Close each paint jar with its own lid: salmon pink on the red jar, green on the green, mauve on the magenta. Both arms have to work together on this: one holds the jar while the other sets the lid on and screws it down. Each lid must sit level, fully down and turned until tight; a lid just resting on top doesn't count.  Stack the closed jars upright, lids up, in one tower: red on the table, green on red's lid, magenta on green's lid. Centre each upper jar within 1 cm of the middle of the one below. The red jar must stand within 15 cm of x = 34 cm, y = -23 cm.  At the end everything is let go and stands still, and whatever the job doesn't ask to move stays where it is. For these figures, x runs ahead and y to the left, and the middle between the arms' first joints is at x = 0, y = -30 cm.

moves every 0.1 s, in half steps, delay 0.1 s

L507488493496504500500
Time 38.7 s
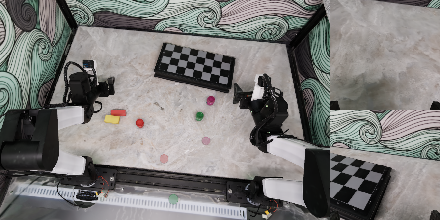C566 R578666353493521598599494509093 L434682367509549587599490495093

L513476487489508502500
L541466460475518506500
L566458440463530509500
L586478415446540515460
L588508395430544520460
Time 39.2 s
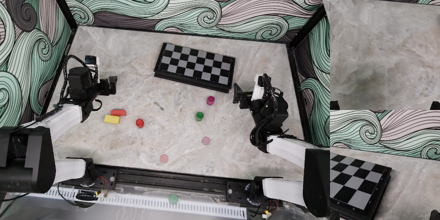C566 R578666353493521598599494509093 L442672363517557580599492485075

L582536382420544527479
L574546373417546533500
L567544373418544539500
L561542375419542544500
L558540374424540548500
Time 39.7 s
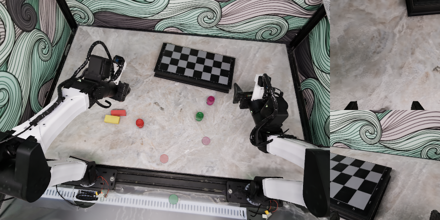C566 R578666353493521598599494509093 L462674346524587542591495458054

L552536373429538549500
L540534383442530546500
L529530396450522541500
L510524423464512532500
L501516445475506525500
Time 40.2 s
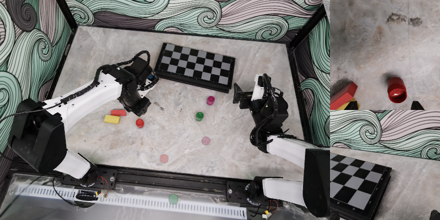C566 R578666353493521598599494509093 L476681329508599507579498438054

L489508464485500517500
L485502476491498513500
L488498484494498509500
L490498488494498509500
L490498488494500509500
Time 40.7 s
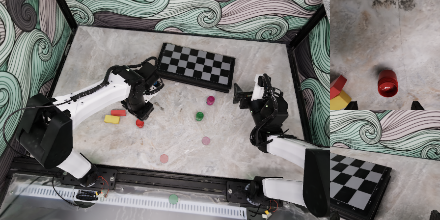C566 R578666353493521598599494509093 L476682326504600503579499438054

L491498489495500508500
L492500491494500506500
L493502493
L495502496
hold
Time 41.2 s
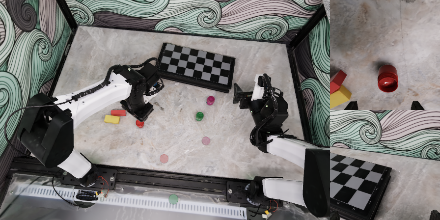C566 R578666353493521598599494509093 L475682324501600501579500438054

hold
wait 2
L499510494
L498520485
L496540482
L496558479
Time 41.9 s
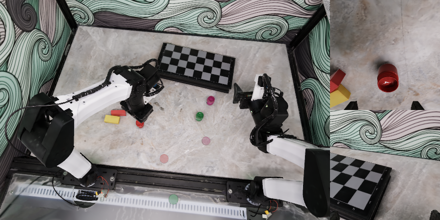C566 R578666353493521598599494509093 L474684323500600499579500438054

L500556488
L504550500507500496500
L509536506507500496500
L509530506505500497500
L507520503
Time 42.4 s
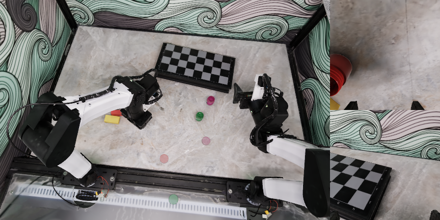C566 R578666353493521598599494509093 L474692321500600500579500439054

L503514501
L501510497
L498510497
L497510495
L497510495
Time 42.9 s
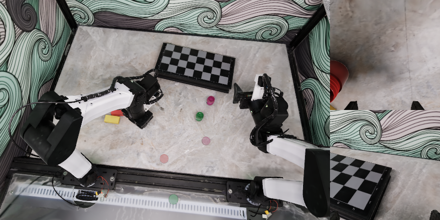C566 R578666353493521598599494509093 L474693322501600501579500439054

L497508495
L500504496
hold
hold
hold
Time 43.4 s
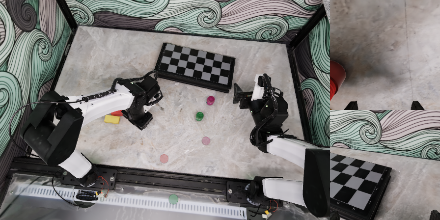C566 R578666353493521598599494509093 L474694321501600501579500438054

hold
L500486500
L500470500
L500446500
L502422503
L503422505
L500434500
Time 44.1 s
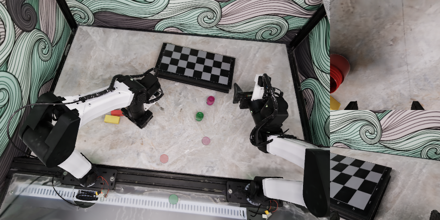C566 R578666353493521598599494509093 L475687322501600501579500438054

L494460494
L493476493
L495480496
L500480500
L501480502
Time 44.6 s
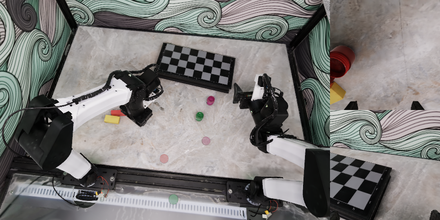C566 R578666353493521598599494509093 L474684321499600500579500438054

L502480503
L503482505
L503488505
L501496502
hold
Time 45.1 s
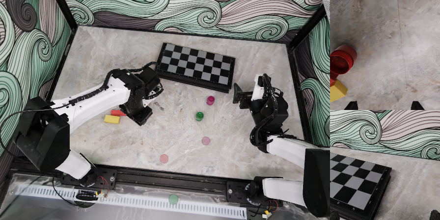C566 R578666353493521598599494509093 L474682321500600501579500438054

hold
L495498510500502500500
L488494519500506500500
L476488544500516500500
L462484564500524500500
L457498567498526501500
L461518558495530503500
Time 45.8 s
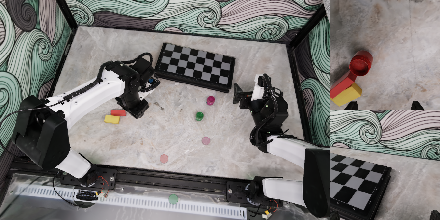C566 R578666353493521598599494509093 L470678331503600504576501435054

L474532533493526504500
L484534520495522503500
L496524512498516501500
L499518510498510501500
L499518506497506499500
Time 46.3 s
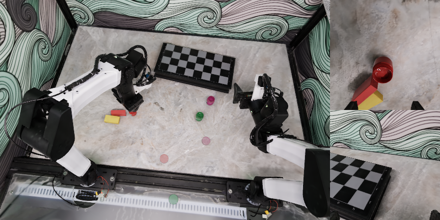C566 R578666353493521598599494509093 L466680334501600502568501427054

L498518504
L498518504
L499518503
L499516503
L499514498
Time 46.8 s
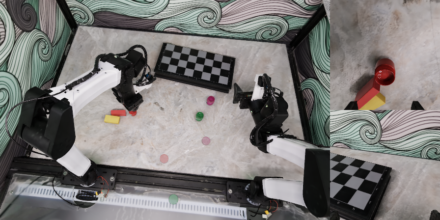C566 R578666353493521598599494509093 L466681335501600502567501426054

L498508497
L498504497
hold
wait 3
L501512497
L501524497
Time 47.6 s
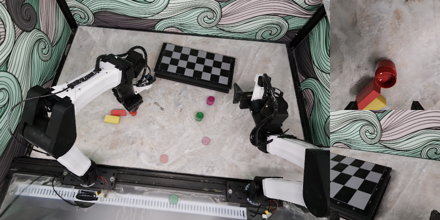C566 R578666353493521598599494509093 L466683335501600502567500426054

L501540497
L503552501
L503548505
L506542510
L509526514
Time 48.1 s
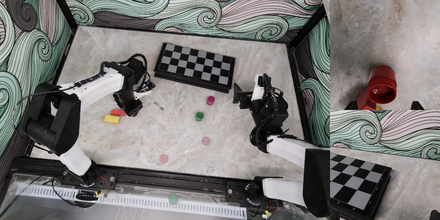C566 R578666353493521598599494509093 L465692333500600499567499426054

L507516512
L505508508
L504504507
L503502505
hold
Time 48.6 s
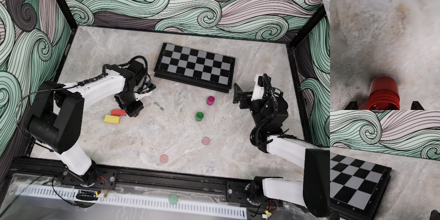C566 R578666353493521598599494509093 L466694335501600501567500426054

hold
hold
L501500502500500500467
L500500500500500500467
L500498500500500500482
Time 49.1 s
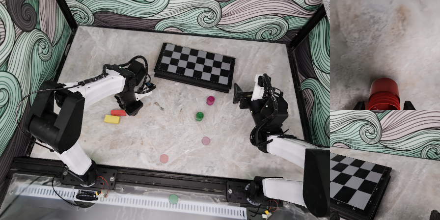C566 R578666353493521598599494509093 L466694335501600501567500426029

L500498500500500500493
L501498502500500500493
L501498502500500500493
R488486500500498500474 L501486502
R478474499503498501474 L500474500
R437454497508494502486 L501456502
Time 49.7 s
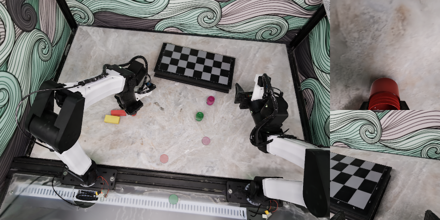C566 R578666352493522597599494509068 L466694335501600501567500426029

R396436499514488503500 L501440502
R365436500515486505500 L498424501503488501490
R362438499519488507500 L496414498503476501490
R363448496520490509500 L491412496503450501490
R365454495521492511500 L486416497501430502490
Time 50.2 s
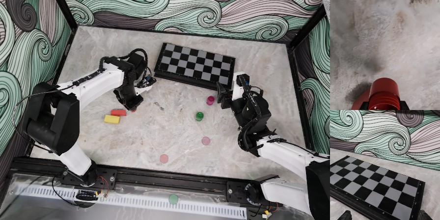C566 R549658350476514596597493525067 L466683336501600501573500431029

R363456496525492513500 L480426494498414501490
R362450495530490517500 L477432493498408501490
R360448491532488520500 L475436494500404500490
R358448488533488522500 L475436494501402502490
R356452482534486524500 L475436497503402501490
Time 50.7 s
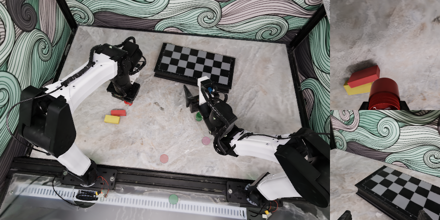C566 R518657346462504592592494538067 L463673338500600500597500477029

R353456477532486525500 L473436498503402501490
R355466473531486523500 L469436500503402501490
R355472468528486522500 L468436501501404502490
R357484465525488522500 L467440500501414502490
R360494461522488519500 L467446497501424502490
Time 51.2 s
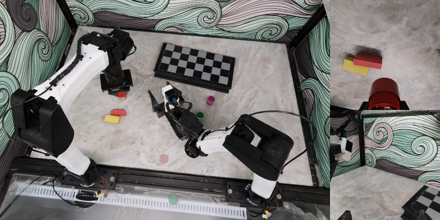C566 R485657340449486585586497551067 L458664341500600501594500533029

R366508464518492517500 L468460494499448503490
R374516468515496512500 L471466495499466503490
R391522488510502508500 L480474494501482502490
R404524506505504504500 L489480493501490502490
R432520526503506501500 L495484492501494502490
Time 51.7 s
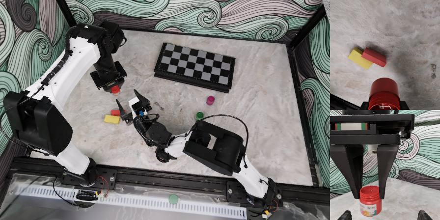C566 R459660335446475580583500556067 L454660341500600500585500553029

R449520539501506497500 L495484492
R466524536499504494500 L496484493
R476524529497502492500 L496484493
R488526522497502492500 L497484495
R493524516497502492500 L496486498
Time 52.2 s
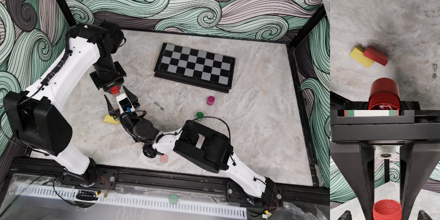C566 R452660339447473581584500555067 L453659340499600499584501554029

R494522509499502494500 L497490499
R493520507 L497496499
R493520507
R494518506
R496518505
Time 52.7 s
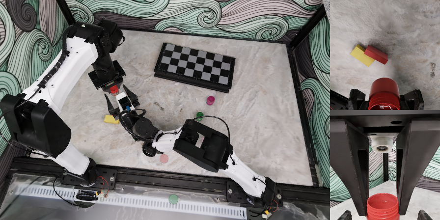C566 R451662340447474581584500554067 L453658340499600501584500555029

R498510504
hold
hold
hold
hold
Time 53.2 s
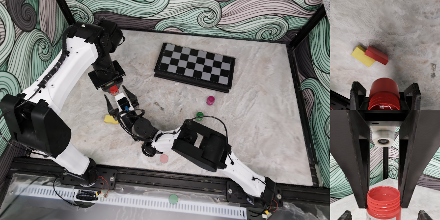C566 R451663341447475581584498554067 L453658340499600501584501555028

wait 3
R502500499500500500460
R502500499500500500460
R502500499500500500473
R502500499500500500489
R502500499500500500490
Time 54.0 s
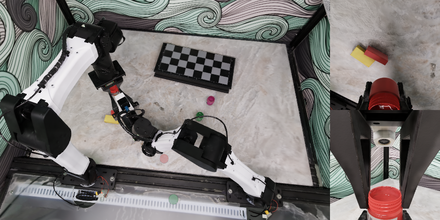C566 R451663341447475581584498555032 L453658340499600501584500555028

R502500499500500500490
L500502500500500500515
L500502500500500500515
L500502500500500500511
hold
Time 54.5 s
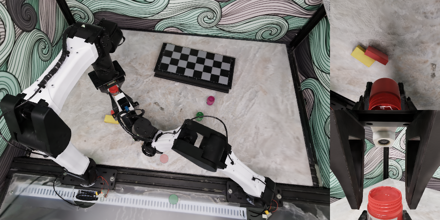C566 R451663341447475581584498555032 L453658340499600501584501555042

hold
hold
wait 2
R514490491
R528484485501502502490
R569462501499506503490 L500482500
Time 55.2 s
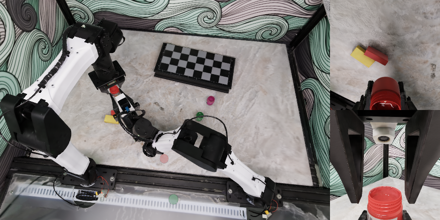C566 R453668340446479581584496554032 L453658340499600501584500555042

R602420519504508510490 L500464500
R631386550508512516490 L510468486500504500500
R639376571511514521490 L522482472498506501500
R635398576510512520490 L547516435494516501512
R626424569507510515490 L570536409494524501512
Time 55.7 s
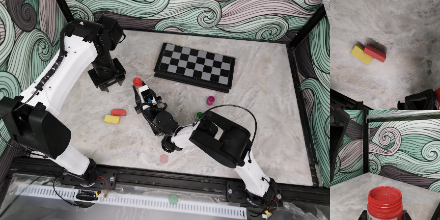C566 R479659351457480588590495543032 L456655337499600502586500552047

R621438565505508511490 L585552395498532501507
R620438564506506510490 L593556399502534499500
R625438563507506512490 L595562407505536497500
R625442561507504512490 L596566412504536495500
R622452555506504510490 L597568413504536495500
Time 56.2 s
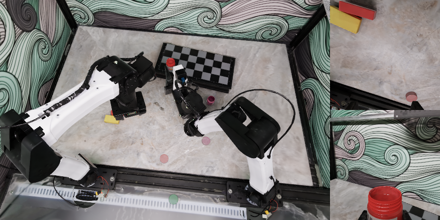C566 R509655368470480593595496530032 L473667313497600499597504523053

R619456550508502509490 L599568414503536493500
R602460538507498507490 L601568413503534493500
R585462527507494507490 L600572411501530494500
R550460511510490508490 L588568421500522496500
R525458503510490508490 L578560432500516496500
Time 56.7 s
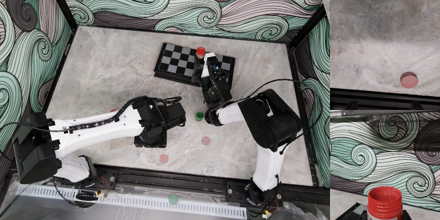C566 R535654379478480596598497522032 L491680293498600502600502494053

R501460494509488506490 L557542455500506496500
R491462489509490506490 L542532469499502498500
R489460490509490506490 L524520482
R489460490509492506490 L512514490
R492460491510494508490 L507510496
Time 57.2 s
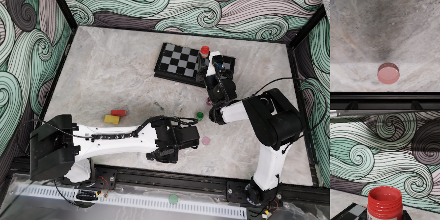C566 R535655379475480595597497525032 L499685286500600502599500490053

R492458491510494508490 L505508497
R495464492509496506490 L505508497
R497474495505496504490 L504508495
R498488497 L505506497
L505502497
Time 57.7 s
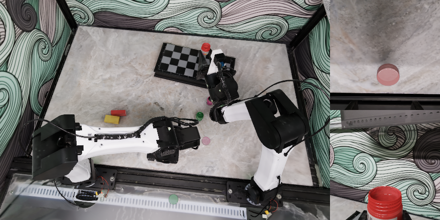C566 R534649378474475593596499527032 L498687286499600502600501491053

R498506501 L506498499
R501508502 L505496497
R501508502 L503498498
R499508503
R498506501
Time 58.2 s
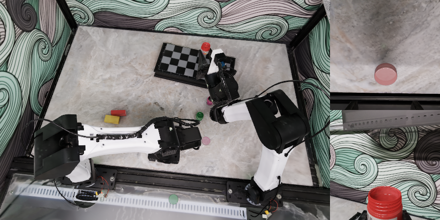C566 R534648378474475593596499527032 L499686286500600502600501491053

R499506503
R501506502
R501506502
R500506500
hold
hold
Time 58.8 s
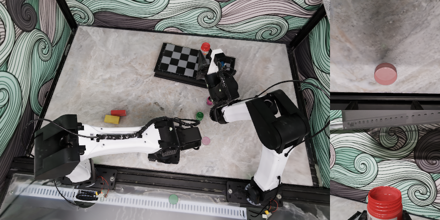C566 R534649378473476593596499527032 L499686286499600501600501491053

hold
L500514500
L501526502
L503548501
L498564501
L496566500
L500556500
L506538501
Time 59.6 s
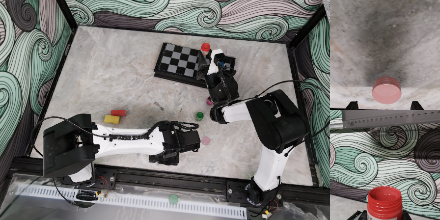C566 R534649378473476593596499527032 L499696286497600501600503491053

L506528501
L500518500
L496514500
L493510500
L492508498
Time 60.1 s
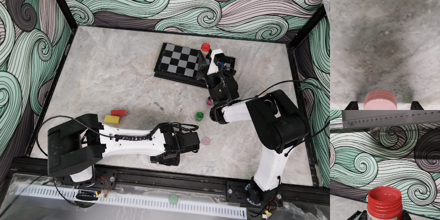C566 R534649378473476593596499527032 L501698286500600502600500491053

L492508498
L489510497
L492508498
L494504499
hold
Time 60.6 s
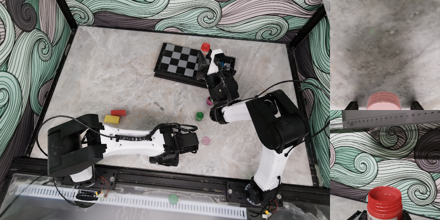C566 R534649378473476593596499527032 L500699286499600501600501491053

hold
hold
L500500500500500500468
L500500500500500500468
L500500500500500500483
L500500500500500500489
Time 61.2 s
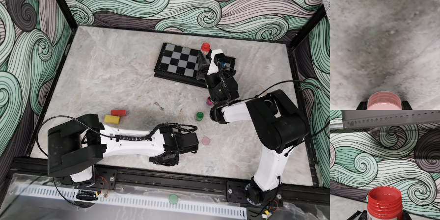C566 R534649378473476593596499527032 L500699286499600501600501491034

L500500500500500500489
L500500500500500500489
L498482501
L497464502
R483500496 L486420516500494500490
R466502491500498500490 L479376530501490497490
R423504475500494500490 L460348553504480495490
R384506462502490499490 L437346568503470498490
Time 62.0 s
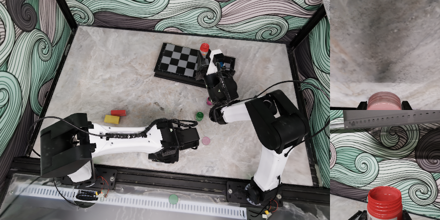C566 R531649376472476593596500528032 L499686290502600502600498496034

R360512453502486499490 L408368579500464504490
R356510451503486501490 L395386585501460509490
R365508450504488502490 L387400590501460509490
R367508449506488501490 L388406592501460506490
R367512446506488501490 L385416596502462503490
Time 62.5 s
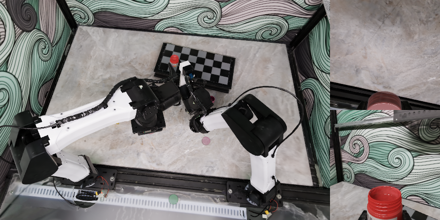C566 R500654364458478588590499543032 L483664310502600504596497528034

R367514442505488504490 L385422598504462502490
R367518439505488504490 L387432599504468502490
R368518437505488504490 L392442599504472502490
R372520436504492502490 L406462587500484504490
R376520438504494502490 L419476574498492504490
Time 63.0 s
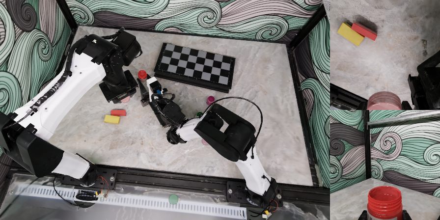C566 R471660351447476582584499554032 L461652333502600507583494555034

R392516448 L444484550
R405516458 L462486533501506502490
R436512477498506497490 L480488513501508502490
R455510488498508497490 L489488505501506502490
R478510499500508496490 L492488503
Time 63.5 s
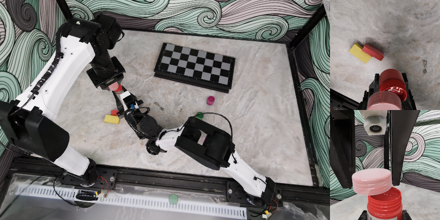C566 R453662341445474580583500556032 L454652340501600506583496556034

R488510503500506496490 L493490504
R494512501500504496490 L493490504
R493508500 L493490504
R492506498 L493490504
R490506499 L494494501
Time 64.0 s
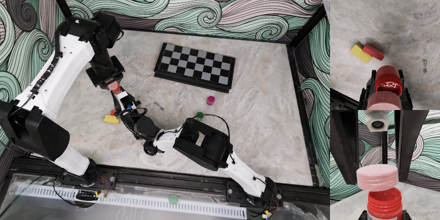C566 R453662342447475581584499554032 L454651340501600506583496555034

R492506498 L496498500
R493502497
R496500498
hold
hold
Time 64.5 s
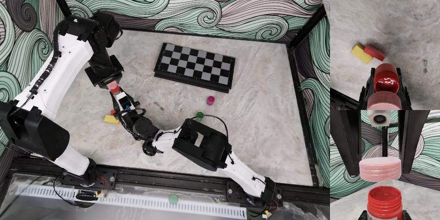C566 R452663341447475581584498554032 L453650340501600506584496555034

hold
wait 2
L500502504501472497490
L501504509500444496490
L503508508497410495490
L503512508494386494490
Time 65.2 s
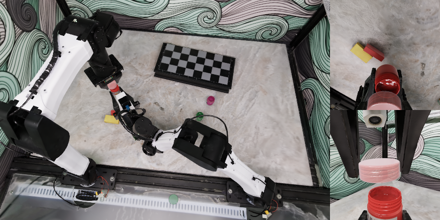C566 R452663341447475581584498554032 L453651341500600506572496569034

L504516507495370496490
L504516507493364497490
L505518504494370499490
L505520504493378500490
L504522502496414500507
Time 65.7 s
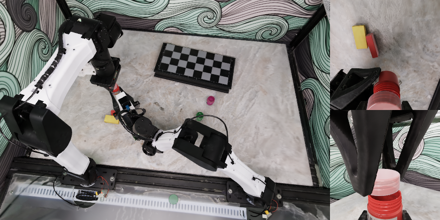C566 R452663341447475581584498554032 L453654341498600500506500600034

L503526501497446499500
L502528499499474498500
L502530496497492499500
R502492499 L502520496497528499500
R502488499 L501512497500558500500
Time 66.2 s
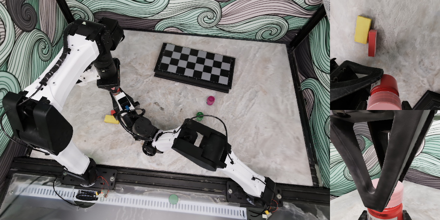C566 R451665342447477581584497554032 L453658342498600499489501599034

R502488499 L501506497500594500500
R502488499 L500504496500616500500
R502488499 L500500496500612500500
R502488499 L500498496500600500500
R502490499 L501498497500566500500
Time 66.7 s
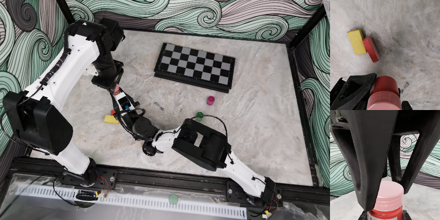C566 R451664342447476582584498554032 L453658342499600500545501589034

R502492499 L501498497500540500500
R502496499 L499498498500520500500
L499498498501512502500
L499498498501506502500
hold
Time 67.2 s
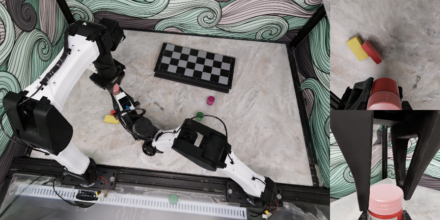C566 R452664342447475581584498554032 L453658342499600500559501581034

hold
hold
hold
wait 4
L497502499500520500500
L497506499500538500500
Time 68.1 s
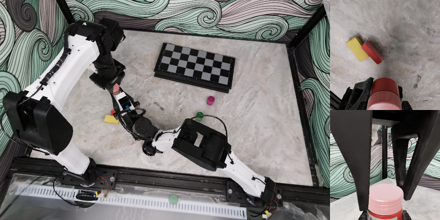C566 R452664342447475581584498554032 L453658342499600500561501579034

L497504499500574500500
L499500498500604500500
L500498500500624500500
L500496500500634500500
L500496500500640500500
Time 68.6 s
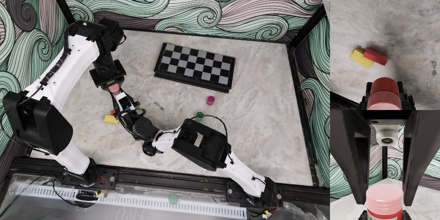C566 R452664341447475581584498554032 L454658341500600500594500534034

L500496500502642499500
L501496502502644499500
L501496502502644499500
L501498502502626499500
L501498502502606499500
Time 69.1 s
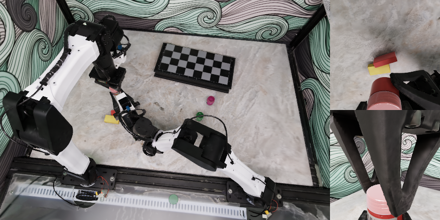C566 R452664341447475581584498554032 L454658341500600500589500455034

L501498502502572499500
L501498502502550499500
L498498501500534500500
L498498501500526500500
R496498500 L500498500500522500500
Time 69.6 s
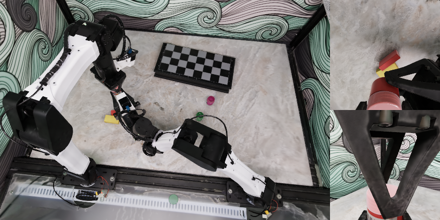C566 R452664341448475582585498553032 L454658341502600501577499436034

L499498498500520500500
L500498500500516500500
R494500499 L500498500500512500500
R496500498 L500498500500508500500
R496500498
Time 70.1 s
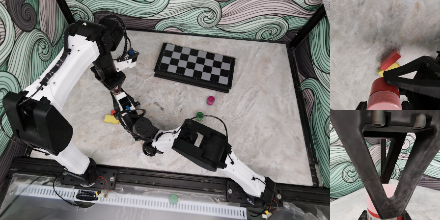C566 R452664342448475582585498553032 L454658341501600501571499430034

R497500499
hold
hold
hold
hold
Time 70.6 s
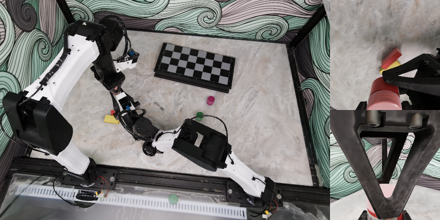C566 R452663341448475581584499554032 L454658341501600500570500428034

hold
R498500501499500498521 L504500502502496499490
R498500501499500498521
R501502502499502498515 L504500502
R505502504 L506500501500494496490
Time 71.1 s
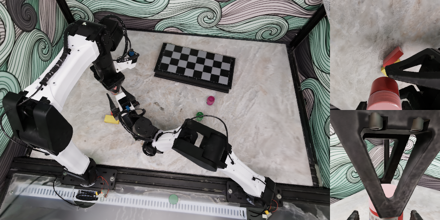C566 R451663341446475580583499556052 L453658341499600501569501428034

R505504504 L507500500500494496490
R505504504 L506500501
R512502493 L506500501
R519502481 L506500501
R533496474 L506500501
R539492468502504499500
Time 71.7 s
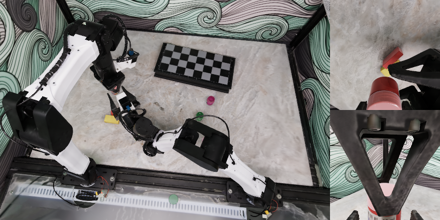C566 R453663340447477581584498555052 L453657341500600501571501429034

R572478488503508501500
R605464509504512502500
R632460537502516503500
R645454562504518507500
R645462577504520507500
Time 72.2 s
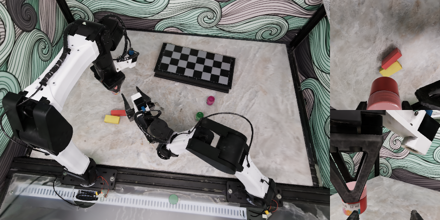C566 R472657342453477585588497548052 L454657341501600501571500430034

R637476572502516503500
R629486566501514502500 L514504496500498500490
R625488563503512501500 L530508491500496500490
R625488563503512501500 L565524480500484500490
R625490563501512502500 L597540470498474501490
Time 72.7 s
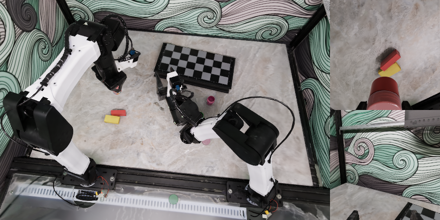C566 R502651360468476592594498533052 L458657341501600502572501431034

R625494561501512502500 L613560462497462502490
R625496561500512500500 L616572463497450502490
R624504559499510498500 L614584466497442502490
R626510558497510499500 L611588470498438501490
R623516553496508498500 L603592473500442500490
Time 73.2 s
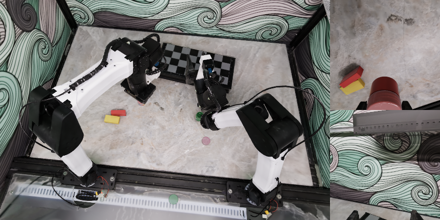C566 R531647374482473595598499518052 L482669332501600501585500447034

R619520550494506499500 L594596476501448502490
R601522540494502499500 L572596483501460502490
R583520535494500499500 L555596489501472502490
R550518523496496498500 L530586495501482502490
R528516518497494499500 L515576498501488502490
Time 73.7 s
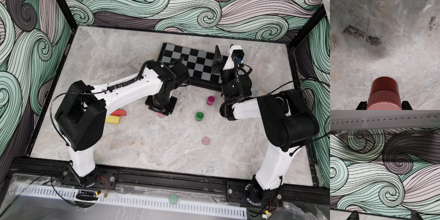C566 R556647383491474596600499509052 L498685328501600501594499466034

R504516510497492499500 L506558499501494502490
R495518508497494499500 L501546497
R493520504496494500500 L498532497
R493520504 L494526494
R496520505 L492522491497500507490
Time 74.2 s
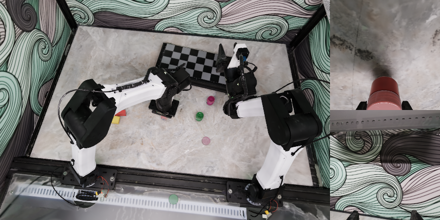C566 R556647384488474596599499512052 L500691330503600503595498468034

R496520505 L488522489497500507490
R498520504 L487522487496500509490
R499520506 L488520489496500509490
R500520504 L489516490497500507490
R500516504 L489510493499500506490
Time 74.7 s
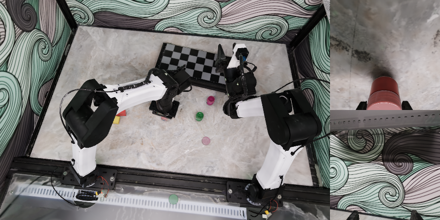C566 R556648384487475596599500514052 L500693328502600501595499468034

R503506501 L489504497
L497498502
L498498504
L498498504
hold
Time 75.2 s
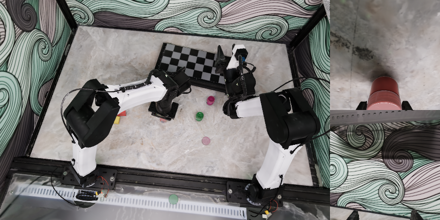C566 R556649384487476596599500514052 L499694328500600501595500469034

hold
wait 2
L500504500
L500508500
L500508500500500500515
L500508500500500500515
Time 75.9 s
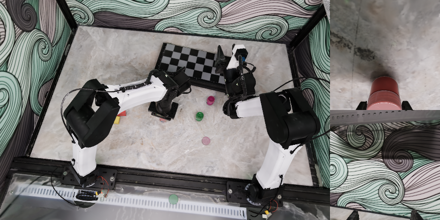C566 R556649384487476596599500514052 L498694328500600501595501469036

L500508500500500500511
L501506502
L501506502
L500506500
L500486500
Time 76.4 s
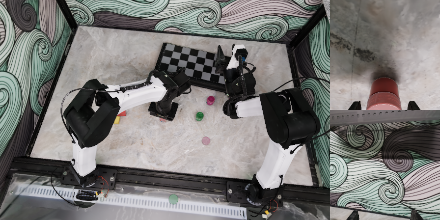C566 R556649384487476596599500514052 L499694328500600502595500469047

L500464500
R494502487493504497500 L500450504506500499500
R490506473485508498500 L502440511515502493500
R480522446462518496500 L503420531536504487500
R471528424445526495500 L503400550554504478500
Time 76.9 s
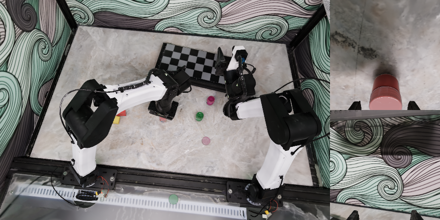C566 R556652381489483598599500511052 L498690329500600506595501468047

R467538414429534495500 L505396572572506471500
R480564416415542497500 L509402589583508467500
R495596421400548499500 L513412600590508467500
R504612420393550499500 L519412609594508465500
R507610413391552503500 L525406614598508460500
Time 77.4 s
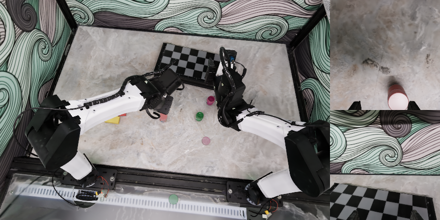C566 R545654368504524597600504495052 L496678339516588545594502465047

R507604399388552506500 L528396620600508456500
R505598384390552513500 L527386622603508454500
R502600376385552516500 L530372623607508452500
R502612364382552520500 L530360623609508448500
R500614354383548524500 L529352621611508447500
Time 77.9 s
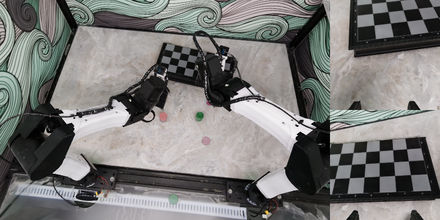C566 R540664358516572568595508468052 L496672356533551580592502461047

R496604347389546530500 L524356617609508448500
R491590347398542533500 L520352610609512448500
R487570362414536533500 L517348598601512451500
R486556379428532529500 L513344584594512455500
R487538404447524521500 L516344559580512462500
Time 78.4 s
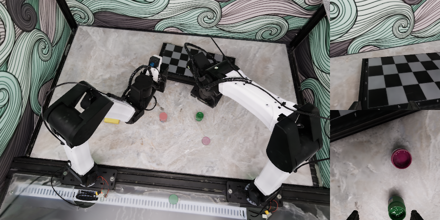C566 R536679338505598517583505444052 L497666377538506592592500461047

R490530424459516514500 L516354533565512468500
R502524442470510505500 L510386508548510479500
R508518457477506498500 L507420500534508486500
R512514466482504495500 L503444498524506492500
R516514469484502493500 L504456500518506496500
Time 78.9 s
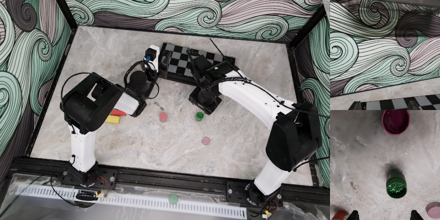C566 R533680333496600506579507438052 L498653381541481589591498458047

R517514470486500492500 L503458501517504497500
R517514470485500491500 L503460501517504497500
R515512474487500491500 L503466501514502496500
R512508481491500494500 L502478499508502497500
R506504491 L502492499
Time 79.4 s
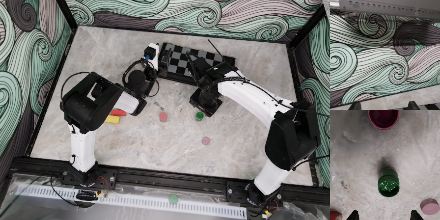C566 R534682329499600500578501438052 L499648382542474587590499457047

R502500496
hold
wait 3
R499510503
R498522504
R498540504
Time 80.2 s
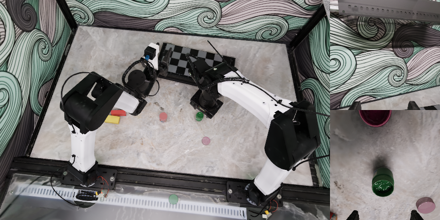C566 R535683328500600499578499438052 L499648381542474587590499456047

R497552507
R495552510
R492544514
R492530517507500503500
R493520516507500503500
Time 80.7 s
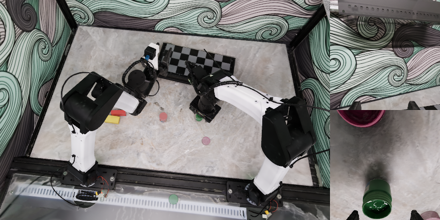C566 R536692328501600497578497438052 L499648381542474587590499456047

R494512513507500503500
R496508509
R497506507
R497504507
R497502507
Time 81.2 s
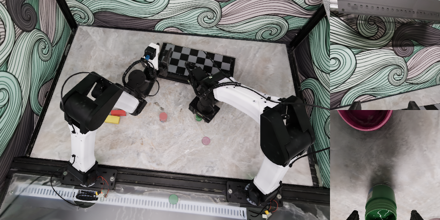C566 R535693328500600499578499438052 L499648381542474587590499456047

R497500507
R499500506
R500500504
hold
hold
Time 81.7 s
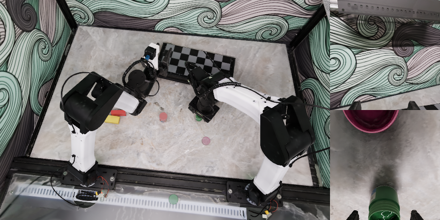C566 R535694329499600500578500438052 L499648382542474587590499456047

hold
R500500500499500498469
R500500500499500498469
R500500500500500500484
R500500500500500500493
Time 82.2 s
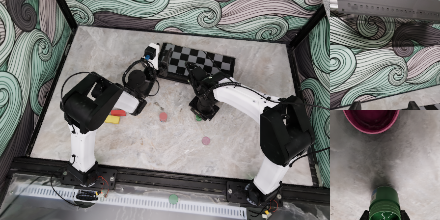C566 R535694329500600500578500438029 L499648382542474587590499456047

R500500500500500500493
R500500500500500500493
R502482499
R503462501
R519416500 L515498490500502500518
R534374502501504502490 L530500481500502500518
R571348500504506502490 L571502455500508500510
R602342493503506501490 L607504430502512499500
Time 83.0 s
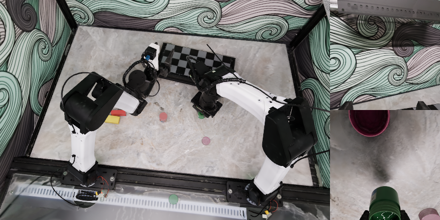C566 R538682331500600500576500435029 L501648380542475587590499456065

R628362481500504500490 L631508408503516501500
R638384475496502498490 L633514400501514502500
R624414472494498499490 L621528400499512503500
R607432475496494498490 L614536400500512504500
R572452479498490501490 L610540398500512504500
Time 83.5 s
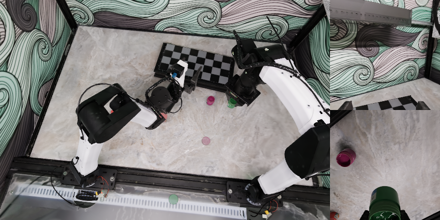C566 R565663331500600499569499428029 L529648358555474579582498442065

R549462484501488502490 L608540394502512503500
R521470489504488502490 L607540388501512502500
R507472493507490503490 L605544385501512502500
R500472496508492502490 L600546392501508502500
R499472498508494502490 L598550401501506502500
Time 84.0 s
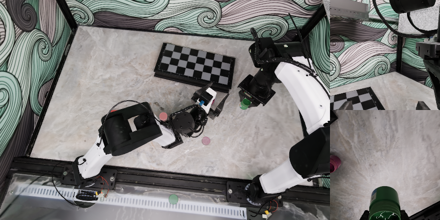C566 R571661329501600496572497430029 L553654334565473571574498432065

R499472498508494502490 L592548435
R499472498508496502490 L589546465
R499476498508496502490 L574540501501496506500
R499484498 L559540527499496510500
R498496501 L540544527499496513500
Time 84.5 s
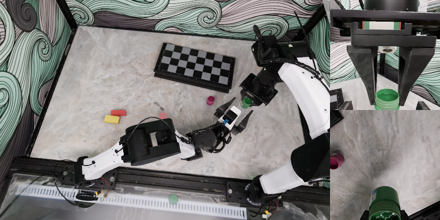C566 R571658328500600500573500432029 L570656326565469570572496431065

L528546525500498514500
R499504503 L518546514500500514500
R499504503 L512546504499500513500
R498504501 L511542498499502513500
R498504501 L511538495499502510500
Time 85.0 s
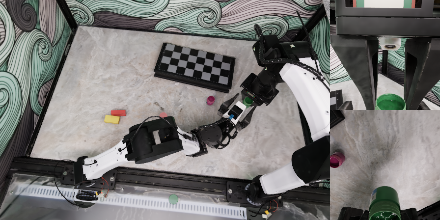C566 R571657328500600500574500432029 L572657330564471571574497432065

R498504501 L510538496499502510500
R499504503 L510536496501502509500
R499504503 L510532496501502509500
R498504501 L507520496501502506500
R498504501 L504506495
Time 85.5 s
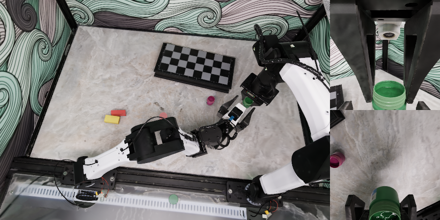C566 R571657328500600500574500432029 L573662330566474571574500432065

R498504501 L502494496
R499504503 L501494497
R498504501 L501496497
L499496498
hold
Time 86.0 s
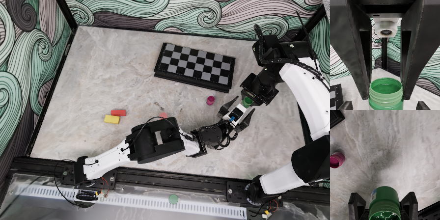C566 R571658329500600500574500432029 L573662330566474571573501432065

hold
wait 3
L498498501499500498460
L500498500499500498460
L500498500499500498474
L498498501499500498489
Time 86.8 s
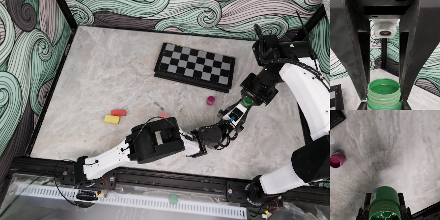C566 R570658329500600500574501432029 L573662330566474570573501432032

L498498501499500498489
L498498501499500498490
R502500499498500501515
R502500499498500501515
R500500500498500501511
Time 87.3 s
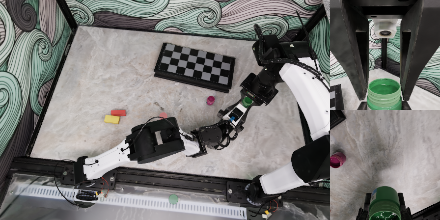C566 R570658329499600500574501432042 L573662330566474570573501432032

R502500499
hold
hold
hold
hold
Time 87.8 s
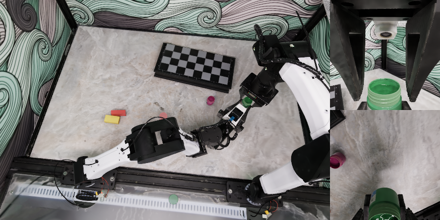C566 R571658329499600500573500432043 L573662330566474570573500432032

L487492491
L473486484
R500482500 L441462504
R498464501 L413422527502498496490
R488468489502498499500 L397390558503498489490
R477482472502494499500 L388384589505496485490
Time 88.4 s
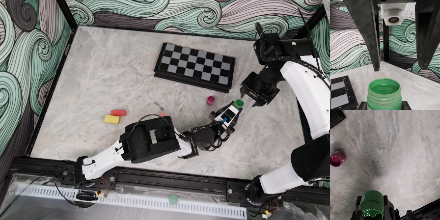C566 R571654329499600501573501432043 L562660331567479571573503432032

R450508432499488498512 L385412598504498488490
R425518403502480499512 L386448588
R407522386504474500506 L402474559502506499490
R405526390510472501500 L417478538502508499490
R405536394509470504500 L446476515502510496490
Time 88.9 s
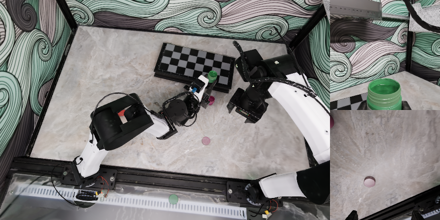C566 R556659309501600496584497446054 L538651351562477575578501437032

R405544397509470504500 L463474505504510495490
R402546401510470505500 L484474493506508494490
R399548400509470506500 L491476494504506495490
R399548400510472508500 L494476494504504495490
R398550398508472509500 L493476497504502495490
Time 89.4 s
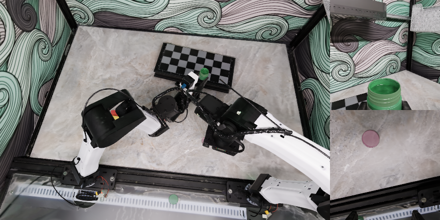C566 R538669285504600497597495474054 L534651352564476573575500434032

R397550397506474510500 L493476497
R395554396505476508500 L492478498
R396558398503478508500 L493480500
R397558397503480508500 L496486500
R406548410503486508500 L498494501
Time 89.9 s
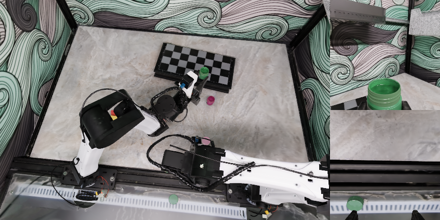C566 R520681262505600499600495500054 L533648351564474572575500433032

R411534422502490511500
R427516447501496513500
R445508461501500513500
R467502481501502509500
R478498488501504506500
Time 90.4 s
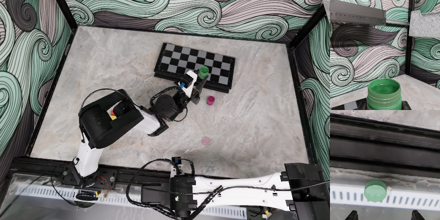C566 R509686251503600499600497507054 L533648351564473572575500433032

R484496493501502506500
R487496494501502506500
R487496494
R489496493
R490496495
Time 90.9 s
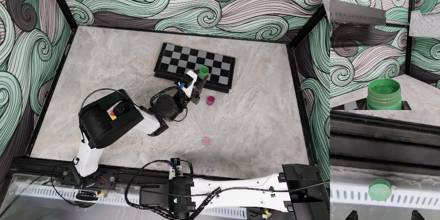C566 R508686250502600499600498505054 L533648351564473572575500433032

R492496498
R494498501
hold
hold
hold
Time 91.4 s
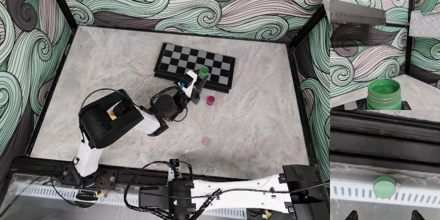C566 R507686250500600499600500505054 L533648351564473572575500433032

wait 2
R501510497
R499522491
R501544490
R506564491
R511570495
R506562499
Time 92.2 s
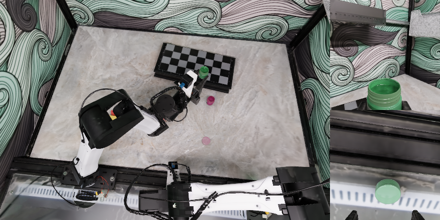C566 R507693248500600500600500506054 L533648351564474572575500433032

R502544499
R503532501
R506522501
R510518501
R513516501
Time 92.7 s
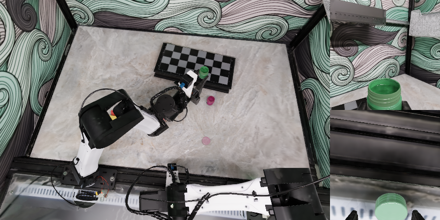C566 R505697248497600500600503505054 L533648351564474572575500433032

R515516502
R517516501500500493500
R517516501500500493500
R515512502500500493500
R510506501
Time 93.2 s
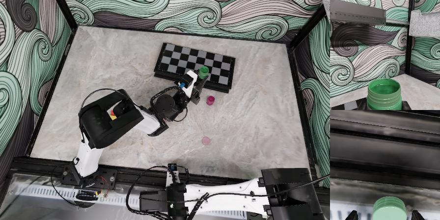C566 R506698248500600500600500505054 L533648351564474572575500433032

R504502500
hold
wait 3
R503500501500500500468
R503500501500500500468
R502500499500500500483
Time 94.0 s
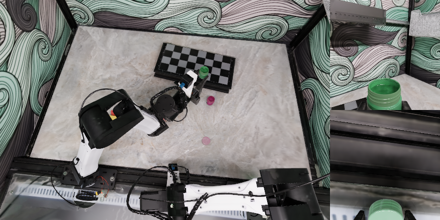C566 R507699248500600500600500505034 L533648351564474572575500433032

R500498500500500500490
R500498500500500500490
R500498500500500500490
R501482502
R505464504
R521426527500498500490
R533390548499494503490
R548372576500484507490
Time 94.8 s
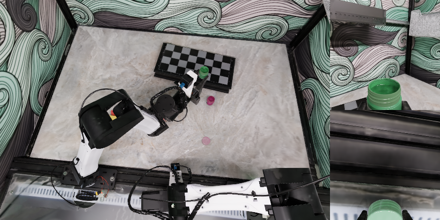C566 R510693250503600500600497506034 L533648351564474572575500433032

R566376598501474506490
R588396606503462501490
R596410607503454498490
R597418609505446497490
R595420610506442499490
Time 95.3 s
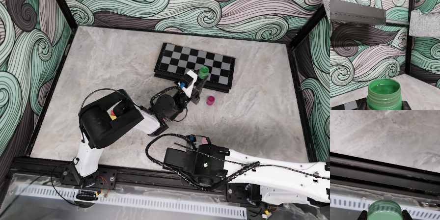C566 R526674272500600500599500517034 L533648351564474572575500433032

R591422611504436500490
R591424611506434501490
R591428611506430501490
R591430611506430501490
R590432613506430501490
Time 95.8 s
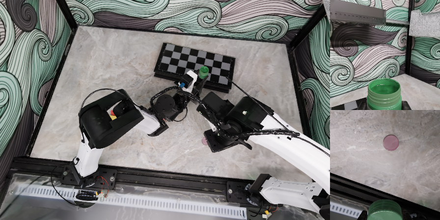C566 R546662296500600502591499541034 L533648351564474572575500433032

R588440614506432501490
R588450614504436500490 L516502495
R587454613504438500490 L531502490
R573460601506448501490 L569512475
R561468587504458502490 L603530461499502503490
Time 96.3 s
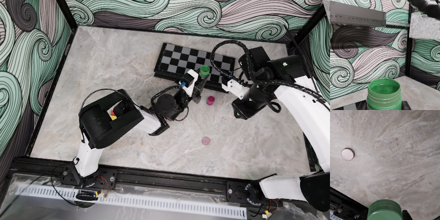C566 R565653320500600504577497563034 L536645351563471572575498434032

R542478559504470502490 L624560446497502507490
R526484541502478503490 L624580438496502509490
R511486521505484504490 L612584437496498509490
R501486513505490504490 L603582438498496508490
R497486511505492504490 L587564443498494508490
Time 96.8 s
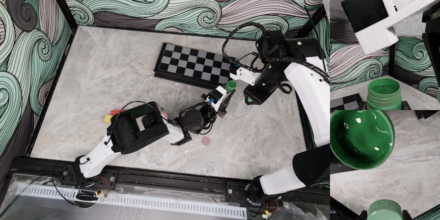C566 R572652327501600503569497572034 L562655338567471569571498430032

R497486511505496504490 L575550450500494507490
R497486511506496506490 L551534465500494507490
R495488518509498506490 L541528472501498509490
R492490521510498508490 L531530471500502512490
R489492521510498508490 L527532469500506512490
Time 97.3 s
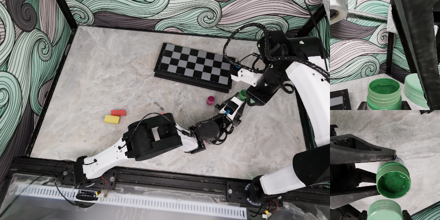C566 R573650326502600501569497573034 L570657334561471573576496435032

R489496516507498507490 L525532468502508511490
R495500503 L518530477501506509490
R500502493 L513528487501504509490
R502502492 L512528490501504509490
R502502492 L509524492503504508490
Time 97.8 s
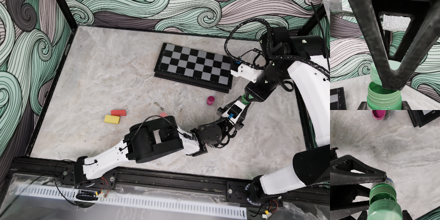C566 R572650329498600507568496573034 L572660331564473572574498433032

R503502493 L507516493
R505502492 L505504492
R503502493 L504496495
R503500493 L501494497
R502500496 L500496500
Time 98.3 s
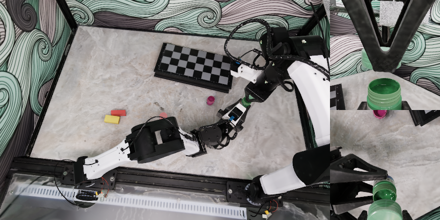C566 R572650329498600505568497573034 L573662330566474570573501432032

hold
hold
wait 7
R503504501501472497490
R504508500502442496490
R503516501499408494490
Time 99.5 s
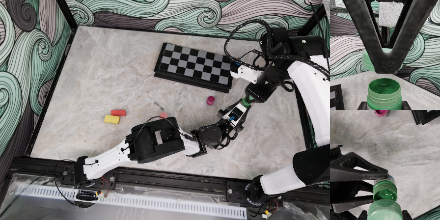C566 R572650328499600505561497579034 L573662330566474570573501432032

R502522499494384494490
R500528500492380495490
R500536500488382496490
R501538497491414496507
R501536497494446499500
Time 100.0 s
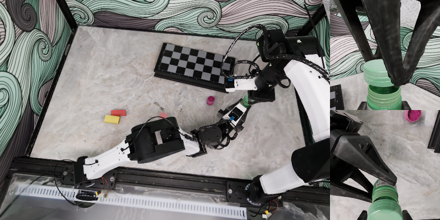C566 R573654329500600500502500600034 L573662330566474570573501432032

R501532497497476499500
R498528497498492501500
R495520496499528503500
R497516495499560503500 L499492498
R497508495499594503500 L499488498
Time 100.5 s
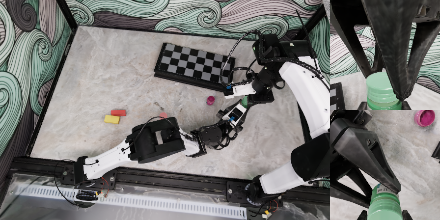C566 R573658329502600499502501600034 L573664330566475571573501432032

R497504495499618503500 L499486498
R497500495499614503500 L499486498
R495498496499602503500 L499486498
R495498496499568503500 L499488498
R496498498499542503500 L498490501
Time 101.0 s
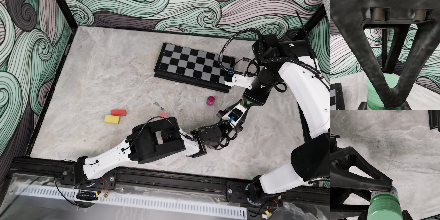C566 R573658329501600499558501582034 L573663330566474570573501432032

R497498499501522502500 L500492500
R497498499501512502500 L500494500
R497498499501506502500 L500494500
L498494501
L498496501
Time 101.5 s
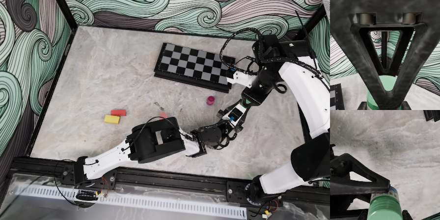C566 R572658328501600499565501576034 L573663330566474570573501432032

L500496500
L500496500
L500496500
L500496500
L500496500
hold
L500496500
R500502500501520502500 L500496500
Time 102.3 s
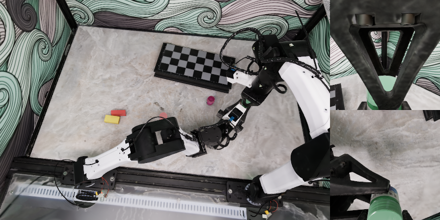C566 R572658328501600499565501576034 L573663330566474571573501432032

R500508500501540502500
R499504498501578502500
R499502498501608502500
R500500500500630500500
R500498500500640500500
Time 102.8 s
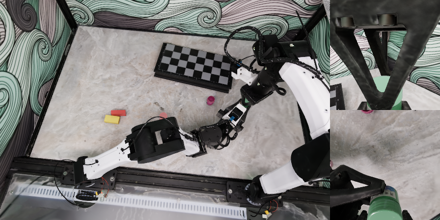C566 R572658329500600499591500541034 L573662330566475571573501432032

R502498499500646500500
R502498499500648500500
R503498501500650500500
R503498501499650498500
R504498500499630498500
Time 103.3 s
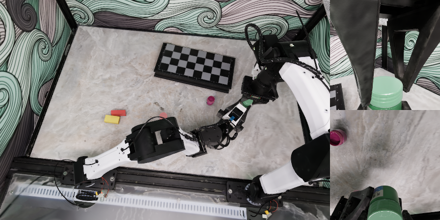C566 R571658329499600500591501458034 L573662330566474571573501432032

R504498500499610498500
R504500500499576498500
R504500500501550497500
R504500502502534499500 L497502502
R505500504502524499500 L495502503
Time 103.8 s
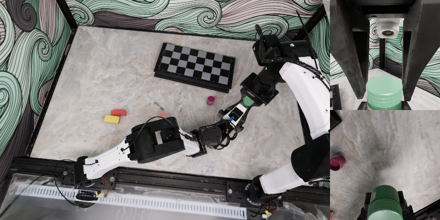C566 R571658329499600499567500426034 L574662329567474569572500430032

R505500504502518499500 L496502505
R503500505502516499500 L496502505
R505500504502514499500 L497502502
R505502504502512499500
R503500505502506499500
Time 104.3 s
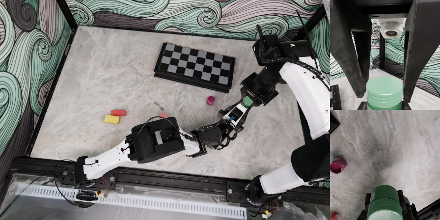C566 R571657329499600499562500421034 L574662329567474569572500430032

R502500503 L498502504
R504500502 L497502502
R504502502
R506502501
R506502501501498497490 L498502501497498499521
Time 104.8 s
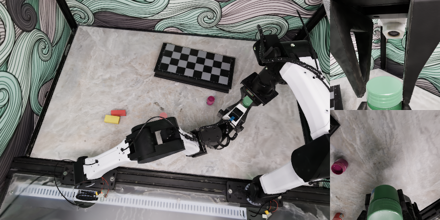C566 R570657329498600499560501420034 L573662330567474570572501431032

R504502500 L498502501497498499521
R504502500 L500504500497500499514
R501500494496492498490 L508512497498504504500
R499502494496492498490 L511516495498506504500
R499502494496492498490 L510516496498506504500
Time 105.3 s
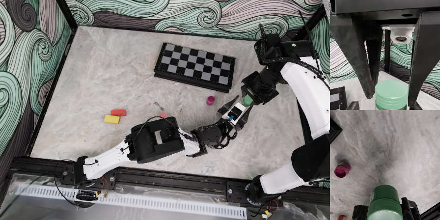C566 R571657330499600501558502418034 L572660331563472572575499434051

R499502494496494498490 L500516486498506504500
R500500493 L490516476498504504500
R499500494 L476504473
L467480474498500501500
L430446501500494496500
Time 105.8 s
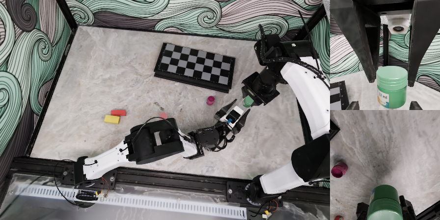C566 R572657329500600500559500420034 L569663327566476571573503432051

L398424529500488493500
L373424561500484493500
R498500504 L362430589500478493500
R498500504 L360450604501476494500
L365466601501480497500
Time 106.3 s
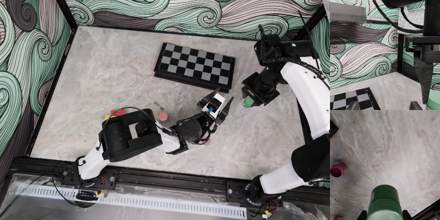C566 R572658329500600499560499420034 L545647338556474578581501442051

R479502501501498502490 L371476595500482500500
R461502498501494502490 L373478591500484500500
R419512494501488502490 L375480590499484498500
R385524490501484502490 L376490592498484501500
R360536488501478502490 L377502594497484502500
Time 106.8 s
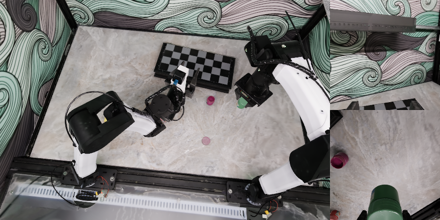C566 R561658327500600499567499426034 L516640359541471586590499457051

R352546487501478502490 L377512594495484503500
R353552488501476502490 L376518592495484503500
R353554491502476503490 L376522588495486503500
R350550495503474505490 L374526586495486503500
R346544500506474506490 L373530584495488503500
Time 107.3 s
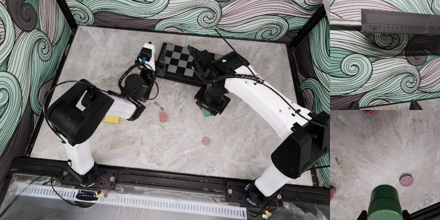C566 R530669322503600497584496445034 L487639379526471592596499473051

R345540501506476506490 L377538582494490501500
R347542497504476507490 L381546582494492501500
R370538496503482505490 L403552575494496501500
R392532497500488504490 L420550564494498501500
R426518499500496504490 L449538544
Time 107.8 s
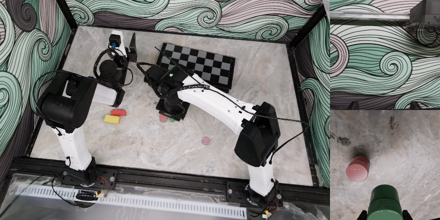C566 R500677320501600500593499464034 L460644395514473595599500485051

R452510499499500503490 L469528529
R482506495 L490524518499506498500
R495502496 L500522512
R501504497 L504522510
R501504497 L501520509
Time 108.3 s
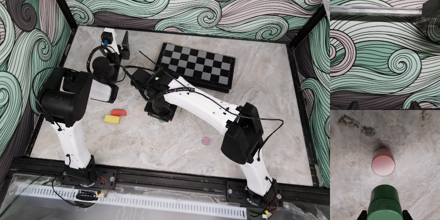C566 R495678320500600501594500465034 L456645397516473595599500484051

R499504498 L501520509
R499504498 L501520509
R499504498 L498518508
L498510504
L497500502
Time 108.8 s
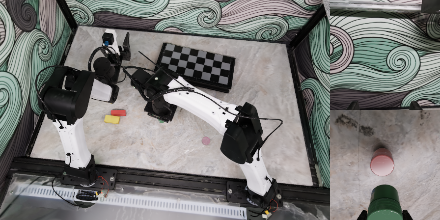C566 R495679320501600500593499464034 L456648398517474595598499483051

hold
hold
hold
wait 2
R503500512
R507500522
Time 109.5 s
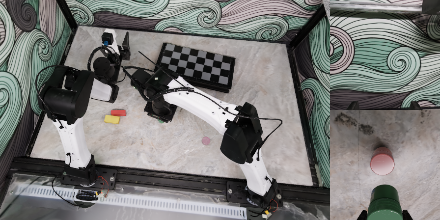C566 R494679320500600499593500464034 L456647398516473595598499483051

R510506534
R516514544
R516522537
R512528523
R504524510
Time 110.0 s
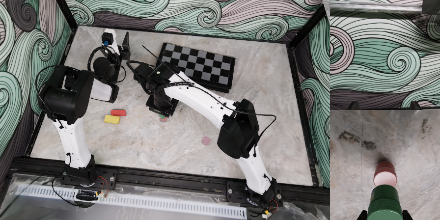C566 R496681326500600499592499461034 L456647398516473595599499483051

R500522504
R501520502
R501516502
R501512502
R501510502
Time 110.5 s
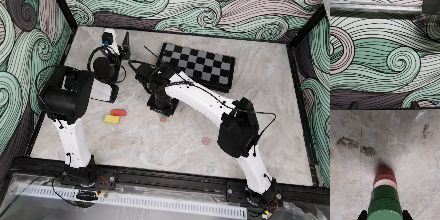C566 R496682327500600499592500462034 L456647398516473595599499483051

R501510502
R503510501
R503510501
R503508501
hold
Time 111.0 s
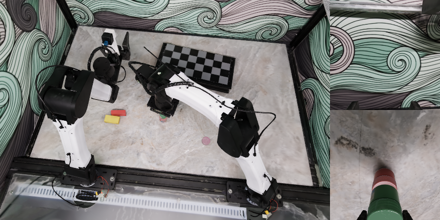C566 R496684327500600499593499463034 L456647398516473595599499483051

hold
hold
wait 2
R502504499
R502510499
R500508500500500500515
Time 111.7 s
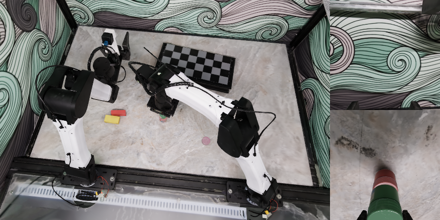C566 R496685327500600499593499464034 L456647398516473595599499483051

R499502503501500502515
R499502503501500502511
hold
R498496501
R497496499
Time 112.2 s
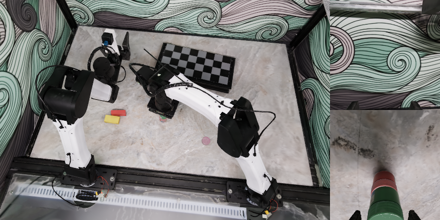C566 R496686327500600499593499464047 L456647398516473595599499483051

R499476498
R500456500
R508444505500502500500
R516440507501504502500
R556454514499510498507
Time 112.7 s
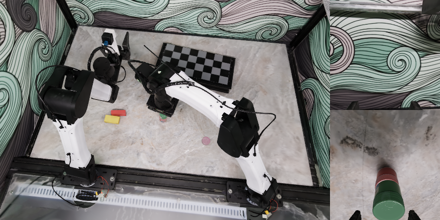C566 R495680328499600500593501464047 L456647398516473595599499483051

R597460526498516497507
R627462541500522500500
R636458547504524502500
R630468548508524505500
R621480549509524506500
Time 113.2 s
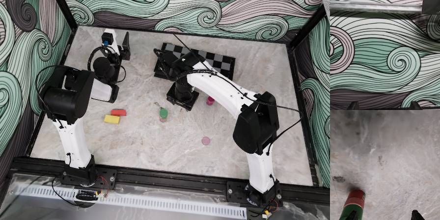C566 R520679335502600496586496450054 L456647398516473595599499483051

R615494551508522505500
R614500554509520504500
R596502548509516504500
R582502541509510504500
R552494531512504504500
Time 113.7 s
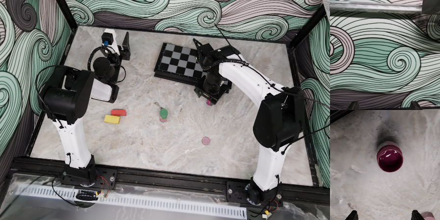C566 R544683343501600494576495436054 L456647398516474595599499483051

R534490524512500504500
R512482516511498503500
R503476512511498503500
R499474510510500501500
R500474507508500502500
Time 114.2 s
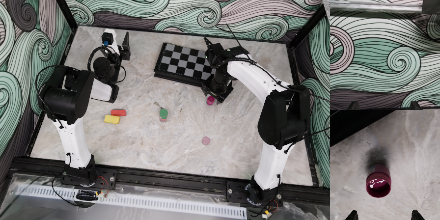C566 R547685345500600496576497436054 L456647398516474595599499483051

R501474506508500502500
R501474506508500502500
R500476504508500502500
R500484504
R501494502
hold
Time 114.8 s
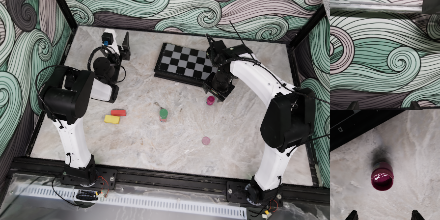C566 R547682346499600500577501436054 L456647398516474595599499483051

R502504499
R502504499
R502504499
R502504499
R502504499
R500504500
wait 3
R501512506
R503522512
R504542514
R506562513
R505570508
R503564508
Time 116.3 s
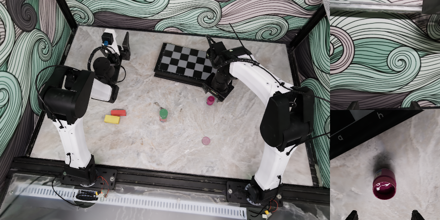C566 R548687347499600500576501435054 L456647398516474595599499483051

R501546509
R501534509
R501524506
R502520503
R503520501
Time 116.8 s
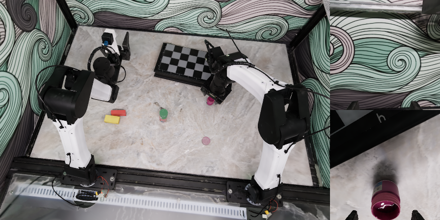C566 R548691348499600502577502436054 L456647398516474595599499483051

R503520498
R503520498
R502516496
R503508498
hold
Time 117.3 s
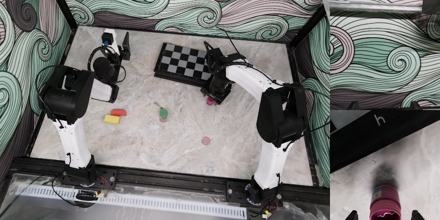C566 R548694348499600500577500436054 L456647398516474595599499483051

hold
hold
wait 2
R500500500500500500467
R500500500500500500467
R499500498500500500483
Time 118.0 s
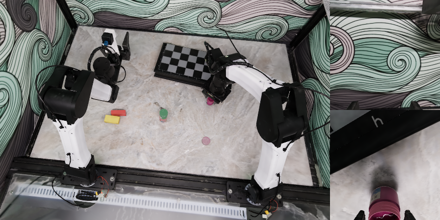C566 R548694348499600500577500436029 L456647398516474595599499483051

R499500498500500500493
R500500500500500500493
R500498500500500500493
R500482500 L516496492500502500514
R500466500 L533492484500504500514
R510422489 L576488459500508500508
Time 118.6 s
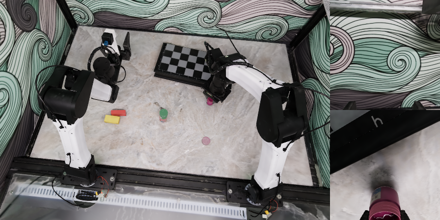C566 R548694348500600499577500436029 L456648398516474595598499483064

R518380484500502500490 L615482439500514500500
R539350468503504501490 L643470420503518501500
R558334449506506501490 L645458411507520500500
R578346425503506501490 L634458409509518499500
R587368412 L628466407509516499500
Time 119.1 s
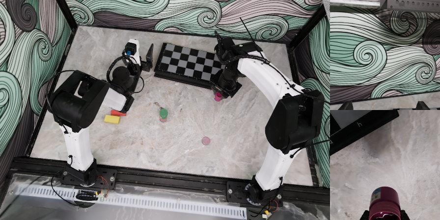C566 R556672343499600500574501433029 L485649384532477592594499467064

R582402413497502499490 L627472406508518497500
R573432417 L627472401510520496500
R552460432 L624474401508520495500
R535474450 L621480400508520495500
R517480470 L624488401507520496500
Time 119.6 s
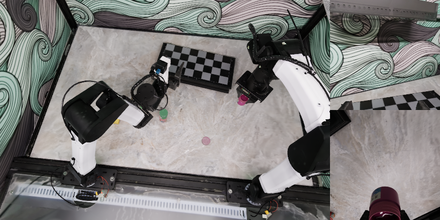C566 R570660331500600499572499431029 L514649363548477584587500450064

R505482482 L626496404507520496500
R503482489 L627502401507520496500
R501482490 L624504401506518494500
R501482490 L623510399506516494500
R501482490 L621512400506514494500
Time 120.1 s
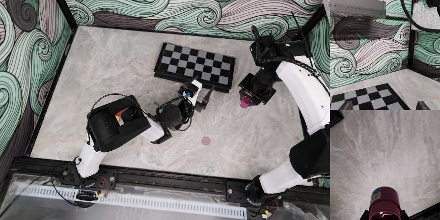C566 R570660330500600498573499432029 L541654342562477575577500436064

R500484493 L617516408504510495500
R500490496 L612522415504506495500
L601522443
L596526468
L575520503
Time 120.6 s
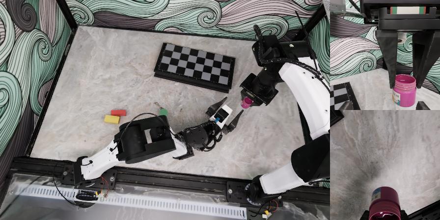C566 R571658328500600499574500432029 L565660325568473569571499430064

R499500503503500501504 L561512526502494503500
L539506528500496504500
R499500503502500499490 L528502525
L514504515
L510504505
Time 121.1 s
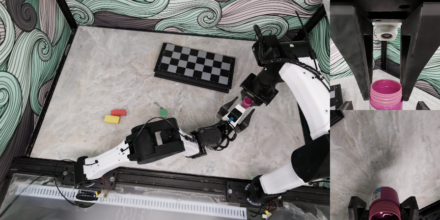C566 R571658328500600499574500432029 L573661330565473571573499432064

L509504499
L508500497
L508500497
L508498497
L508498497
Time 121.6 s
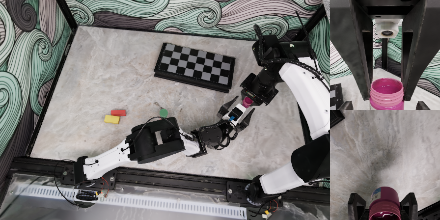C566 R571658329500600500574500432029 L573662330565474571573499432064

L505498497
L503498498
hold
hold
hold
L501500497500500500460
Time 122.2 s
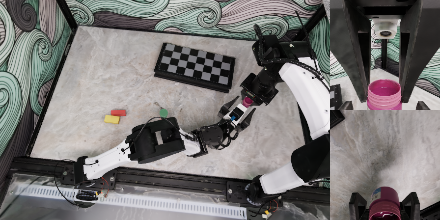C566 R571658329500600500574500432029 L574662330566474571573500432064

L501500497500500500460
L501500497500500500474
R500500500500502500504 L500500500500500500489
L500500500500500500490
R500500500498502501490 L500500500500500500490
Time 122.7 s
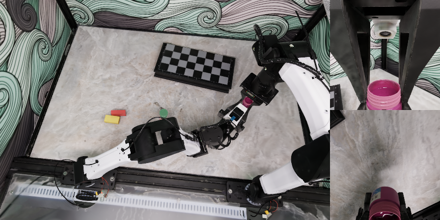C566 R571658329500600500574500432029 L574662330566474571573500432032

R500500500498502501515
R500500500498500501515
R499500498500500500511
hold
hold
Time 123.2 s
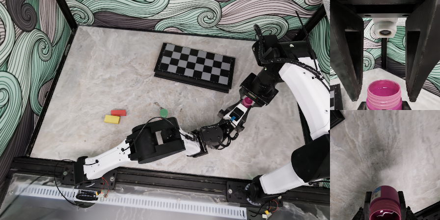C566 R571658329500600500573500432042 L574662330566474571573500432032

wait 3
L487490494
L473484486
L438468506500496500490
L408436530501492494490
R500484500 L391396559503490486490
R500466500 L383378588506488480490
R487474491 L380394602506488480490
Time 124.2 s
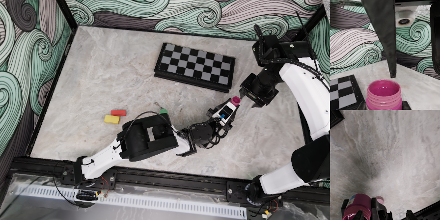C566 R571657328500600500573500432042 L559660337564479574576504435032

R475488483501496502500 L384420597505490485490
R449532456496492500512 L389440586503494489490
R424562439496486500512 L390446581501496490490
R408586433501482502506 L386446574503498489490
R404594442507482503500 L384450571503498489490
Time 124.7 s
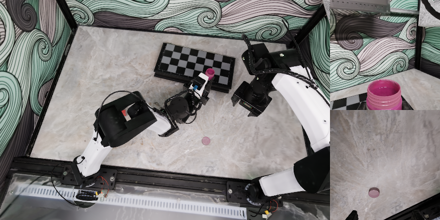C566 R561663317502600495579496439054 L536653358556478580582503443032

R405596454510484505500 L396458553503500489490
R403596462510486505500 L413462538504502488490
R411586471511490507500 L440462517504504488490
R420572477510494508500 L457462503506506487490
R438550492510500508500 L475458494507506489490
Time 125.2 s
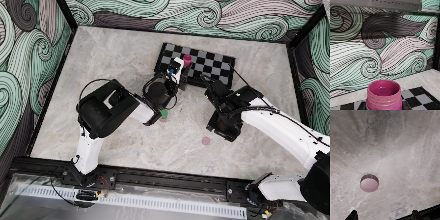C566 R546682303503600497587496451054 L519653369553479582584502446032

R452534499507502507500 L485458491507504489490
R469522503503504505500 L486458490507502489490
R481516503 L486458490507502489490
R488514500 L486458490505502490490
R492514498 L486460492505500490490
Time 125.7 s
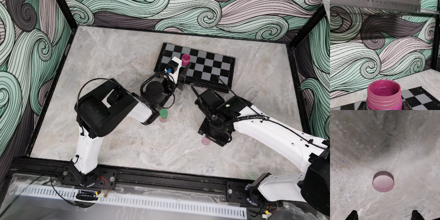C566 R541684304499600502586501449054 L519653369555478581583502444032

R493514497 L487464494505500490490
R493514497 L492476498503500493490
R493512497 L496496500
R495506496 L498504501
R496502498 L500506500
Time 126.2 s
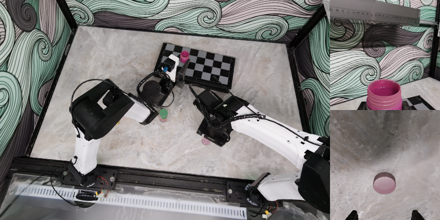C566 R540686303500600500586500449054 L517647368554474580583499444032

L500506500
L500504500
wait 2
R503512501
R503526501
R503546501
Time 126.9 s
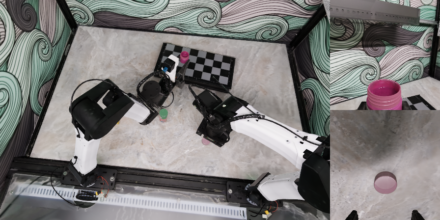C566 R540687303500600499586500449054 L517648368554474580583499444032

R500558504
R498554508
R493546511505500504500
R491530515508500505500
R492520514505500504500
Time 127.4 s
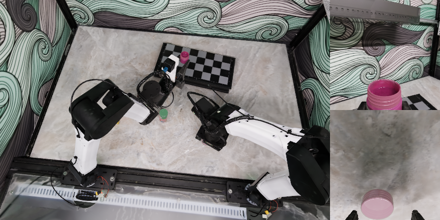C566 R541698302501600498586498449054 L517648368554475580583500444032

R493510511
R496504509
R499500506
hold
hold
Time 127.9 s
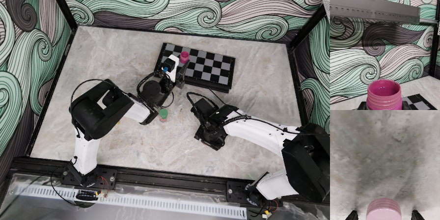C566 R540699303500600499586500449054 L517648368554475580583500444032

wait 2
R501500502503500501468
R501500502503500501468
R501500502500500500483
R501500502500500500490
R501500502500500500490
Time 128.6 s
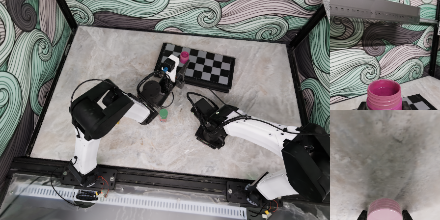C566 R540699303500600499586500449034 L517648368554475580583500444032

R500500500500500500490
R502482499
R503464498
R519424486502486499490
R532384475504470502490
R550362474506448501490 L516500492
R568364469503430498490 L534502483
R583382474499416491490 L577508461502504499490
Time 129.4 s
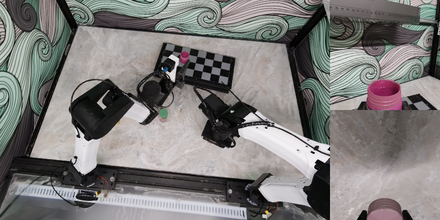C566 R545681301496600505594505466034 L518648367554475580583500444032

R589394477497406488490 L615512442502508499490
R589402496497400488490 L643530427501510502490
R587404511500396488490 L644552421498510504490
R581410534501394490490 L635568422497508507490
R574416550502390492490 L630572421497506507490
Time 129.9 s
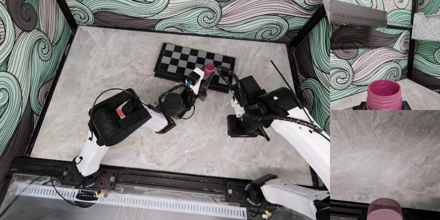C566 R562662304497600505599502516034 L544649351563471572575498434032

R561432570501392490490 L624572420497504507490
R550446587499394491490 L621572414497502507490
R530462590499412491490 L607564426498498508490
R518472588500428496490 L593558437498496508490
R508482561500452496490 L564548462498492508490
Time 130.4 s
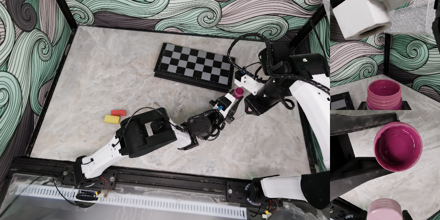C566 R572652322499600506577497563034 L569656333567471568570498429032

R502488541499470498490 L543542478498492508490
R494488532506482501490 L533542477500498512490
R494486525508490502490 L530542472500502512490
R495488522509494504490 L527542469500506512490
R496486524511496503490 L527542469500506512490
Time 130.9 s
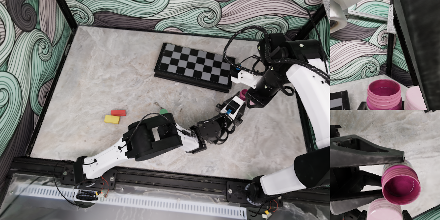C566 R573652324501600500569500573034 L570656334562471573576496435032

R495486527512498504490 L527542471500508512490
R494488525512498504490 L527542471500508512490
R494490525512500504490 L524540471500508512490
R494494520509500504490 L521524473501508509490
R496500500 L505502497
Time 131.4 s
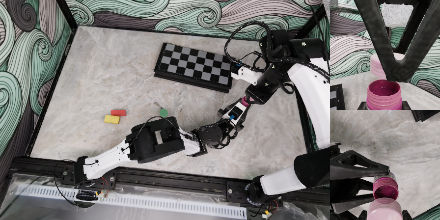C566 R572650329500600508568494573034 L575663327568475569572501430032

R498504489494500501490 L491488522501494497490
R500504486493500500490 L484488534500492496490
R501504487493500500490 L485490528500492496490
R501502487493500500490 L491492515500494496490
R501502490 L496492500
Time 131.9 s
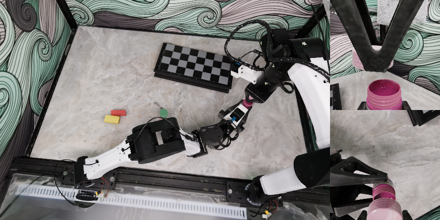C566 R572650328499600507568496573034 L574663330567475570573501432032

R500500493 L500492496
R501500497 L500494496
L498494497
L499496498
hold
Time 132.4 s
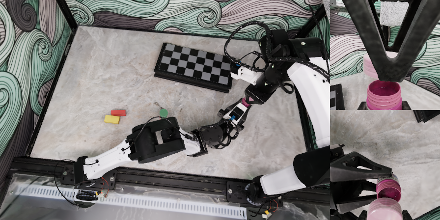C566 R572651327499600504568497573034 L574662331565474571574500433032

hold
hold
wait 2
R503504505501470497490
R505508508500440496490
R506514510497408495490
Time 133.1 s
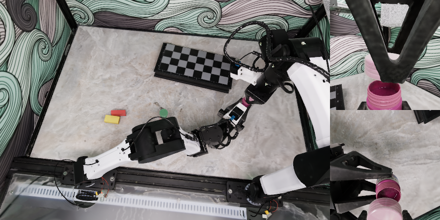C566 R572651328499600504560497580034 L574662331565474571574500433032

R505518508494386494490
R503522508492382495490
R501524506493382497490
R502524503496416498507
R501526502497448499500
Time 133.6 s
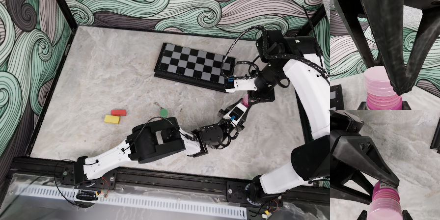C566 R573654329500600500501500600034 L574662330565474571574500433032

R502528499497478499500
R502532496497494499500
R500526496497530499500
R500520496498560501500
R500512496500596500500 L501492497
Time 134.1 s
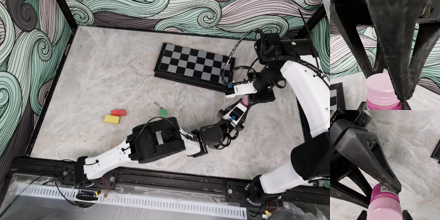C566 R573657330500600499502501600034 L574663331565475572574500433032

R499508494500620500500 L501492497
R497504495500614500500 L501492497
R500500496500602500500 L501490497
R501500497500570500500 L501492497
R502500499502544499500 L501496497
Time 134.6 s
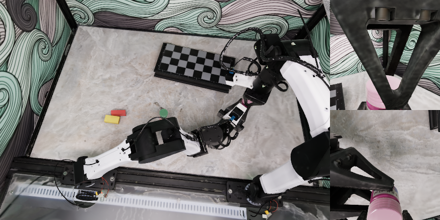C566 R573658329500600498557502582034 L574662331565474571574500433032

R500500500502524499500 L500498500
R500500500502514499500
R501500502502508499500
R501500502502506499500
hold
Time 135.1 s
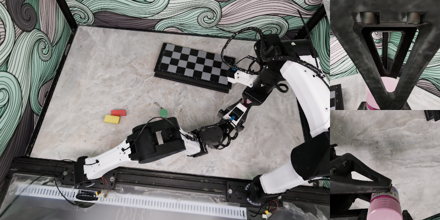C566 R573658328499600498565502576034 L574662330565474571574500432032

hold
R501504502502520499500
R501508502502538499500
R500506500502572499500
R500502500502598499500
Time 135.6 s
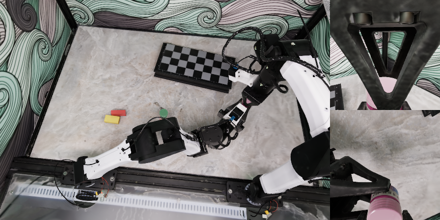C566 R573658328499600498576502565034 L574662330565474571574500432032

R500498500502618499500
R500496500502630499500 L498496501
R500496500503634498500 L500496500
R501496502502636496500 L498496501
R501496502502638496500
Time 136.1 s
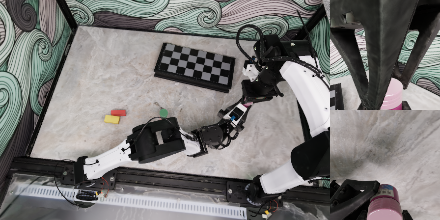C566 R571658328498600497600502495034 L574663330566474571574500432032

R501496502502638496500
R501496502502620496500
R502496503502602496500
R504496502502568496500
R504496502502542496500
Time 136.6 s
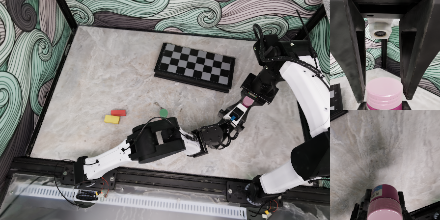C566 R571658329498600498576500435034 L574662330566474570573500431032

R502496503503526498500 L497498502
R502496503503516498500 L497498502
R505496504505512497500
R504496502502510496500
R504496502502506496500
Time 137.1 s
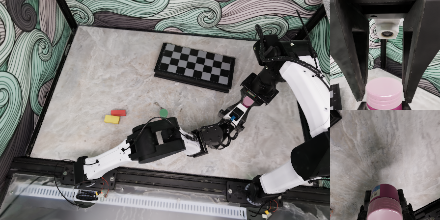C566 R571658329498600498569500428034 L574662330566474570573500431032

R504496502
R504496502
R504498502
R504498502
R504498502
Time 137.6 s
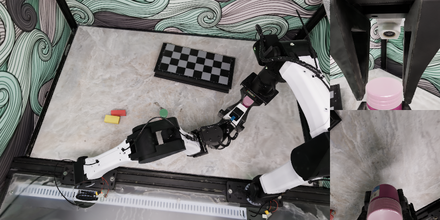C566 R571658329498600498568500427034 L574662330566474571573500432032

R506498501
R506498501
R506498501502500499490 L500500500500500500521
R506498501 L500500500500500500521
L502502499498502501515
R495498496 L505506497
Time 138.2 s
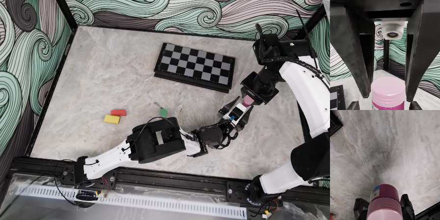C566 R572658330501600500567499426034 L573661331564473572575500434051

R494500494 L505508497
R494498494 L505510497
R494500494 L497512488498504504500
R492500495 L486514478498504504500
R492500495 L475500475
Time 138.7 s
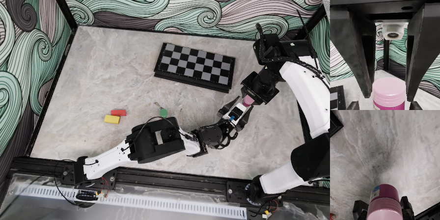C566 R571657330500600501568500426034 L572662330565474572574501433051

R495502496 L468480475499500498500
R498502497 L438450499501494494500
R500502496 L409430524502490492500
R500502496 L383428555502484492500
R501502497 L372430578502480492500
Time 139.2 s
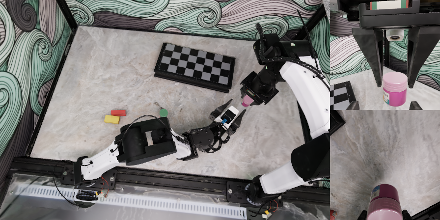C566 R571657330499600500568501427034 L560655328565476572575502434051

L369446596500478493500
L374460593501480497500
L381470589501482497500
L384474587501484497500
R483502496499498498490 L386480586501484497500
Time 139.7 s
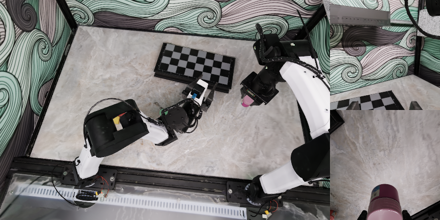C566 R571657330499600500568501427034 L532645348550474582585501448051

R466504495499496498490 L384484587499484498500
R423508490499490498490 L384490587499484498500
R383514484499484498490 L384496587498484501500
R356520482499480498490 L384506587498484501500
R349528486499482498490 L386512586497486502500
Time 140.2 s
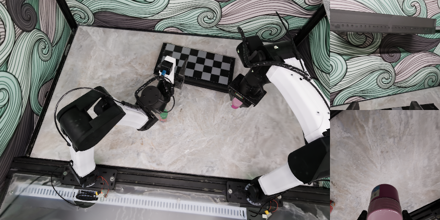C566 R555658326499600500577500436034 L506640367536472589593499463051

R346534493500482500490 L385518584497486502500
R342536500502482499490 L386518581497488502500
R339534500503480501490 L384522578497488502500
R338534498503480501490 L384526578496490500500
R343536495503480501490 L385534577496490500500
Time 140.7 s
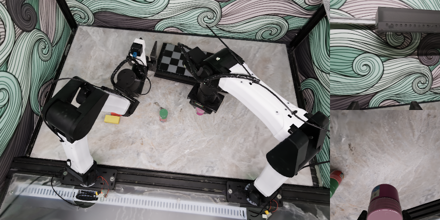C566 R523663322500600499588500453034 L479640384522472593597500477051

R346538493502482499490 L391544578496492500500
R367538491500486500490 L410548571496496500500
R389536489499490498490 L424546560496498500500
R430532490497496495490 L450532541
R452524492497500495490 L469524529
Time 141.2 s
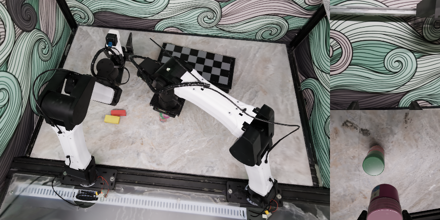C566 R496667320497600501594503466034 L457645396514474596599500485051

R478520495496502493490 L488520519
R491520496496504493490 L498518515
R497520495496502493490 L500518512
R497522495497502495490 L500516512
R495522496 L497518511
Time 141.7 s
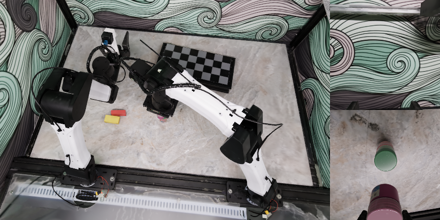C566 R494667320498600501594502466034 L456645397517474595598500483051

R493522497 L497518511
R493520497 L496516509
R496518498 L496508505
R497508499 L497500502
hold
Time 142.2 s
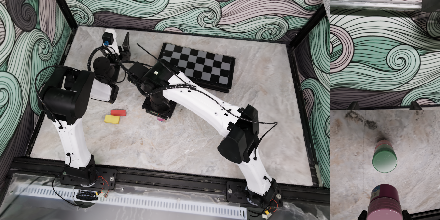C566 R493670319500600499594499465034 L456648398517474595598499483051

hold
hold
hold
hold
hold
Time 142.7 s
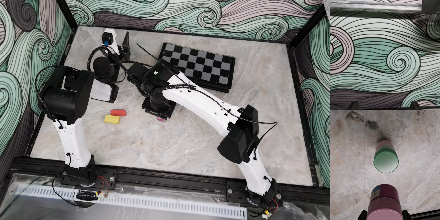C566 R493670319500600499594500465034 L456648398517474595598499483051

R501496502
R501496502
R501496502
R505496511
R509496522
R516500537
R519506549
R522520546
R517534534
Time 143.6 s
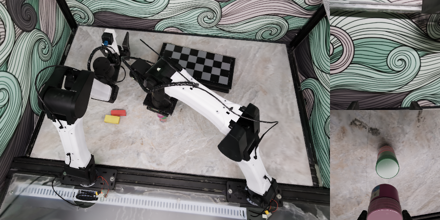C566 R495670324498600500593502464034 L456648398517474595598499483051

R509536518
R505534511
R501526509
R501518509
R501514509
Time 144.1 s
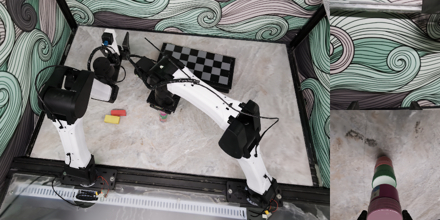C566 R496673326499600500593501464034 L456648398517474595598499483051

R503514508
R504514507
R504514507
R503514505
R502512503
R501508502
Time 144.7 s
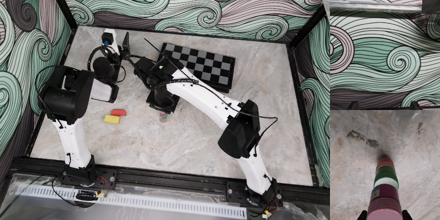C566 R496675326499600500594501465034 L456648398517474595598499483051

hold
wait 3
R501504502
R501510502
R503508501500500500516
R501504502500500500516
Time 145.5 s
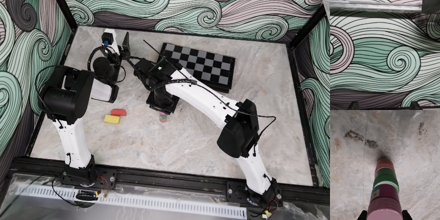C566 R496676326500600499594500466037 L456648398517474595598499483051

R501502502500500500512
hold
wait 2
R501478502
R501458502
R522438482
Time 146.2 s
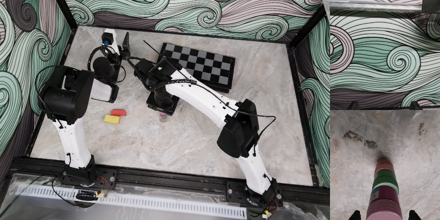C566 R496675327499600500594501466048 L456648398517474595598499483051

R547432459
R576438433
R585426425
R567430441506502506500
R543446463507500507500
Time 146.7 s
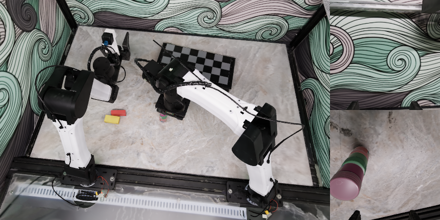C566 R508666316503600497594496466048 L456648398517474595598499483051

R518470484506500506500
R507486493
R503488498
R502484499
R503484498
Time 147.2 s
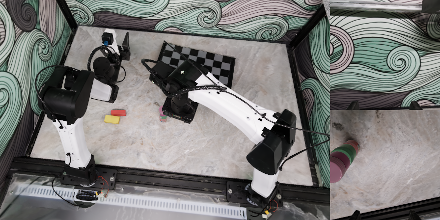C566 R510664314501600498594498466048 L456648398517474595598499483051

R503484498
R503486498
R502490499
R502496499
hold
hold
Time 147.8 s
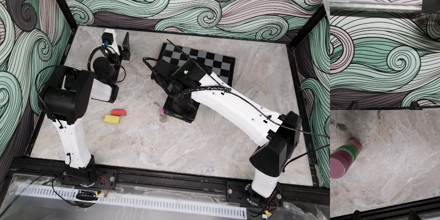C566 R510662314500600500594500466048 L456648398517474595598499483051

hold
hold
hold
hold
hold
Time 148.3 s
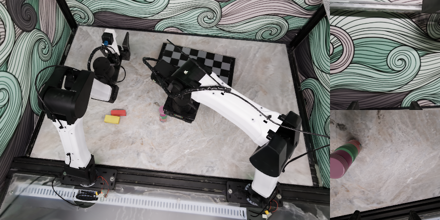C566 R510662314500600500594500466048 L456648398517474595598499483051

hold
hold
hold
hold
hold
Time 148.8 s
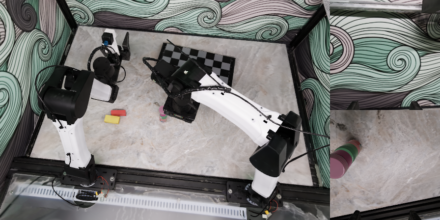C566 R510662314500600500594500466048 L456648398517474595598499483051

done
